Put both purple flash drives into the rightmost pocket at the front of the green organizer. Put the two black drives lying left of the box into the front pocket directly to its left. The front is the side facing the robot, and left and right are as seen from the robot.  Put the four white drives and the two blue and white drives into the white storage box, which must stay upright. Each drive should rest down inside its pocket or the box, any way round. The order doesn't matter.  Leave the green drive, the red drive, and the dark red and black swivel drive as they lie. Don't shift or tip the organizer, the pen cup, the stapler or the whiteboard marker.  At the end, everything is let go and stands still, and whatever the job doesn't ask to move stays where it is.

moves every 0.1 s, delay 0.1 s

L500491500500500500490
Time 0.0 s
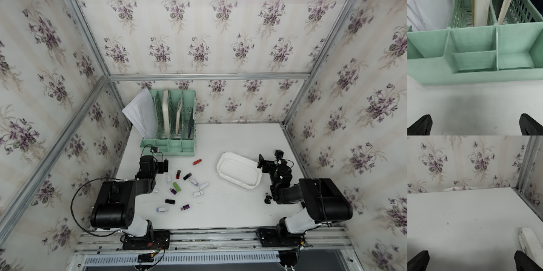C549 R594691382504519598600505495088 L439703382497551586600508499088

L500482500500500500490
L512468497495502503484
L525454496491504506489
L542472490476512514483
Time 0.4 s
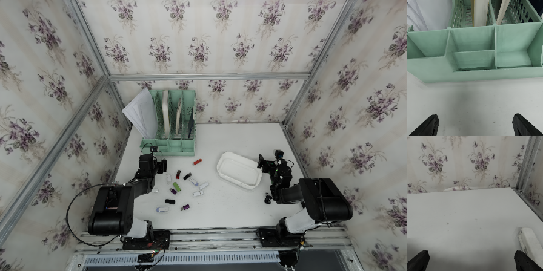C549 R594691382504519598600505495088 L440698381497553585600509498072

L551503479460518521489
L547537469445524525484
L541555460438527527489
L538556454438531524484
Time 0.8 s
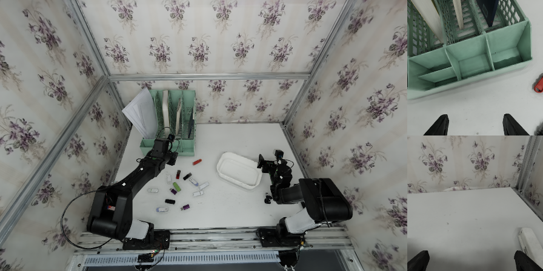C549 R594691382504519598600505495088 L458689383504570572595519477054

L542550451439535520489
L542545452451530513494
L540542454463523507500
L521534460476513504500
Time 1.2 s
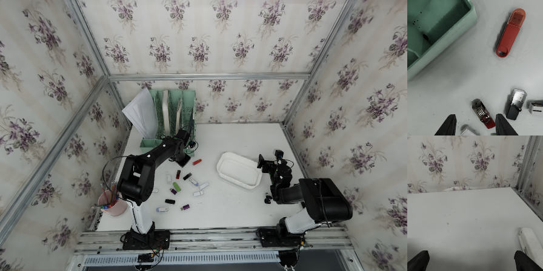C549 R594691382504519598600505495088 L475707376501598519576512436039

L509524474486506502500
L502512488493502500500
L499507493496501500500
L499506493496501500500
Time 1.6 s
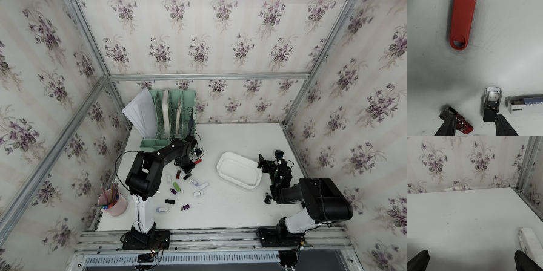C549 R594691382504519598600505495088 L480714370500600506571504429039

L498506493495501500500
L498506493495501500500
L498506493495500501500
L498505494496500501500
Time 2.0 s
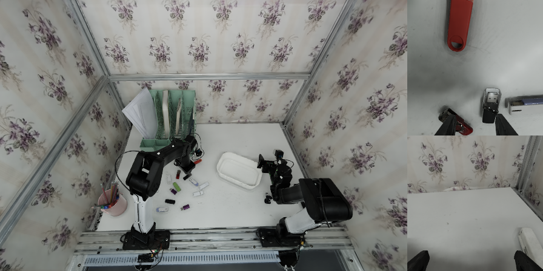C549 R594691382504519598600505495088 L480714370501600506570504429039

L498502495
L499500496
L499499498
hold
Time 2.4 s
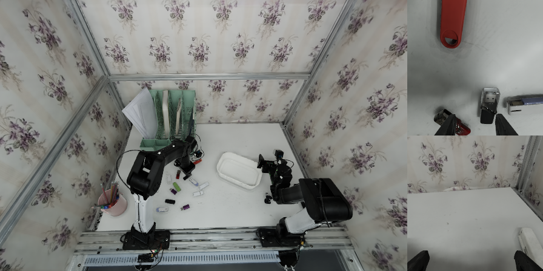C549 R594691382504519598600505495088 L480715368500600503570502429039

hold
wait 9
L503505500499503499500
L505511499497506498500
L505515497496507497500
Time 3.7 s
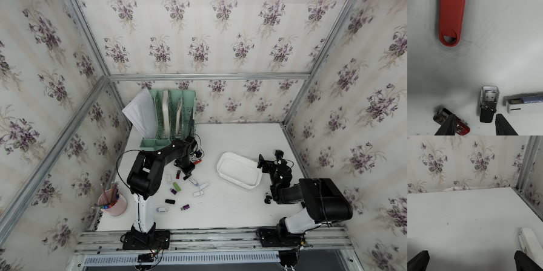C549 R594691382504519598600505495088 L479715368500600502570502428039

L506515497496507497500
L506512497497507497500
L505512496497507497500
L504512496497505498500
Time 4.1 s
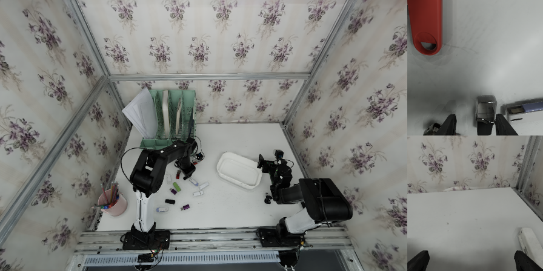C549 R594691382504519598600505495088 L481720367502600497565497424039

L502513496496504499500
L501512495496503500500
L501514494496502500500
R500492500498500498490 L500517493496501500500
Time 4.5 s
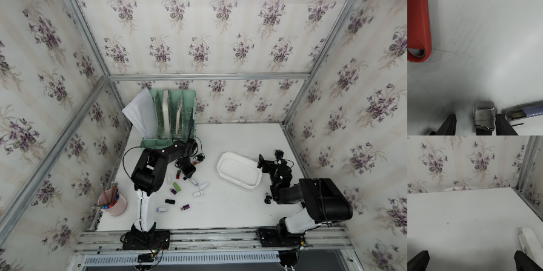C549 R594691382504519598600505495088 L481721367502600495563495422039

R500484500497499495490 L500519492495501501500
R482474501491497486484 L500510495498501500493
R463470503486494478489 L501500497500501499493
R439487502475490467485 L501500496500501499470
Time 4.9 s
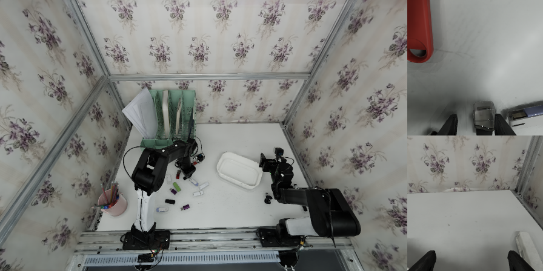C549 R593687382504520598600502496074 L481721367502600495563495422036

R432511497466489458490 L501499495500501499474
R434532491460486451484 L501492495500501499487
R441538486459484447489 L501484495500501499488
R448535480460479446484 L496465502505495499488
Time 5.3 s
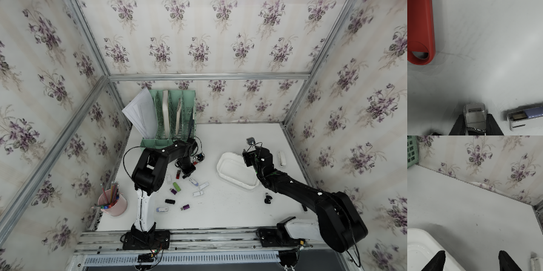C549 R562679385493542591592467522052 L481721367502600495563495422019

R450528475462473448490 L491446512510490499488
R452524467463467452494 L480437533522478497490
R454522461464463455500 L468438548530468496490
R454522452464458459500 L460451556535461493490
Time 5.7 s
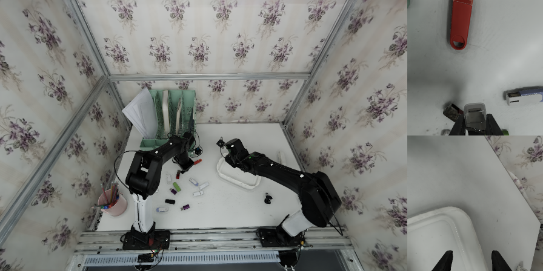C549 R539685381496571570558445560039 L478709372505600506571501430019

R453522446463454463500 L458463560538457490490
R452523439462450469500 L461473565539458485490
R451525435462447473500 L465475574541459481490
R458540437464448478500 L475481575539467481490
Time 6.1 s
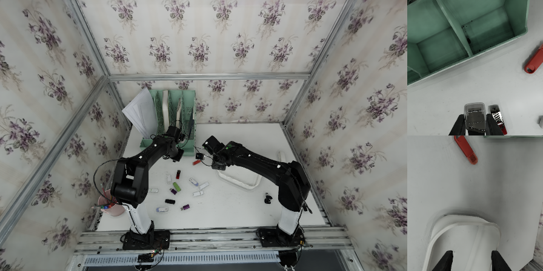C549 R519689370496590543506457590039 L464701387503592538593511466019

R463554440465449483500 L483486572536473483490
R480562453470457487500 L494493556527483487490
R489561466475465492500 L499501540519488491490
R496543479484476497500 L500499523513493494490
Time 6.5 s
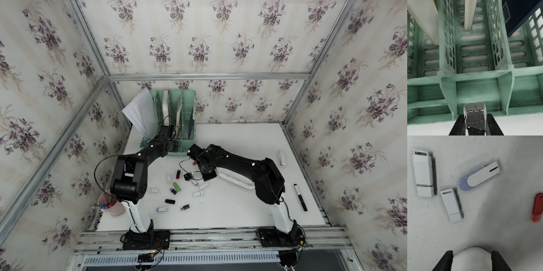C549 R507706356499599514459487590039 L458700405502578562600503492019

R498530485490484499500 L500494514510495496490
R500518489493491499500 L499493509508496498490
R501511491495494499500 L499495507506497499490
R503508492495496498500 L498497505505498499490
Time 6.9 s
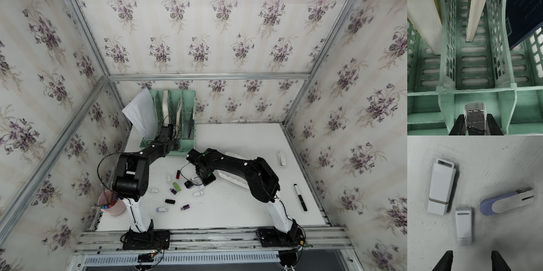C549 R505713353497600506446493584039 L458700408503574567600500496019

R504508491495497498500 L498498504504498500490
R505507491495498497500 L498498503503498500490
R506507490495498497500 L499497502
R506507491495499497500 L500498502
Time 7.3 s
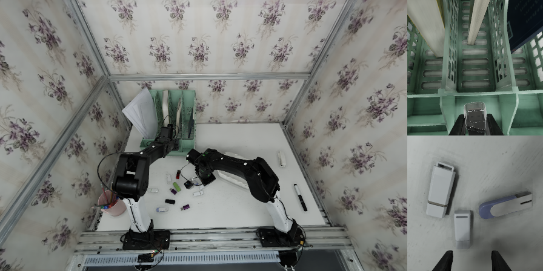C549 R504714353496600506444493583039 L458700409502573569600500497019

R506505493496499497500 L500499500
R505503495497500498500
R503501497
hold
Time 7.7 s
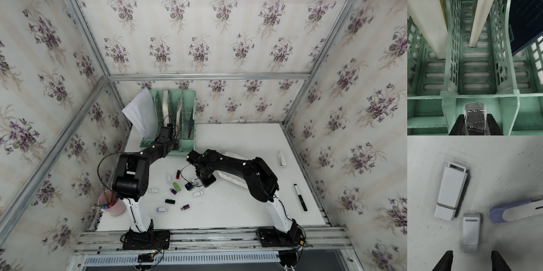C549 R506716351498600502443498582039 L457699410501571570600500498019

hold
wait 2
R499505500500502499500
R499511499499503499500
R500515499498504498500
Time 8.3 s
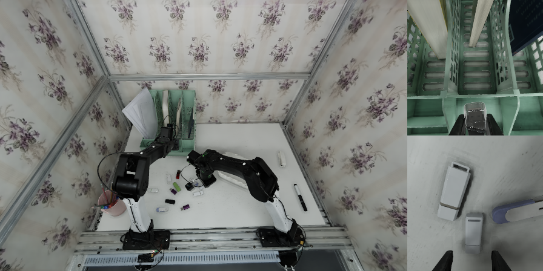C549 R506716351499600501443499582039 L457699410501571570600500498018

R500517500498505498500
R499515500498505498500 L500509500498500501490
R499513501499505499500 L499519501497500501490
R498511501499504499500 L498527501496500502490
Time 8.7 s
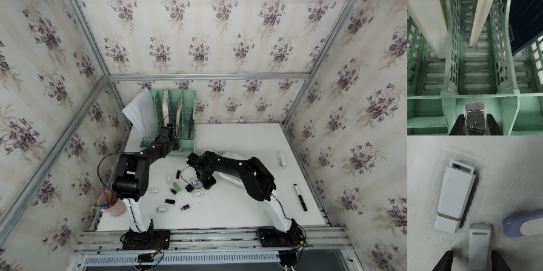C549 R507721350503600498446503584038 L457700410501572570600500498019

R499513501499503499500 L498533502495500502490
R499516500498503498500 L498531502495500502490
R500519500498502498500 L499524503497500502490
R501522499497502497500 L499517504
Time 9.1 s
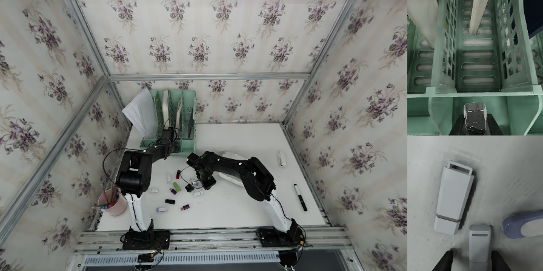C549 R507721350503600498447504585038 L457708409500576565600501499018

R502525499497502497500 L499513504499500502490
R500513500499502499494 L499510504
R498502502501501501494 L499508503
R499502501501501500471 L499506503500500501514
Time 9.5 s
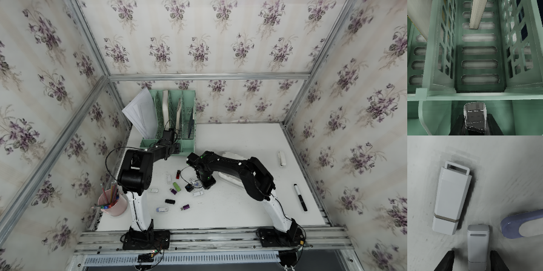C549 R507721350503600498447503585034 L457711409499576565600502499018

R500501500501501500474 L499506502500500501511
R500492500500501500488 L500493499501500501509
R501482500500501500490 L501479496502500500500
R503456501503514500490 L501461482499506504500
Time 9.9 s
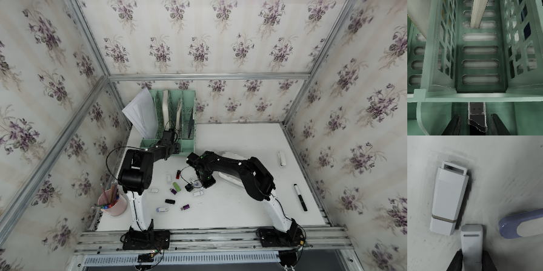C549 R507721350503600498447503585018 L456712409499576565600502499029

R504431503506527500490 L500444469496511508500
R513414508510545502490 L502451445492523516500
R525407511514558503490 L506471426487532523500
R544425511515566503490 L508500412480542528500
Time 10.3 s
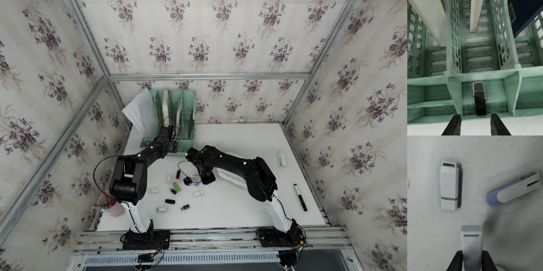C549 R507710351504600498463503593018 L456699404499577564599508492029

R557446515515571503490 L508520406474549531500
R566472518514573505490 L505523409473553530500
R566488520515573506490 L505520410474556528500
R561494523518573510490 L506516410476559523500
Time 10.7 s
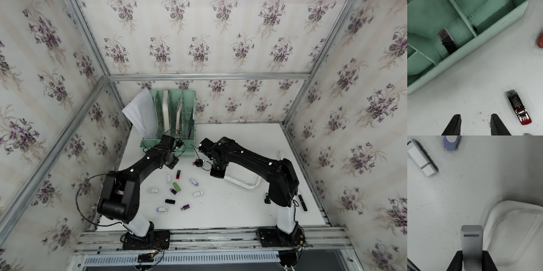C549 R525693353505600507534492594018 L459701376499589545577529443029

R555493528522572513490 L507515408476561519500
R556493531524571516490 L507517406476559515500
R559493534525571517490 L507518405477557511500
R558496534524564516490 L506521415480548507500
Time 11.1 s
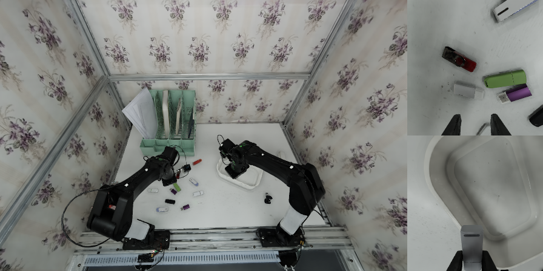C549 R548696356507599514586487549018 L462706351500597525527524407029

R555499535523556515490 L504523426483538504500
R535502530520540512490 L503521451488525501500
R519503526517528509490 L502519470491515499500
R504496523515516506490 L502510485495507498500
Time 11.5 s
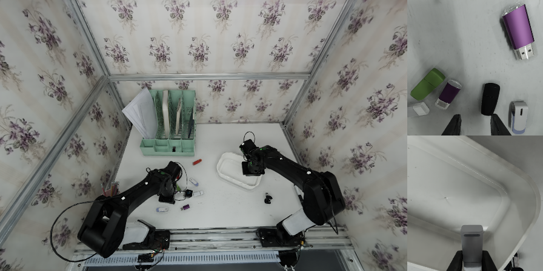C549 R565700360506598520600493500018 L463713332500599511492511401029

R499490521513509504490 L503504491497504498500
R499486519512506502490 L503501492497502498500
R500487516510504501490 L503501491496502498500
R501487514510504501490 L502501490496502498500
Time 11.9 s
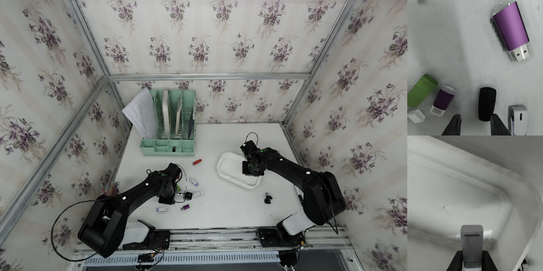C549 R566702362505597525599498489018 L463715331501599511487511401029

R502487513509504500490 L502501490496502498500
R502488511508503500490 L501501490496501499500
R502492508506502500490 L500501492496501499500
R501495505503501500490 L500500494
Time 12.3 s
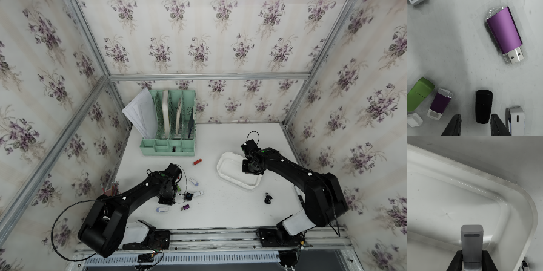C549 R566700364505595530599499487018 L464716330502600509486509401029

R500498503 L499500497
L499500498
hold
hold
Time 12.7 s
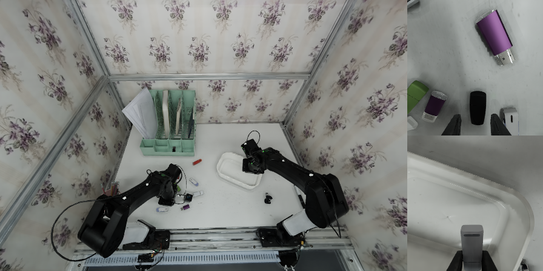C549 R566699365505595532599499486018 L464716328503600506485507401029

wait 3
L500503503500500501500
L499508504499501502500
L499511504498502503500
L499513504498502503500
L499513504498502503500
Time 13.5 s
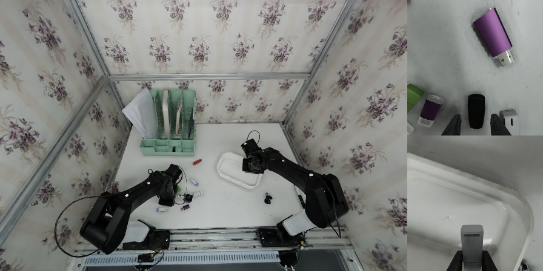C549 R566699365505594533599500486018 L464718328502600504484504401029

L499512504498502503500
R500510500 L497513502497502504500
R499519501 L496512500497501504500
R499532502498499499490 L496511499496501504500
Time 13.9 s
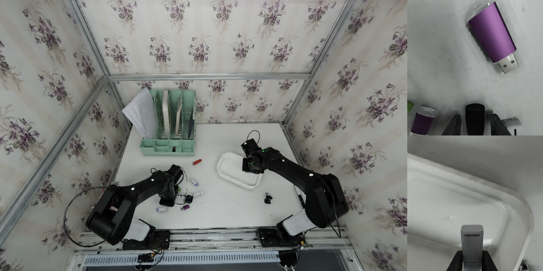C549 R566699365505594533599500486018 L463721328500600500483500401029

R500544500 L496511498496500504500
R500545499 L497505500499500503500
R500540500 L499500502502500501500
R499528502 L499500502502499500477
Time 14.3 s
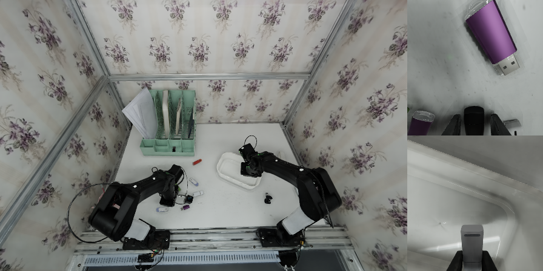C549 R566710365507595529599497486018 L463721328499600498482498402029

R500522502 L498499502502499500477
R500514501 L499491503502499501488
R501510500 L499483503502500501488
R501508498500499500520 L499471520505493500488
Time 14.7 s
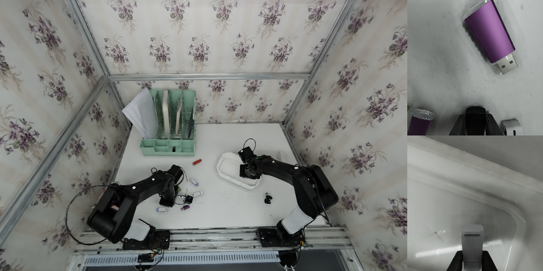C549 R565715366506595531599499486018 L463721327499600499482498402018

R502508496499499500520 L498462538508485500490
R503497496499499500515 L497463562514471498490
R503487495500500500500 L494470574518459497490
R497464494499496499500 L492479577519450494490
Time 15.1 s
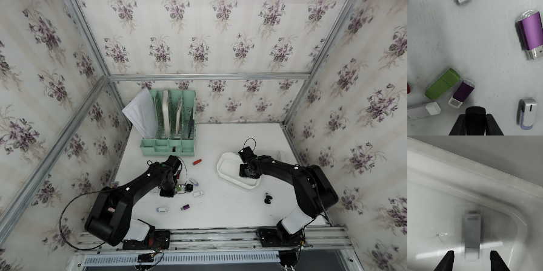C549 R565715366505595532599499486036 L463710339502600509498509400018

R490441496498492499500 L493482581522446491490
R465436496497484499500 L495481584525443485490
R444447488494476498500 L497478587528442481490
R428478476489469495500 L497477590529442477490
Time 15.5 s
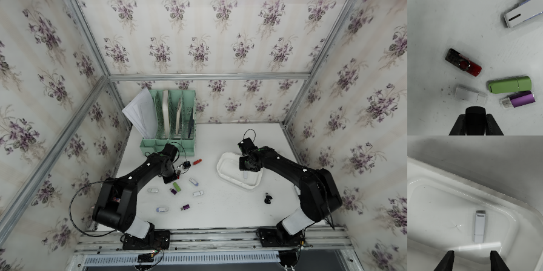C549 R559698369502594535600500494036 L461706359501597526547522414018

R424502472486467493500 L497474593530442473490
R424515474486466493500 L497473599530445470490
R423514477488464495500 L496472602531447467490
R421508481491464498500 L497477596528456470490
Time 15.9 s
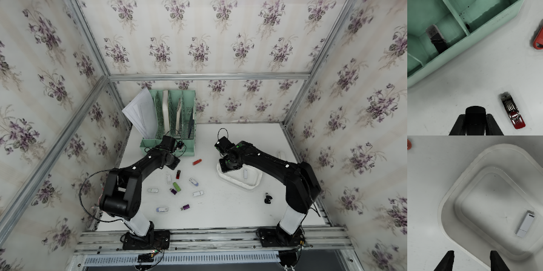C549 R532696364497596526596496529036 L460703382502588547587521456018

R419506482493463499500 L497480587525464473490
R422516482494465499500 L498484568520474481490
R425527481494466499500 L498485553516481486490
R446542483494472499500 L498485537512488492490
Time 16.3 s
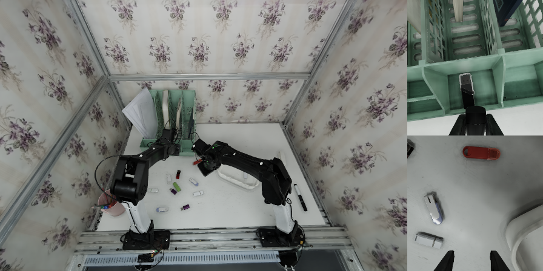C549 R505698361489597520579497561036 L460703402503579561599505489018

R464550486495478499500 L497486527510492495490
R483542490496486500500 L495487522509494497490
R489532494498491501500 L495489519508495498490
R494520496498494501500 L495489518507495499490
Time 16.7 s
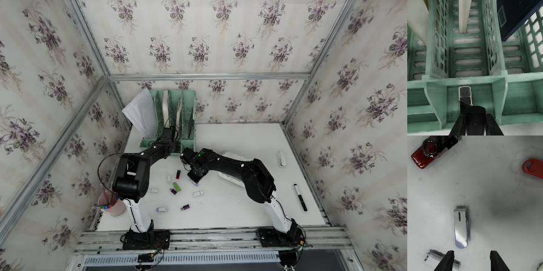C549 R494710358487598514566498575036 L461702405504577564600501494018

R495513496498496501500 L496490517507496499490
R497510495498497501500 L496491515506496500490
R498509494498498500500 L496493511505497500490
R500510494497498500500 L497496506503498500490
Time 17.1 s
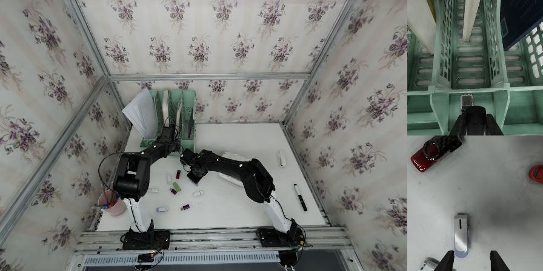C549 R493713358486598514564498577036 L460700409502574568600500497018

R500509494497498499500 L499498502
R500508494497499499500
R500506496
R501503497
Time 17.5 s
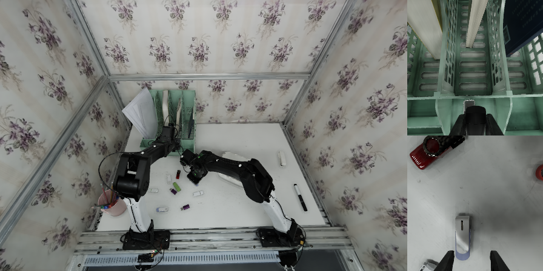C549 R493715357486598512563499578036 L459699410501572570600500499018

R501501498
R501500498
hold
hold
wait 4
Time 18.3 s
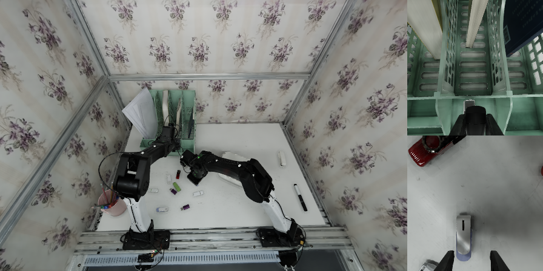C549 R493715357486598511563500578036 L459699410501572570600500499018

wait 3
R498506499499501501500
R496512497497501501500
R495516496495501501500
R493518496495502502500
R493516496495502502500
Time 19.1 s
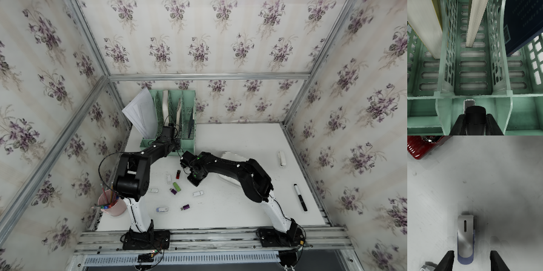C549 R493719355487599508563502578036 L459699410501572569600500499018

R493513497496502502500
R495512498497502502500 L501509501498501500490
R495516497496502501500 L502517502497501500490
R496519497496501500500 L502524502496501500490
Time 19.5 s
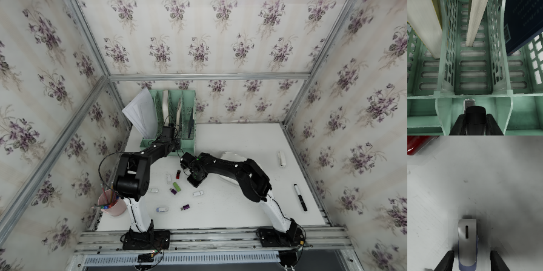C549 R493721355487599506564503577036 L459700410501573569600500499018

R497522496495501500500 L502524503497500500490
R498525496495501499500 L503517505499500499490
R498528495495501498500 L503511506
R497516497497501500500 L502507506501500499490
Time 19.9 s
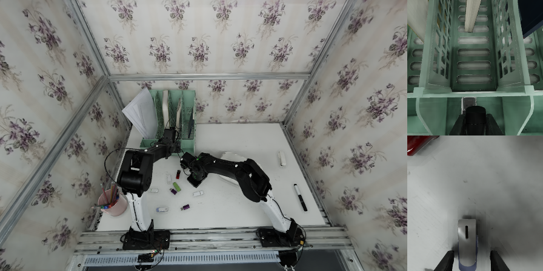C549 R493721355487599506564503577036 L459708409500577564600501499018

R495503499499500502500 L502508505
R495503499499500503471 L502508503
R495503499499500502471 L501508502
R496493498498500502485 L501508501499500499514
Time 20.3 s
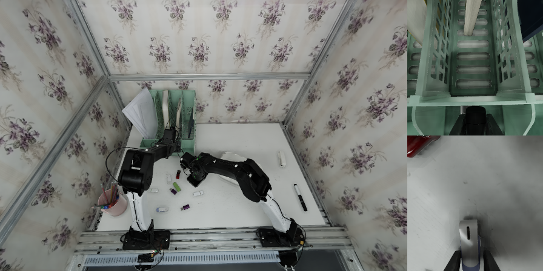C549 R493721355487599506564503577019 L459708411501575566600500499018

R496483498498500502491 L501508500499500499511
R502458500499505501491 L501495497500500499509
R506434503501511501491 L500478494
R529425509504521501490 L499460481497497496500
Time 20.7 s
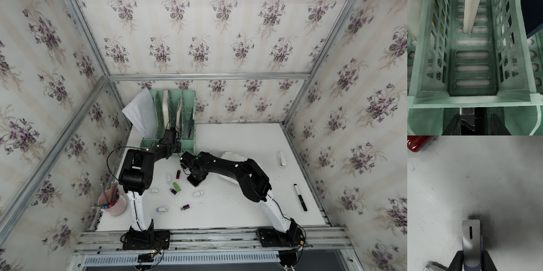C549 R493719354489599504565504576017 L459710411501576565600500498029

R553423513506528500490 L499442470494494492500
R578441517508535499490 L500448448486487485500
R593463525510541498490 L500466430478481480500
R598483527511543498490 L498496412467475477500
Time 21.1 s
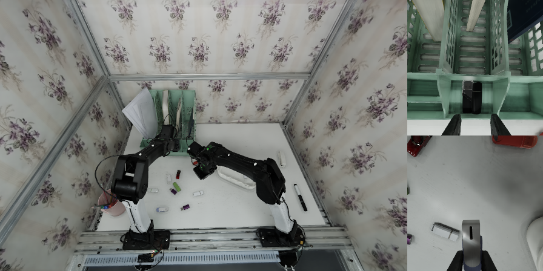C549 R508699356490599510581503558017 L459696402503580560600492505029

R592489529513543499490 L497517402458470476500
R585487531516541502490 L495528395453466477508
R583484533519539504490 L494528393450463479508
R576487532518532504490 L495526395453463484506
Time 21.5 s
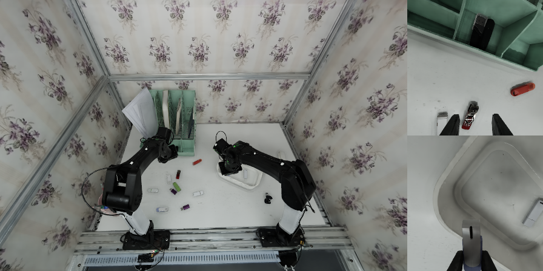C549 R540699360501599517598496520017 L459698378511594532590478537034

R568491530517526504490 L497525398456464487500
R543497525514517503490 L499530414463471492500
R523502519511511502490 L499534432470476494500
R508498516510506501490 L499528459481484497500
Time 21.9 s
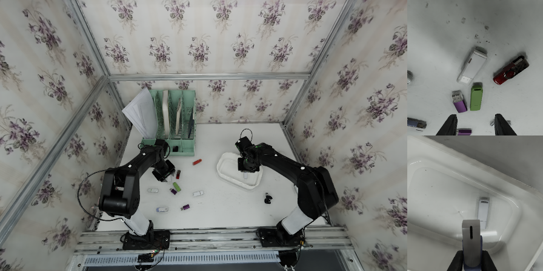C549 R561700365504597525600497493017 L459708352518598497571489569037

R502493514509504501490 L499523476488489498500
R503490513508504501490 L500514488493493499500
R503490512507503500490 L500507492496496499500
R504490510506503500490 L499503491496497500500
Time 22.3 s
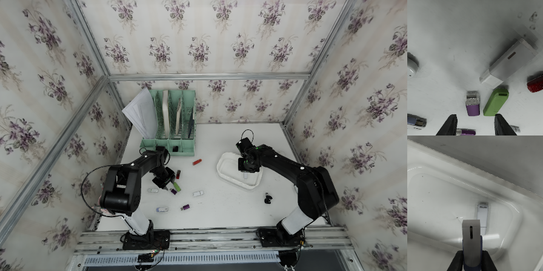C549 R561702367504596527600499491017 L459715346521597489564495577037

R504490509506503500490 L498502489496498500500
R503491508506503500490 L498502488495498500500
R502492506505502500490 L498502487495498500500
R501495504503501500490 L498502488495498500500
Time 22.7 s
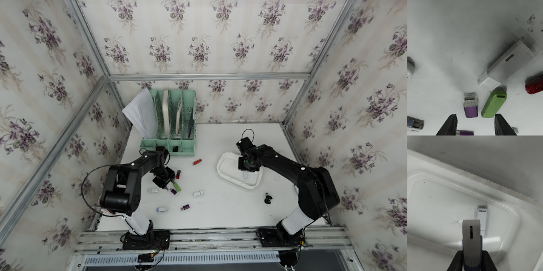C549 R561700368504595531599499490017 L459715346521597490563494577037

R501498502 L498500491496499500500
L499499494
L499499496
hold
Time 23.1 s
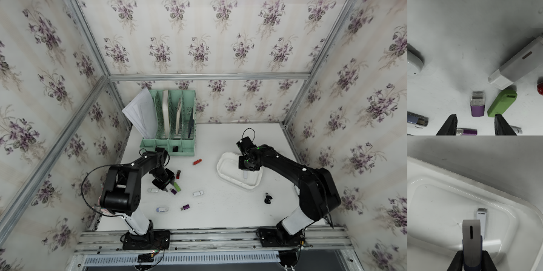C549 R561699369505594533599499489017 L459716344521597486562497578037

hold
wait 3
R499510500 L498505501499500501500
R499519501 L497510502498499503500
R499533500498500500490 L496514501497499503500
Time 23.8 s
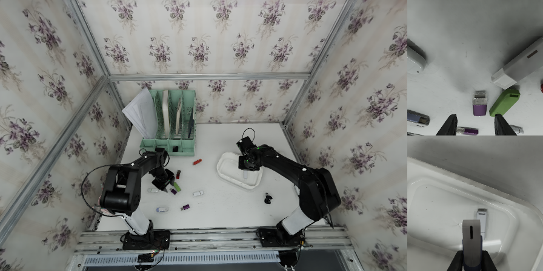C549 R561699369504594533599499489017 L459716343521597485562498578037

R499544499497500499490 L495517501496499504500
R499546499 L495516502497499504500
R499542499 L495516502497499504500
R498531500 L495515501497500504500
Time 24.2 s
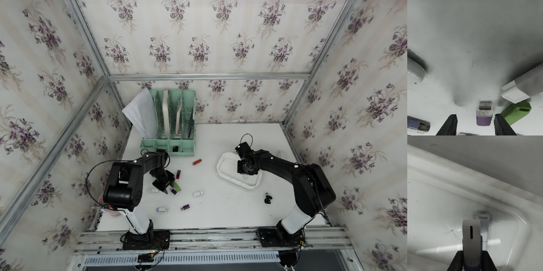C549 R562711368506595531599497489017 L458719342520596481562503579037

R498524501 L496515499496500504500
R498516501 L496514498496500503500
R498511500 L496516497495500503500
R499509499499500500520 L499509502499500502495
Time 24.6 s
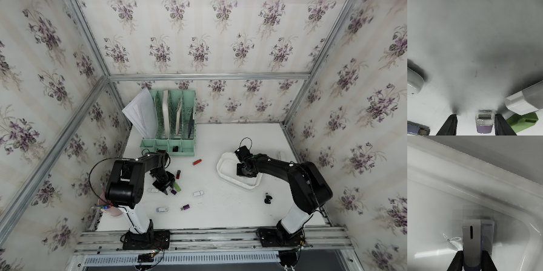C549 R561716369505595532599499489017 L458721342520596479561505579037

R500509497498500500520 L501502506503500501494
R500498497498500500515 L500502506504501501470
R500486496499500500500 L499501504503501501474
R495463493497491498500 L499493503503501502488
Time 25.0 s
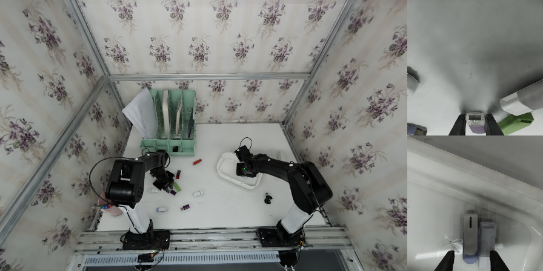C549 R561716369505594533599499489035 L458721343521595479561504579018

R488440493496483496500 L499485502502501502489
R466436486494467492500 L502467513506505502489
R446448471490454488500 L506451524510509502489
R436479454484443483500 L515450549519517503490
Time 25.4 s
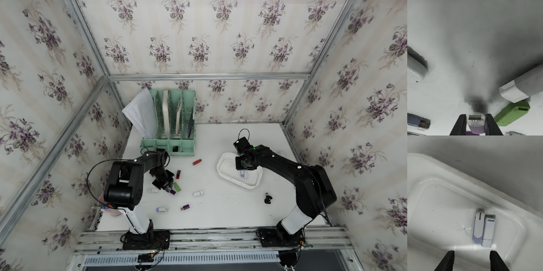C549 R554699370502594535600496505035 L458717344521596481561502579018

R438501450481439481500 L521456562525524504490
R442514452481438481500 L525469570528531507490
R442514456482436483500 L525479575530535510490
R438509458485435487500 L525485582533537514490
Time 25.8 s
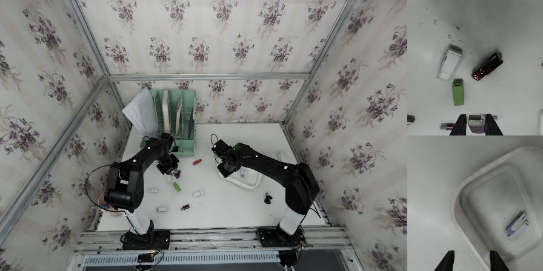C549 R532696359501597523578485561035 L465702362517599501577486562017

R435507459485433490500 L525485588536538516490
R435517457486434492500 L525483593536536518490
R436527457486435493500 L525481598536534519490
R453541463487445494500 L521486591531528518490
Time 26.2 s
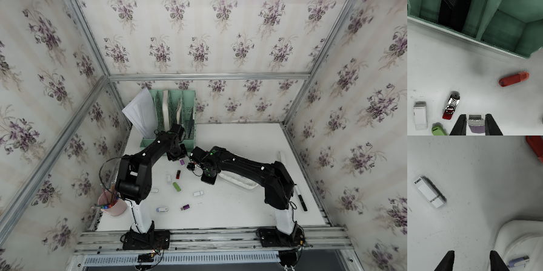C549 R508699349498599514524487596035 L472700384509597524595485527017

R468550471488455496500 L517490581527523516490
R485543481491470498500 L510494562520516512490
R492533489493481500500 L507495548516511509490
R496521491495489500500 L506493533512507506490
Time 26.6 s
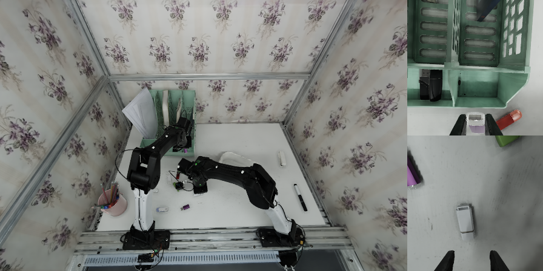C549 R498711341499600506483494598035 L476700404503591541600495504017

R498513491495493500500 L506491525510505504490
R500511490495495499500 L506490521509503502490
R502510490494496499500 L506491519509502501490
R503510489494497498500 L506492518508502501490
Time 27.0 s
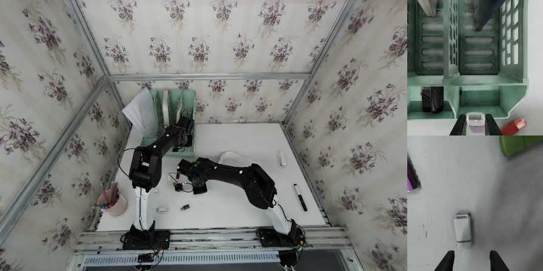C549 R497713342497600507478493597035 L476700406502590543600498500017

R503510489494497498500 L507492518508502501490
R503509490495498498500 L505494516507501501490
R504507493496499498500 L505496511505501500490
R503503496497499499500 L503498505
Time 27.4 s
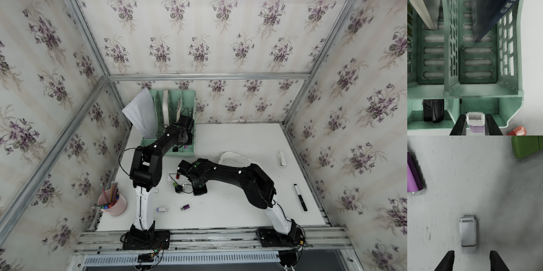C549 R497715340498600503476496597035 L476698410502588548600499499017

R502500498 L502499502
hold
hold
hold
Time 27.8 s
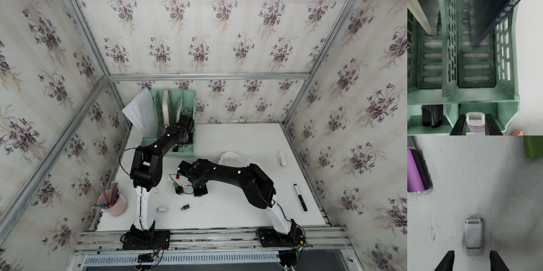C549 R497716339498600501475499597035 L477698411502587550600499498017

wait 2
R499505502501500499500 L501513499497500500490
R499511503501499498500 L502525499495500500490
R499515504 L502535498493499500490
R498516505501498498500 L502538497492499500490
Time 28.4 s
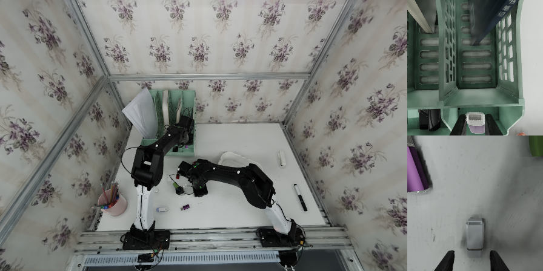C549 R498717339500600500475500597035 L477702412501588547600499498017

R497514505 L502531496493500500490
R497512505502498499500 L503524497495500499490
R498511505 L503517498496499498490
R499513505502499499500 L504513498497499498490
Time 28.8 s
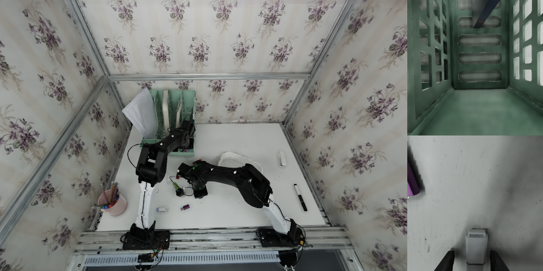C549 R498721339502600499473502596035 L477713410500591540600501498017

R500516504501499498500 L503508498498499498490
R501519503501499497500 L503506497
R502522502500499496500 L502506496498499498514
R503525502500500495500 L502506496498499498512
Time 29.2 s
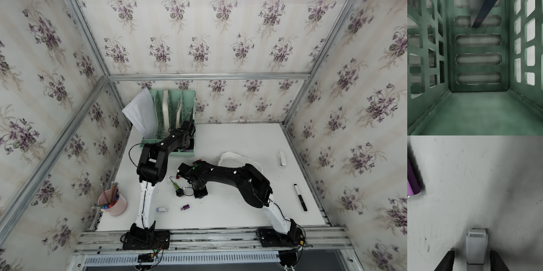C549 R498721339502600499472501596035 L477714411500591540600501498018

R500513504501500498500 L501492492499499498510
R498502504502501501500 L500477489500500498500
R498502504502501501471 L494460472497492495500
R498502504502501501471 L488444457495484492500
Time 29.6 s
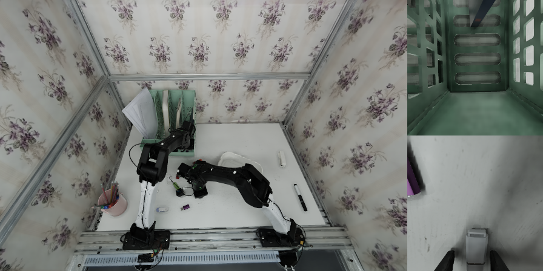C549 R498721339502600499472501596028 L477713410500592540600501498028

R499491502501500500486 L472452437492470487500
R500481502501500500490 L459472423489460484500
R509458507504513500490 L448500413484449483507
R516436513506525502490 L441514415481441482507
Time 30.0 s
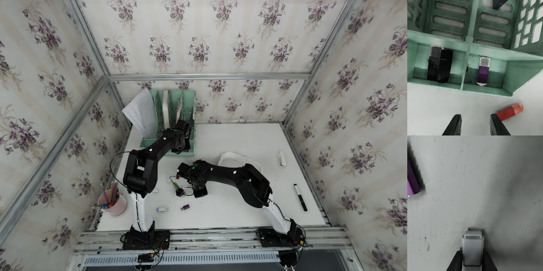C549 R498721339502600499472502596018 L473700397501593538598491518028

R536430524511543504490 L442516418482437483507
R553429535515557506490 L446513419483435484500
R566445541516567506490 L448511418485437487500
R570464540515571506490 L450512418486439489500
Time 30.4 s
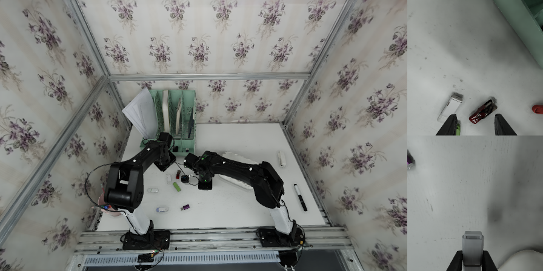C549 R509703345500600504510496599018 L452706369499598519563487576037

R566476538515571508490 L456518424487449493500
R562478539517571511490 L462522431489458495500
R562475544520571515490 L478523452492473496500
R563472548522572517490 L489521469495484497500
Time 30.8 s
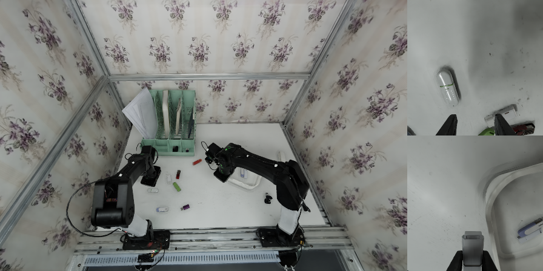C549 R532698354504599512571489570018 L438712348499600507518493598037

R559484547521564517490 L497512485498492498500
R553496544519555515490 L500506491499495499500
R532507532516538511490 L500503490498496499500
R514509525514526508490 L500503488497497499500
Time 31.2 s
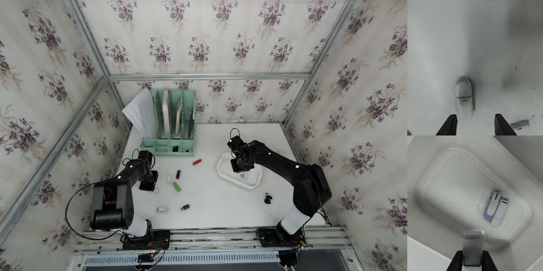C549 R553698364503598521599493514018 L436715346499600507510493599037

R501499520513515506490 L500504486496498499500
R497490519513509505490 L500504486496498499500
R497487517511506503490 L500503487496498499500
R499487514510505502490 L500500491497498499500
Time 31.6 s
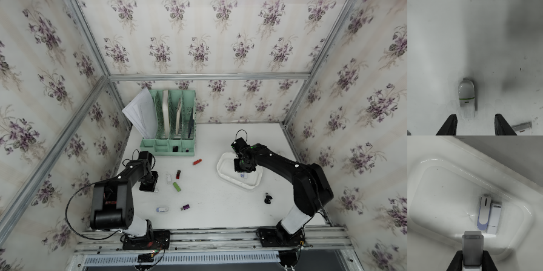C549 R555702366503597525600497499018 L436716344499600506508494599037

R500487512509504501490 L500499494
R501487511508504501490 L500498496
R501488510507503501490 L500499498
R501491507505502501490
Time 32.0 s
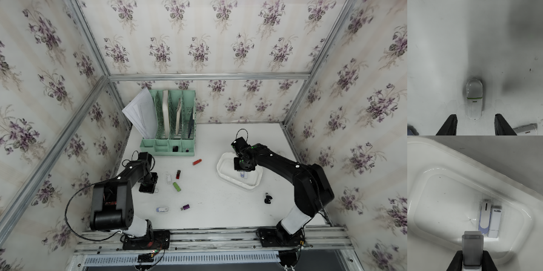C549 R555701368502596529600499497018 L436716343500600504507496600037

R501495504503501500490
R501498502
hold
hold
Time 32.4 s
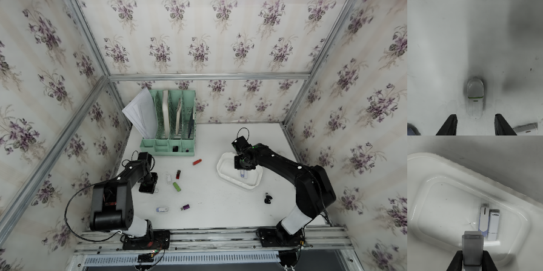C549 R555699370502595532600499495018 L436716343500600504507496600037

hold
R499509501 L499505502500499500500
R498518501 L498509504499497501500
R498532501 L498513505498496501500
R499543500498500499490 L498515506498496501500
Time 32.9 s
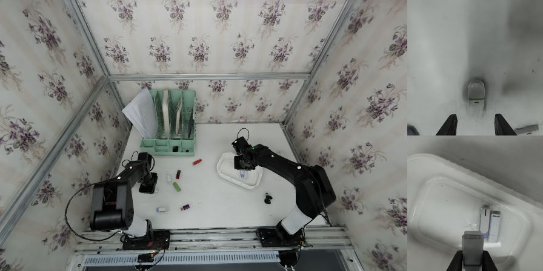C549 R555701370502594533600500495018 L436717342500600503506497600037

R498545501 L498514506498497501500
R498543501 L498512506499497501500
R498532502 L498512503498498501500
R498524502 L498512500497499501500
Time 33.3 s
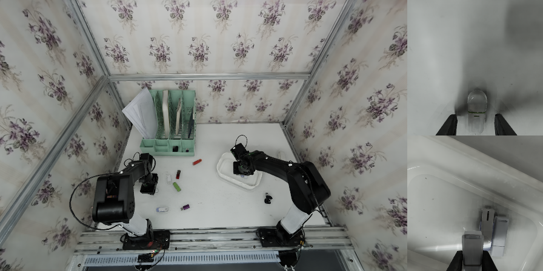C549 R556713369503595531600498495018 L436721343500600500502500600037

R497516503 L499513498496499501500
R498512502 L499514496495499501500
R499510500498500499520 L499508499498500501494
R500510498497500499520 L499501502501501501494
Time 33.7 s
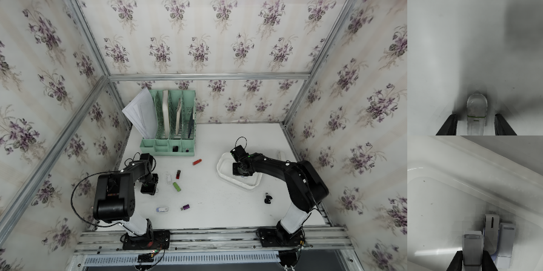C549 R555715370502594534600500495018 L436722343501600499501501600037

R501499497498500499515 L499501501501501501471
R500486498 L499500500500501501474
R506462496 L499492500500501501487
R511441495502500501500 L499483500500501501491
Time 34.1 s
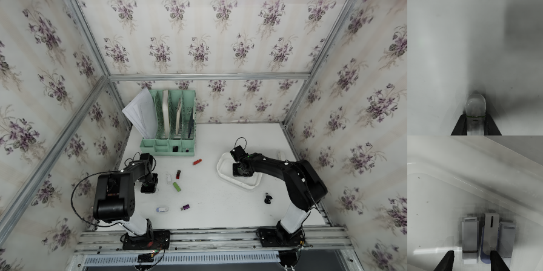C549 R556716369503595531600498495036 L436721343501600499501501600015

R529431486504501501500 L511466504501506500491
R546435476504502500500 L524451511503512500491
R564452465501502498509 L547453519505523500490
R570467457499501496509 L566463520505531499490
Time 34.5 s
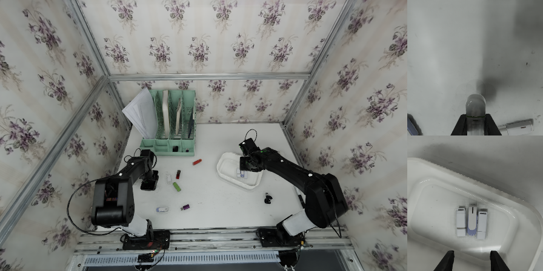C549 R564695367501592540600503491038 L440712345500600502508498600015

R571478453497499496510 L576478518504538499490
R566479453497497497506 L578485520504541500490
R555481459497495499500 L578489524506545501490
R544484464497493500500 L579489527508548502490
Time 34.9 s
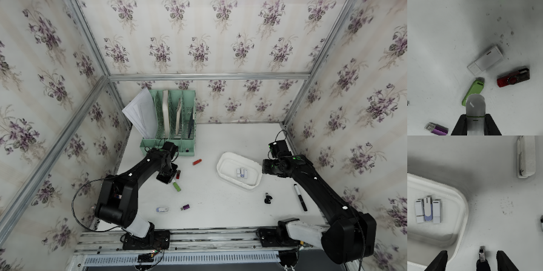C549 R587685358507590542598500483050 L461705351503600506541493591015

R526492472496491500500 L580488529511551503490
R513495480496490501500 L580487530513554503490
R501497488497491502500 L580488532514555505490
R495497493499492502500 L581488533516555506490
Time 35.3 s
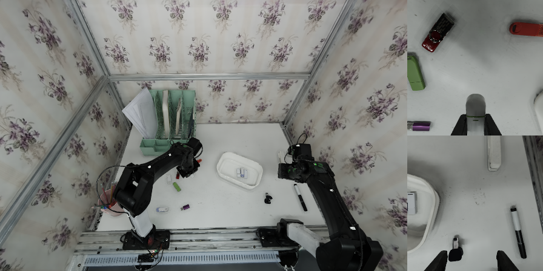C549 R602681349510591540598498482050 L490701359507599512584487554015

R494496497500494502500 L581488533516554508490
R494496498501495502500 L581488530516552509490
R495496499501496503500 L579489529516548510490
R495496499501496503500 L578491528515545510490
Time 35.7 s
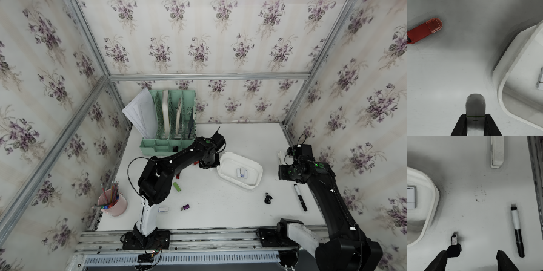C549 R602681348509592539599497485050 L513698367511597520599487509015

R496496499501497502500 L568498524513537510490
R497496500 L559503520510531510490
R498496501 L534512511507521509490
R499497501 L516517505505515508490
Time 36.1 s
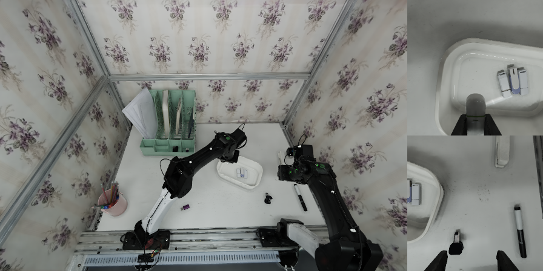C549 R600681347505592540599499488050 L540695377516595528594494467015

R500497501 L502515499502509507490
L503509502503506504490
L505506504503504502490
L506506504503503501490
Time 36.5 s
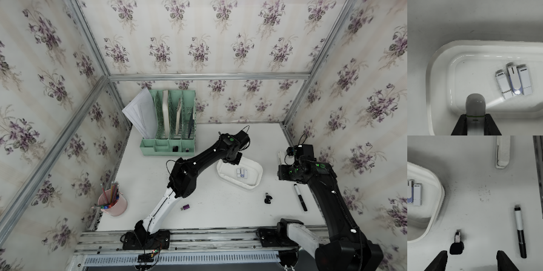C549 R600680348505591540599500488050 L541698376513595527591499459015

L506505504503503501490
L506506504503503501490
L506505504503502500490
L505503504
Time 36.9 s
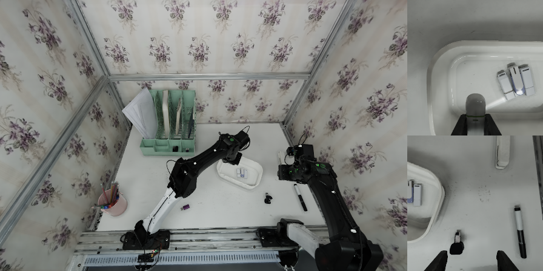C549 R600680348505591540599500488050 L541699377512595528590501457015

L504500503
L503500501
L501501499
L500502498
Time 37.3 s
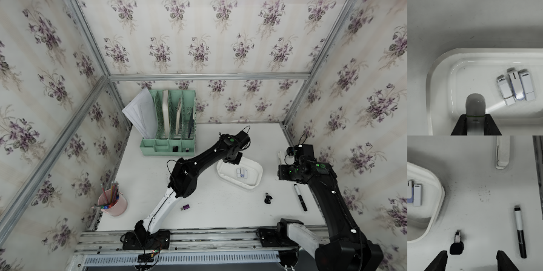C549 R600680348505591540599500488050 L542699378513594530590501457016

L500502498
hold
hold
hold
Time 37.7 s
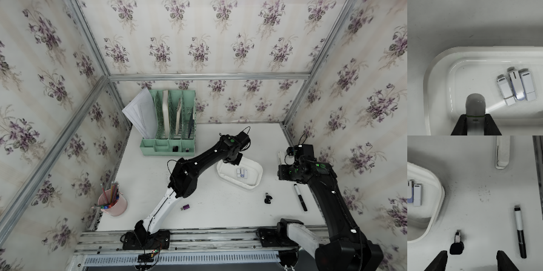C549 R600680348505591540599500488050 L542700378513595530590501457016

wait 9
L501505501
L502512502
L503524503
L503535503
L502539503
L503537504
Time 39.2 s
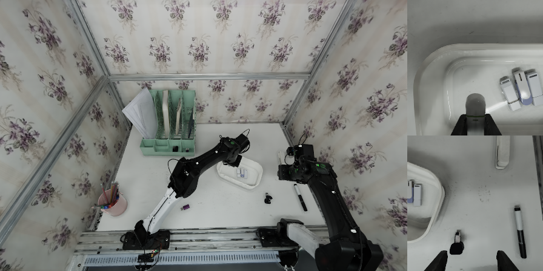C549 R600680348505591540599500488050 L542706378512595529590502457016

L504530504
L504523504502500497490
L504515504502500498490
L503510503
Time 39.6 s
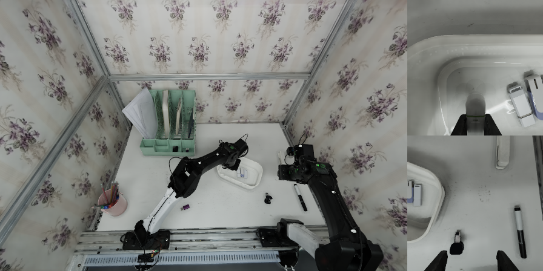C549 R600680348505591540599500488050 L542714378512595529590502457016

L503504503501500498521
L502504502501500499521
L501505501500500499516
L499505500
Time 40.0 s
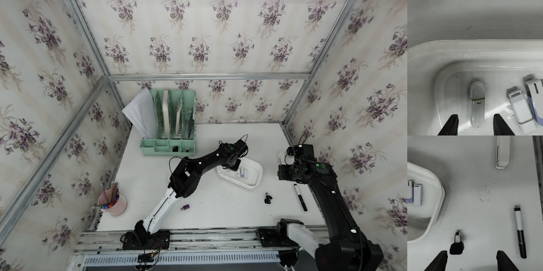C549 R600680348505591540599500488050 L543715378514594530590501457034

L499505499
L499503499
L499494499
L498486499499500501500
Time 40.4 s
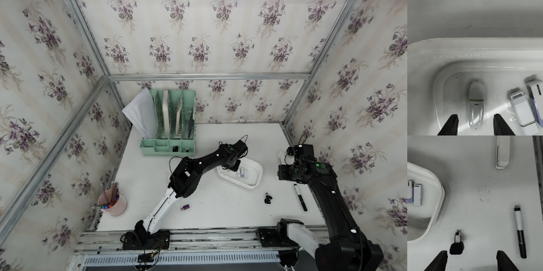C549 R600680348505591540599500488050 L543716378514594530590501457035

L496463496499503502500
L495440494498505503500
L481430481498509504500
L463433466496513507500
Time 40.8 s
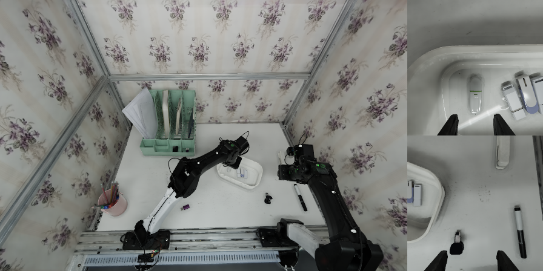C549 R600680348505591540599500488050 L543709378513595530590501456035

L441461446493517511500
L433474439493520510500
L433486440495522507500
L440492446496523504500
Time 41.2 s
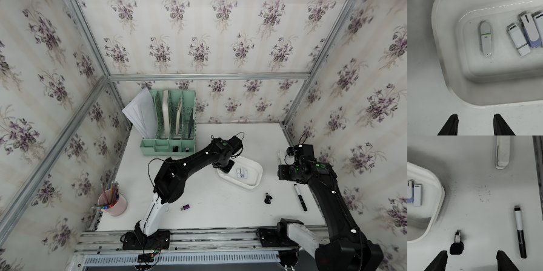C549 R600680348505591540599500488050 L529697364507597522582506444035

L444496451497523502500
L445497453497524502500
L444498452497524501500
L444499450497524501500
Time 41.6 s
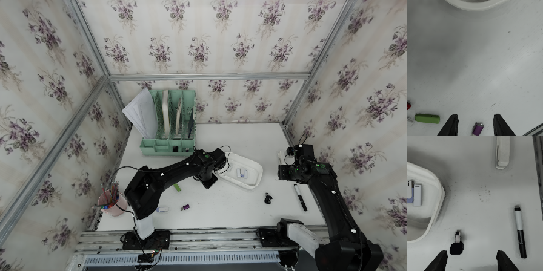C549 R600680348505591540599500488050 L505699343503599512565508425035

L446510451496522501500
L448520452496520501500
L462534465496517500500
L476541477497514499500
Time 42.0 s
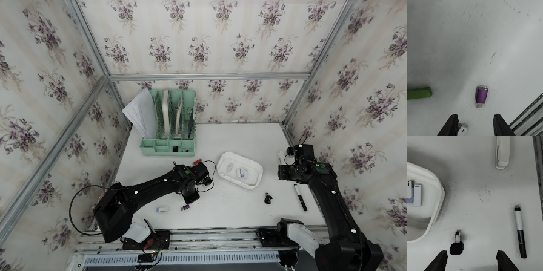C549 R600680348505591540599500488050 L486705325501600506548505413035

L494532493499509497500
L503523501501506496500
L508509506502503495500
L506503504501502496500
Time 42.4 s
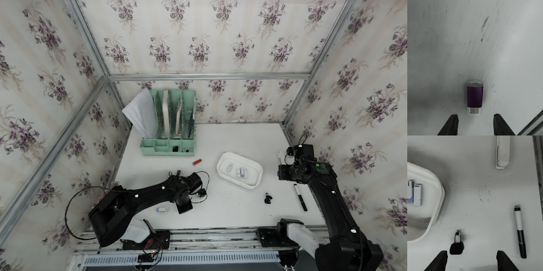C549 R600680348505591540599500488050 L481716321500600504540504408035

L503499501500501497500
hold
L499499498
L499499498
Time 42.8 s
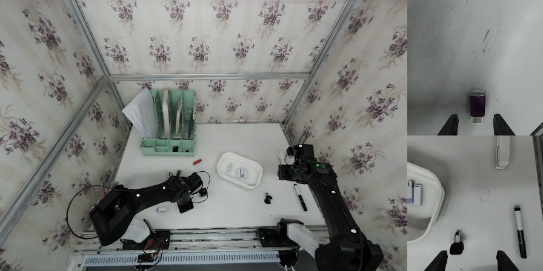C549 R600680348505591540599500488050 L482716322502600506539504408035

L499499498
L499499498
L499499498
hold
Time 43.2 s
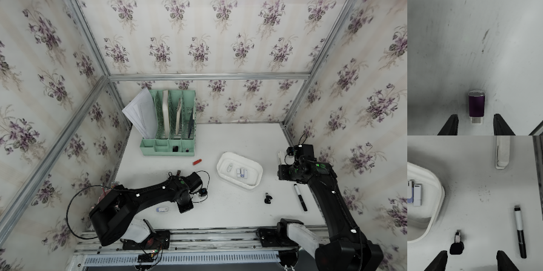C549 R600680348505591540599500488050 L482716322503600505539503408035

hold
hold
hold
hold
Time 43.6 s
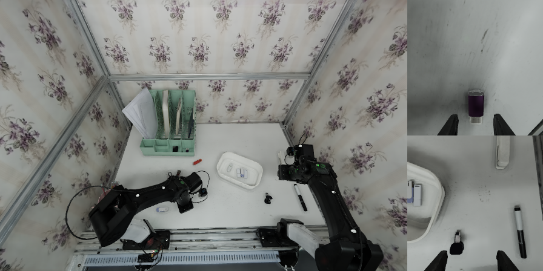C549 R600680348505591540599500488050 L482716322504600505539503408035

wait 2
L499504501499499501500
L499509502499498503500
L499512502498497504500
L499515501497497504500
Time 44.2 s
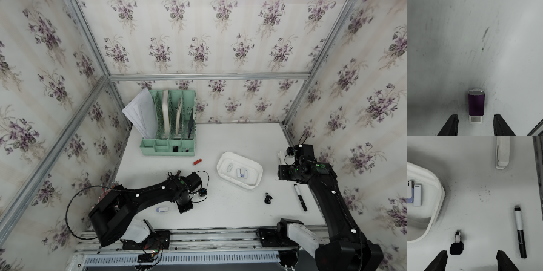C549 R600680348505591540599500488050 L482717321502600504539502408035

L499514502498497504500
L500513503499497504500
L499513501498497504500
L497513500498498505500
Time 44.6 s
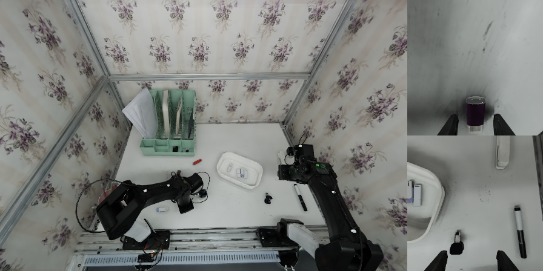C549 R600680348505591540599500488050 L481721321499600500540501408035

L497512499498498505500
L496513499497498505500
L498507500499499503500
L500502501501499500500
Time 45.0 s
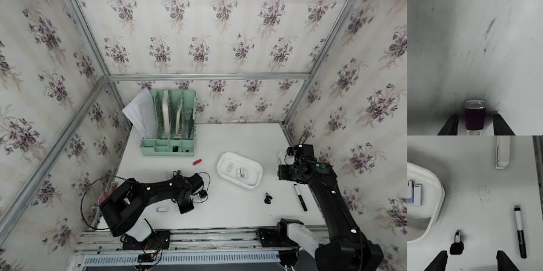C549 R600680348505591540599500488050 L481721321497600498541500409035

L499501501501499500471
L500501501502499500471
L500492501501499500485
L501484501501499500490
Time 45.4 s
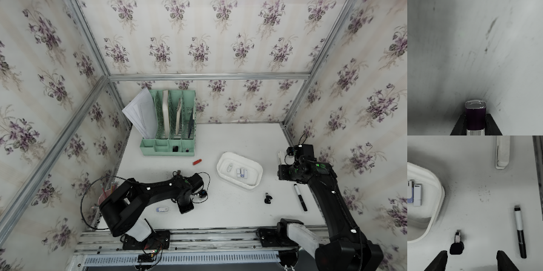C549 R600680348505591540599500488050 L481721321497600499541500409016

L501472518504495499490
L502463537508491499490
L503464562514483498490
L501470574518477498490
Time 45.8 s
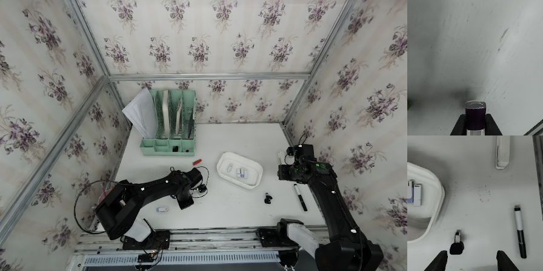C549 R600680348505591540599500488050 L481714327500600502547502412016

L499478581521471496490
L499483585524467495490
L502482590528464490490
L505478596531462486490
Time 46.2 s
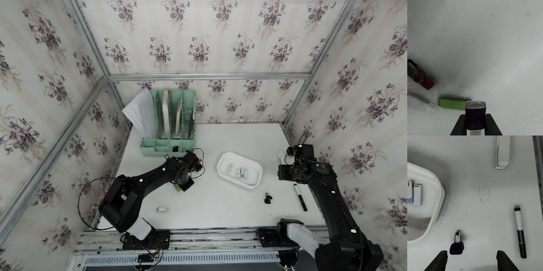C549 R600680348505591540599500488050 L479707349500598520570515430016

L506476600532461482490
L507474603533462479490
L508474603532465477490
L508474603531468476490
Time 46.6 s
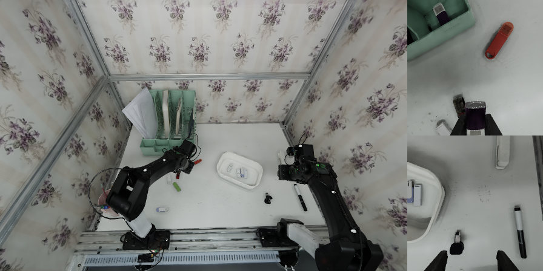C549 R600680348505591540599500488050 L479704374501590544592517464016

L508478595527474479490
L508482586524479481490
L508486565519485486490
L507489549515489490490
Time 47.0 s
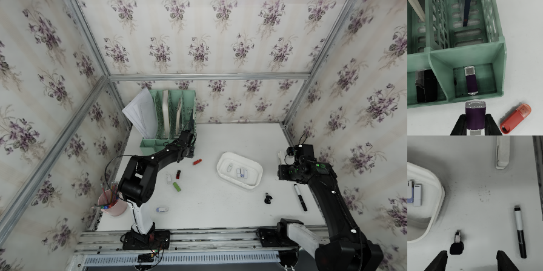C549 R600680348505591540599500488050 L479702399502579561599505489016

L505489533511493493490
L504489524509495495490
L502489519508496497490
L503490517507497498490
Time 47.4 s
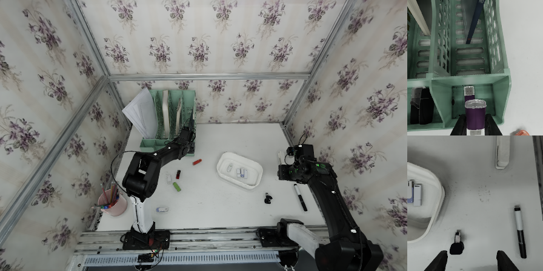C549 R600680348505591540599500488050 L480702405503575566600501495016

L503491516507497498490
L503491516507497498490
L503492514506497498490
L502495509504498499490
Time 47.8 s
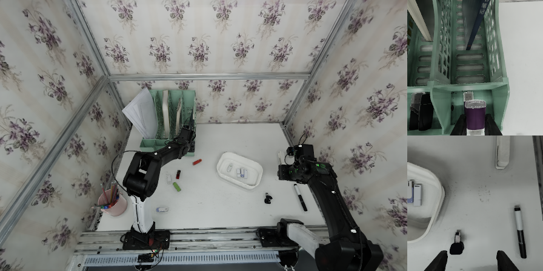C549 R600680348505591540599500488050 L480700407503573568600499496016

L501498504
hold
hold
L501502499
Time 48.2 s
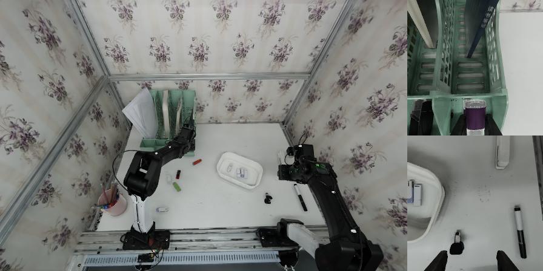C549 R600680348505591540599500488050 L480699409502570571600499498017

L501502498
L501502498
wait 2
L500512499497500501490
L500523499495500501490
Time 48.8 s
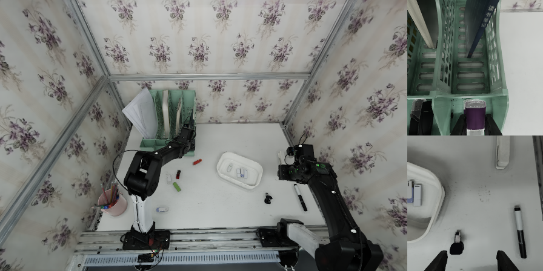C549 R600680348505591540599500488050 L480699409502571571600499498017

L500532499494500501490
L500533499494500501490
L501526499496500500490
L502520500497500500490
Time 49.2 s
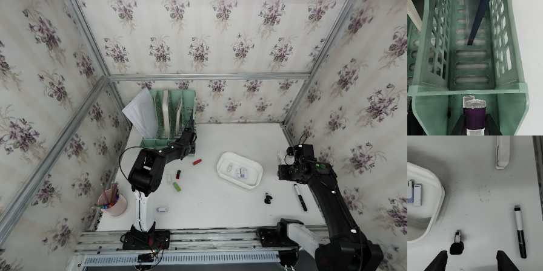C549 R600680348505591540599500488050 L480709409500575566600501498017

L502515500
L502513499498500499490
L502508500
L502505499
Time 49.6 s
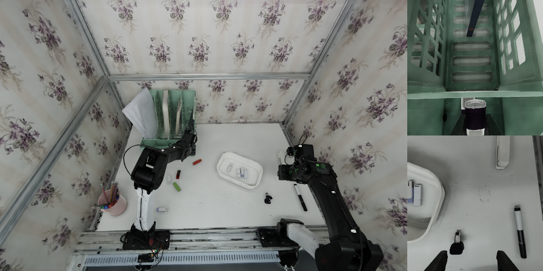C549 R600680348505591540599500488050 L480714409500577564600501499017

L501504498498500500514
L501504498498500500513
L501504498498500500510
L500504498
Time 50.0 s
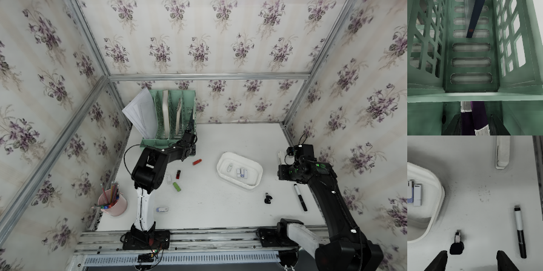C549 R600680348505591540599500488050 L480714409500576564600501499028

L500503497
L500503497
L500490494499501500500
L499476491501501500500
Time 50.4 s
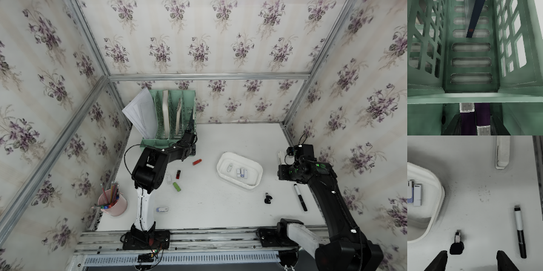C549 R600680348505591540599500488050 L480714409500577564600501499028

L496460478496500499500
L493443465492498498500
L481451446485496496500
L470466433478493494500
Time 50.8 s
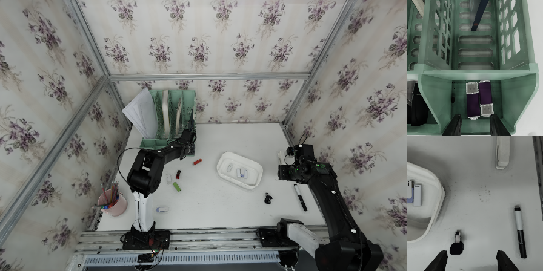C549 R600680348505591540599500488050 L478706403499581559600501501028

L460492420470491494506
L451514412463489496506
L450528408460488497507
L454529408461489497500
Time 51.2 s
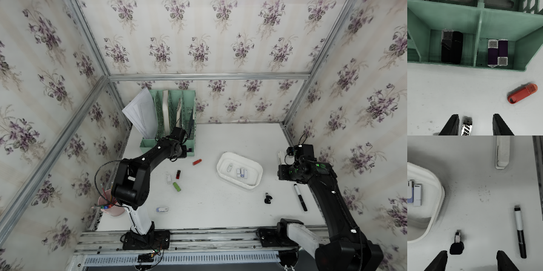C549 R600680348505591540599500488050 L467700384499592538599496510034

L465532422469491497500
L474534437476493498500
L487529460486497498500
L495522478493498498500
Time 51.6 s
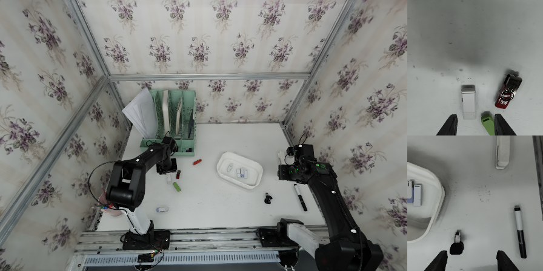C549 R600680348505591540599500488050 L456712363498600507598501521036

L498513490497499498500
L499508494
L498505494
L498504493
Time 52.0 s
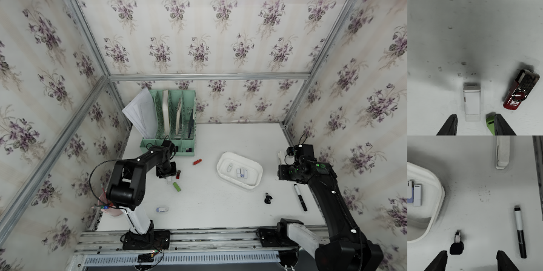C549 R600680348505591540599500488050 L456715361499600505598500522036

L497504492
L497504492
L497503493
L499501496
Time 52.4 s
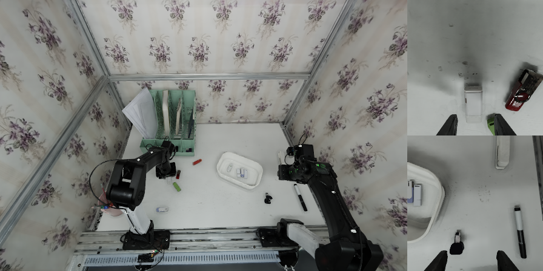C549 R600680348505591540599500488050 L455716360500600504597500522036

L500499498
hold
hold
hold
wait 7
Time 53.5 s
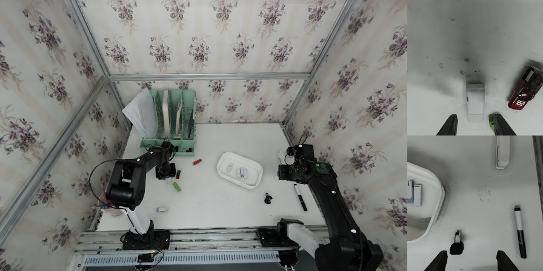C549 R600680348505591540599500488050 L455716359500600503597500523036

L501504501500502500500
L502510501499504500500
L502514501498504500500
L502517501497505500500
L502520501496505500500
L502521500495505500500
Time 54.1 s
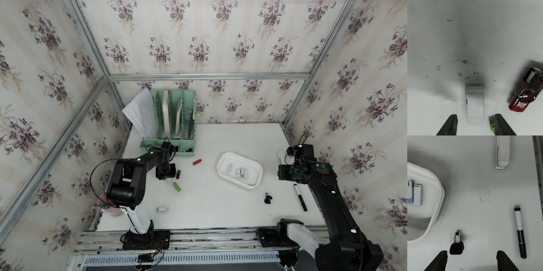C549 R600680348505591540599500488050 L455718359500600502598500520036

L501520499495504500500
L501519498495502500500
L500517497495502501500
L500517497495501501500
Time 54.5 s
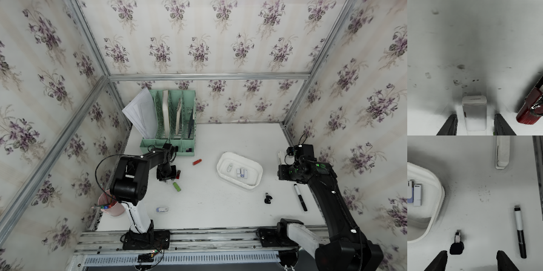C549 R600680348505591540599500488050 L455721358500600498598501518036

L500509500498501501495
L500501502501501500495
L500501503501501500471
L500501502501501500474
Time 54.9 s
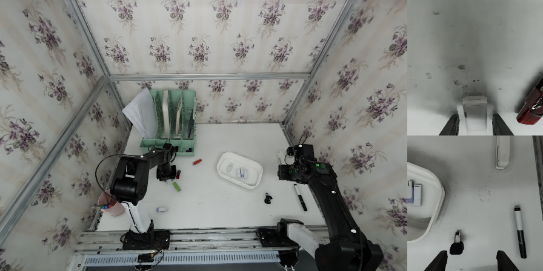C549 R600680348505591540599500488050 L455721358500600498598501518026

L500492502501501500487
L500484502501501500488
L512466504502503499488
L524451507503505499490
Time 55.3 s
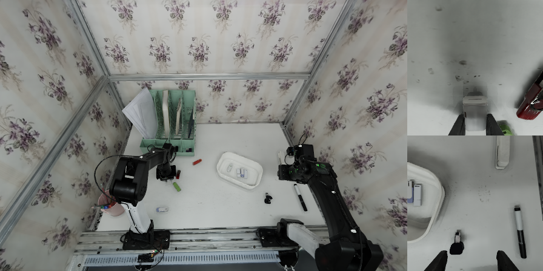C549 R600680348505591540599500488050 L455721358499600497598501518019

L547450512506508498490
L566458510506511498490
L576473506505512498490
L578481507505512498490
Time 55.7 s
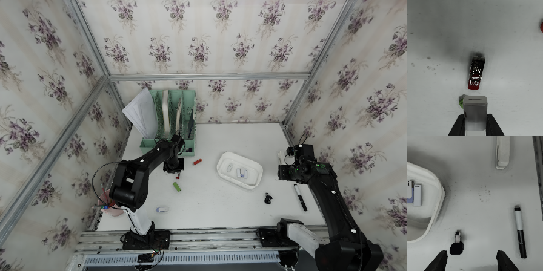C549 R600680348505591540599500488050 L470704362502600506600498506019

L577488510506512498490
L577491512506513499490
L578490514508514499490
L578488516510514500490
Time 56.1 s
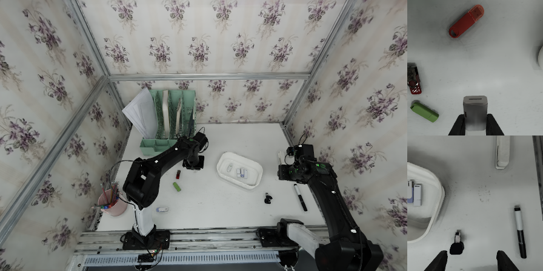C549 R600680348505591540599500488050 L493699364507599511599494490019

L578488516511514501490
L577489516511514502490
L576493516511513502490
L575498515510512503490
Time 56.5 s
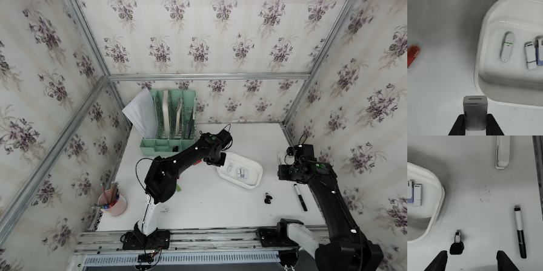C549 R600680348505591540599500488050 L521692368512597520596494471019

L561512512508510505490
L548525510506508506490
L523534504503505507490
L508533503502503506490
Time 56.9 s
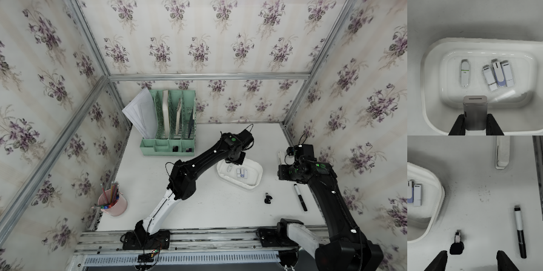C549 R600680348505591540599500488050 L545691372517594528591496459019

L500522504502502504490
L503512507504501501490
L507500509505501499490
L507498509505501498490
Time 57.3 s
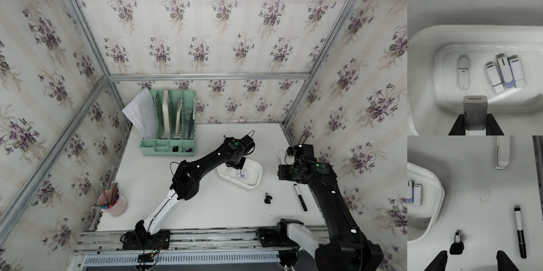C549 R600680348505591540599500488050 L545700371511596525590501457019

L506498508505501499490
L506498508505501499490
L505499506504501499490
L504499504
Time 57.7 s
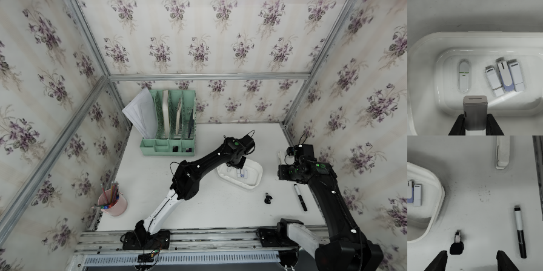C549 R600680348505591540599500488050 L546700372512595528590501457019

L503500502
hold
hold
hold
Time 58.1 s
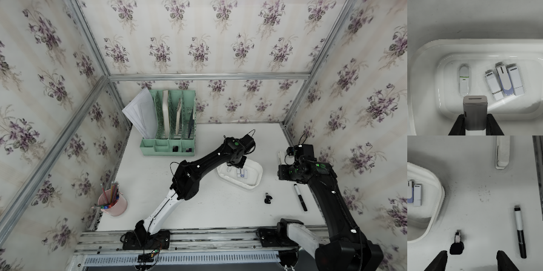C549 R600680348505591540599500488050 L547699373513595530590501456019

hold
L501506500
L502511501500499499490
L503520502
L502529501500499499490
L501530501
L502529501
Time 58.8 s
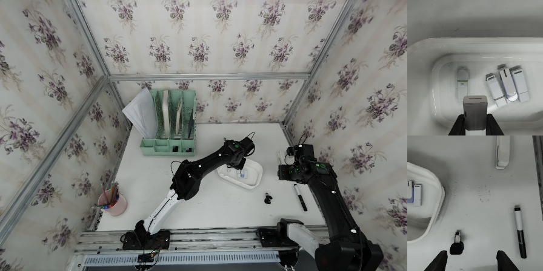C549 R600680348505591540599500488050 L547704374513595530590502456019

L503518502502500496490
L505509502503500496490
L504501502502500496490
L504492502502500496490
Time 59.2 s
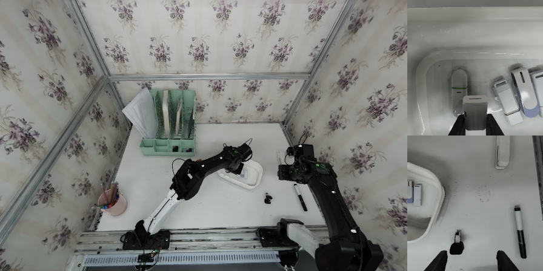C549 R600680348505591540599500488050 L546716373512595529590502456019

L503491502502499497517
L501492499501500498517
L500492498501500498514
L499492499
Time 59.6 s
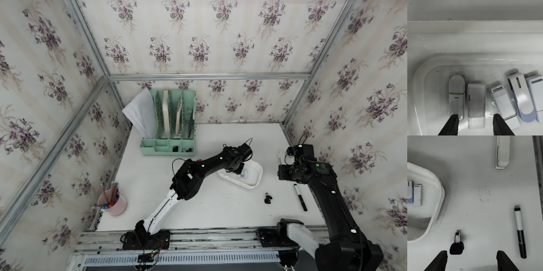C549 R600680348505591540599500488050 L547716374514594530590501456034

L499492499
L501492500
L499492498499500500500
L497492497497500502500
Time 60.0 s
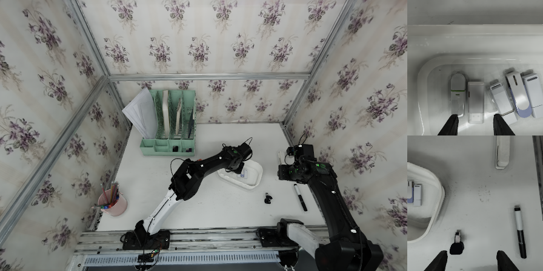C549 R600680348505591540599500488050 L547714374515594531590500456034

L492469494497503504500
L490444493498506505500
L470439481498512507500
L449444469497517510500
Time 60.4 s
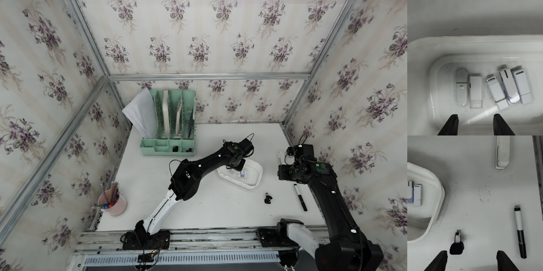C549 R600680348505591540599500488050 L547703374515594531589501454034

L426473456495521513500
L420495456495524513500
L419515458495527512500
L427521462496529510500
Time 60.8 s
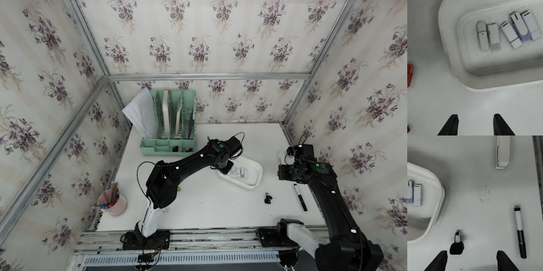C549 R600680348505591540599500488050 L523691359509596526578509438034

L432520463497531508500
L435516464498532507500
L434514463497533506500
L433515462496533507500
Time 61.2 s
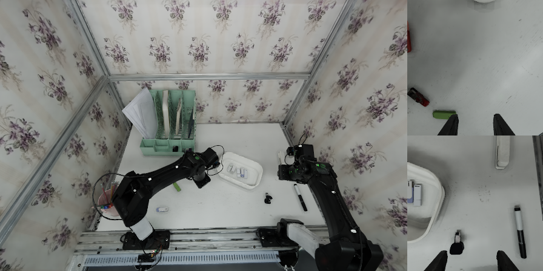C549 R600680348505591540599500488050 L497696344505598520557514419034

L431516460495533507500
L430517458494533507500
L429521456494531507500
L429524453492530507500
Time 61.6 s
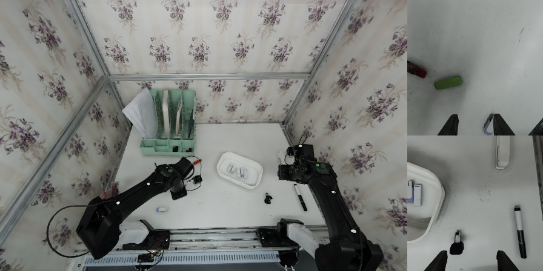C549 R600680348505591540599500488050 L476699334504598519535516408034

L442534458491527506500
L455541464491524505500
L478539475491520503500
L493532487494515500500
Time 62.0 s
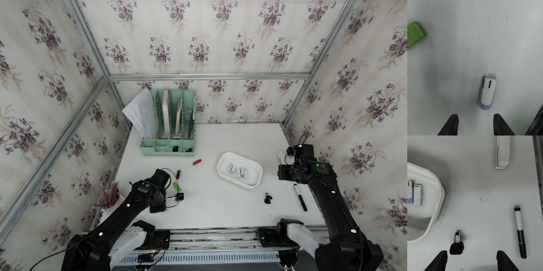C549 R600680348505591540599500488050 L453710320500599514514514402034

L504516497497510498500
L506509500497506497500
L505505498496503497500
L504504496495502498500
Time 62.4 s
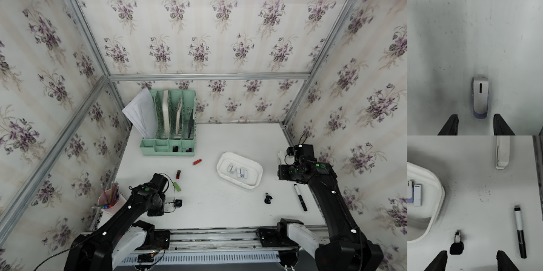C549 R600680348505591540599500488050 L452715319500599514504514401034

L503504494495501498500
L503504493495500498500
L502503494496500498500
L501502495496500499500
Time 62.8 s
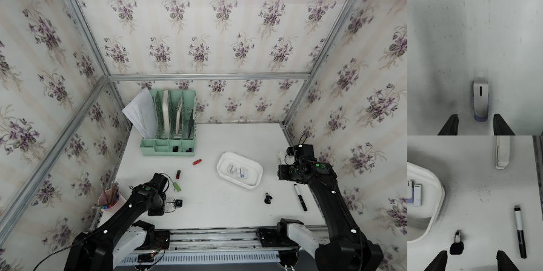C549 R600680348505591540599500488050 L452716319502599513503513401034

L501501497
L500501498
hold
hold
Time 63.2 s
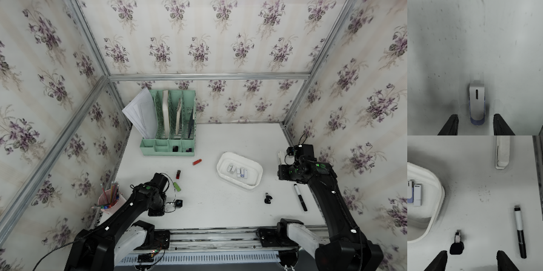C549 R600680348505591540599500488050 L453716318503599510503510401034

hold
L499503502499499501500
L498507504498498502500
L498510505497497503500
L498510507498497503500
L498509507499497503500
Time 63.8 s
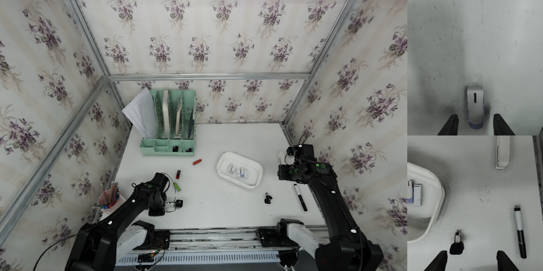C549 R600680348505591540599500488050 L452718318501600505503505400034

L498508507500497503500
L497509503498497504500
L496510500496498504500
L495510497495498504500
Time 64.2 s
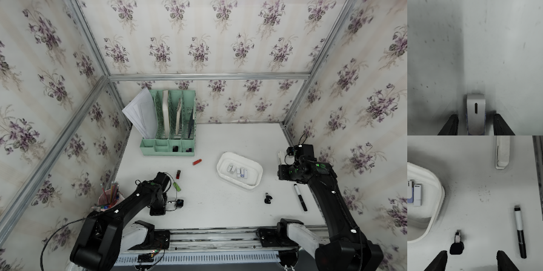C549 R600680348505591540599500488050 L452721318499600501504501400034

L495509495494498504500
L496506498498499503500
L498501501502499501500
L498501501503499501471
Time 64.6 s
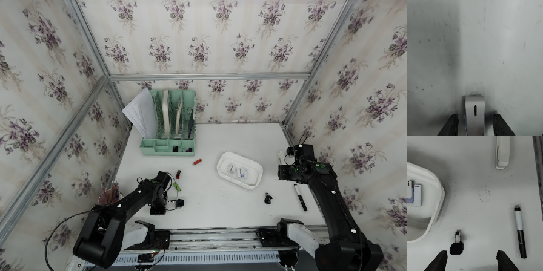C549 R600680348505591540599500488050 L452721318498600498504498400034

L498501500503499501471
L498493499502499501486
L498484499501499501490
L509467505501496501490
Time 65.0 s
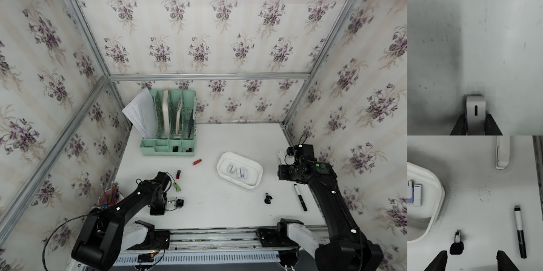C549 R600680348505591540599500488050 L452721318499600500504500400017

L520453513502493500490
L542456524504487499490
L555467527503481499490
L564482529502475498490
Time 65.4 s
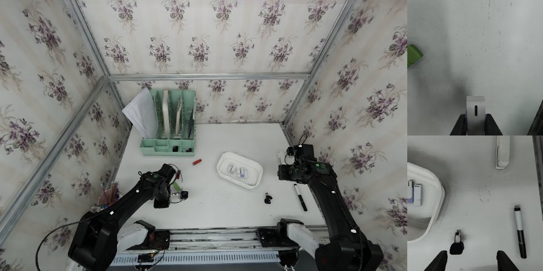C549 R600680348505591540599500488050 L461708325501600505507505400017

L567487535504469497490
L570487541508466494490
L573486545510464493490
L574487546510463492490
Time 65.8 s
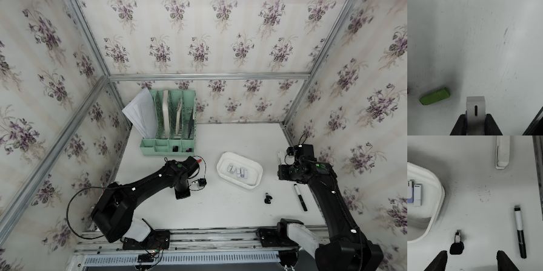C549 R600680348505591540599500488050 L483704334502600506529505404017

L575487547510463491490
L575487547510463490490
L574487546509464490490
L574487546509465490490
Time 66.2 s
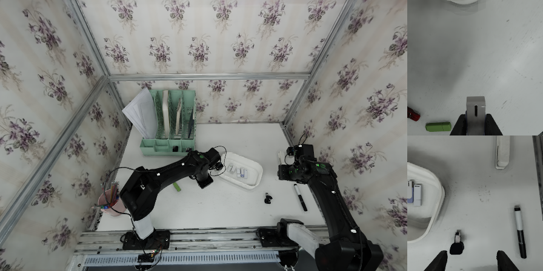C549 R600680348505591540599500488050 L504701346507599513554507416017

L573488545508467490490
L571490543506469491490
L568492540505471492490
L559498535504476494490
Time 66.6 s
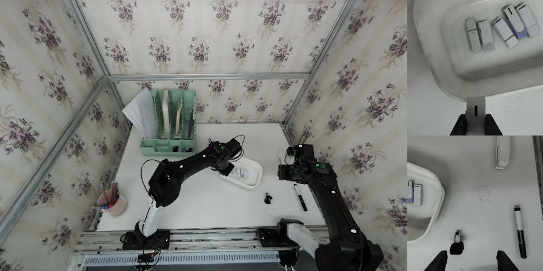C549 R600680348505591540599500488050 L533696363514596523578503438017

L549504528503480497490
L526513516501485500490
L509519507500489502490
L495517499499492505490
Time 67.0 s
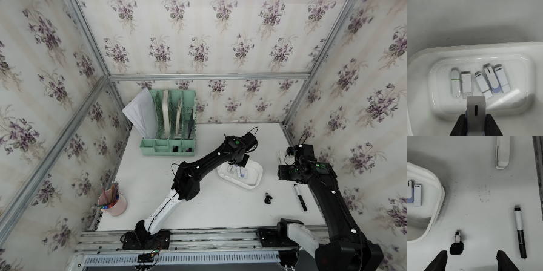C549 R600680348505591540599500488050 L550695373519594529587498450017

L497510501501494503490
L500507503503496502490
L501507504503497502490
L501507504503497502490
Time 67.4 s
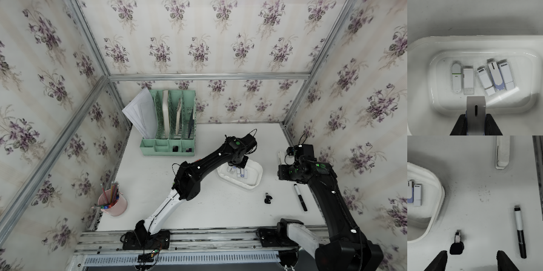C549 R600680348505591540599500488050 L549698371515595526589498455017

L501505505504497502490
L502506504503498501490
L503505503
L503504502
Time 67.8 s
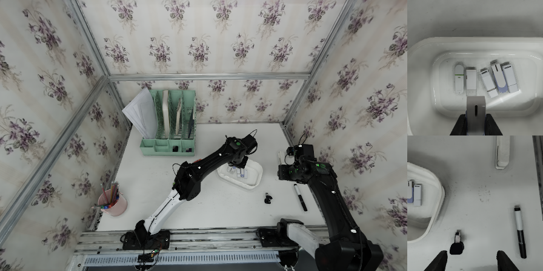C549 R600680348505591540599500488050 L548699372513595529590501457017

L501503501
L500502500
hold
hold
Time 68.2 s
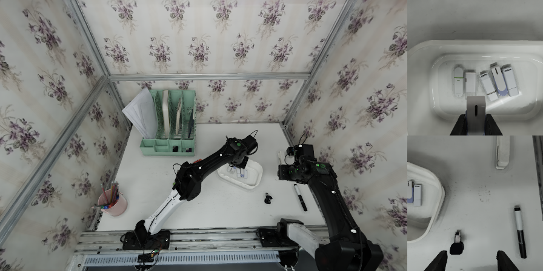C549 R600680348505591540599500488050 L549699372513595530590501457017

hold
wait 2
L501504501
L503508502501500499490
L504516503
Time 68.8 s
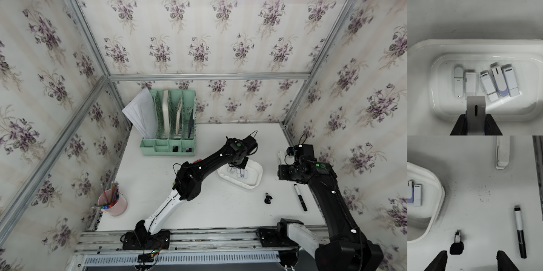C549 R600680348505591540599500488050 L549700372513595529590501457017

L505521504502501498490
L506520504503501496490
L506519505503501496490
L507506506504501494490
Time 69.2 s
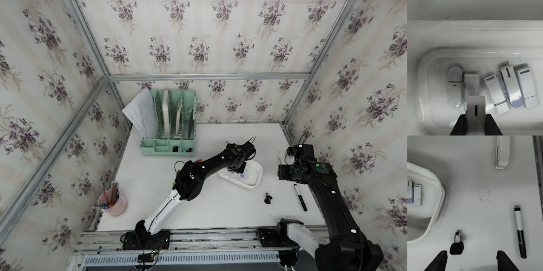C549 R600680348505591540599500488050 L548711372510596527590503457017

L510493508505501493490
L509487507505501493490
L508483506504501494490
L505484504503501496519
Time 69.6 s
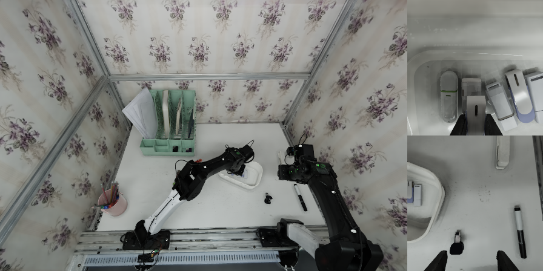C549 R600680348505591540599500488050 L548718372511595528590502457017

L505484503503501496519
L504484503502500497515
L503484502502500497500
L503484502502501497500
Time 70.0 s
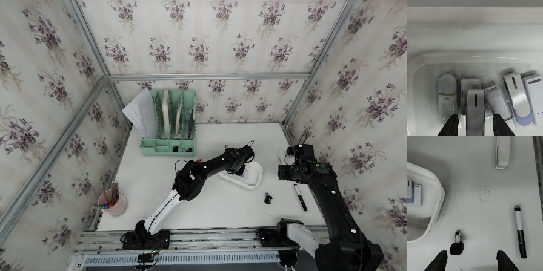C549 R600680348505591540599500488050 L549718373512595529590502457034

L503484502502501497500
L501483501501500499500
L499486499499500501500
L490470494499503502500
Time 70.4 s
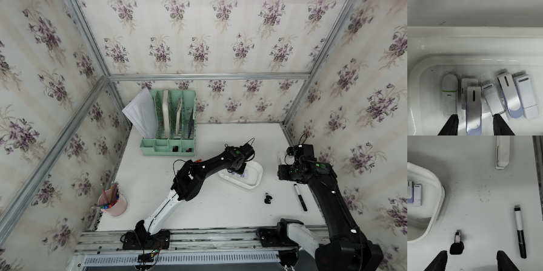C549 R600680348505591540599500488050 L550713373515594531590500457034

L481453490499507502500
L461445478500513501505
L445443470501517500505
L431455465501520499509
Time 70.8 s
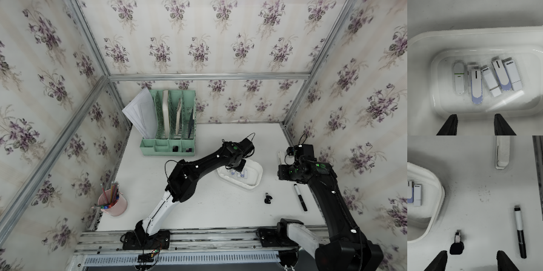C549 R600680348505591540599500488050 L543698368517594530587501450037

L433464470503521497507
L443477474503520497508
L453484476503518497505
L471491483502514498500
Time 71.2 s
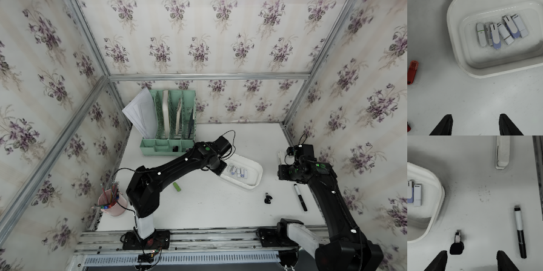C549 R600680348505591540599500488050 L519683356524592531577501437047

L481497488501511499500
L494503495499507500500
L498509498498504501500
L501510500497502501500
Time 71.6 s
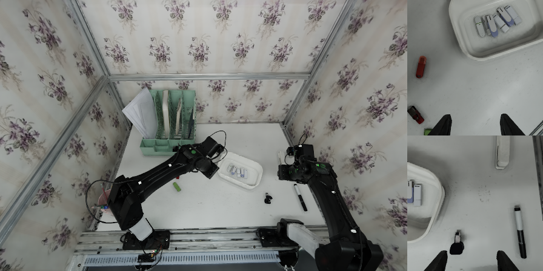C549 R600680348505591540599500488050 L513678352529591532571502430048

L500511501497502501500
L500511501497501501500
L500511501497501501500
L500510501
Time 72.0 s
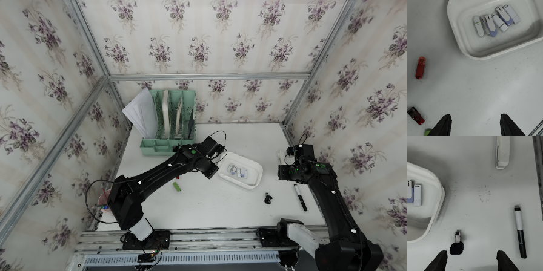C549 R600680348505591540599500488050 L512679352529591531570502429048

L501509501
L501507501
L501505501
L500502500
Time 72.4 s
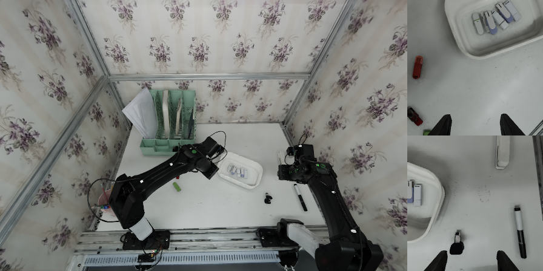C549 R600680348505591540599500488050 L513681352529591529570501428048

hold
hold
hold
hold
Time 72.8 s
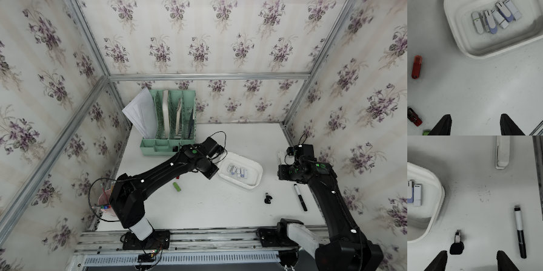C549 R600680348505591540599500488050 L513681352528592529570501428048

hold
hold
hold
hold
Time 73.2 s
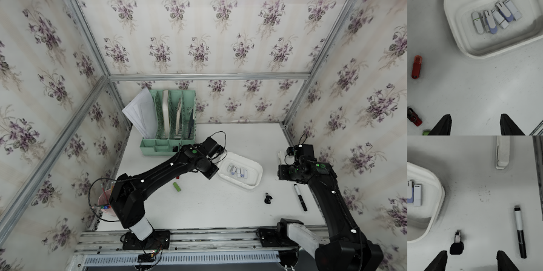C549 R600680348505591540599500488050 L513681352528592529570501428048

hold
hold
hold
hold
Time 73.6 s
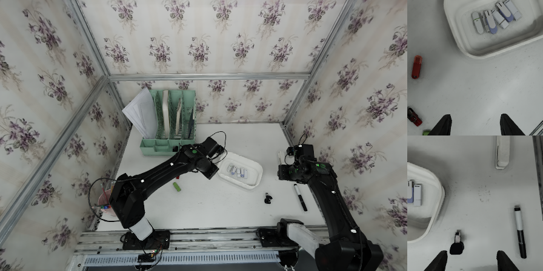C549 R600680348505591540599500488050 L513681352528592529570501428048

done
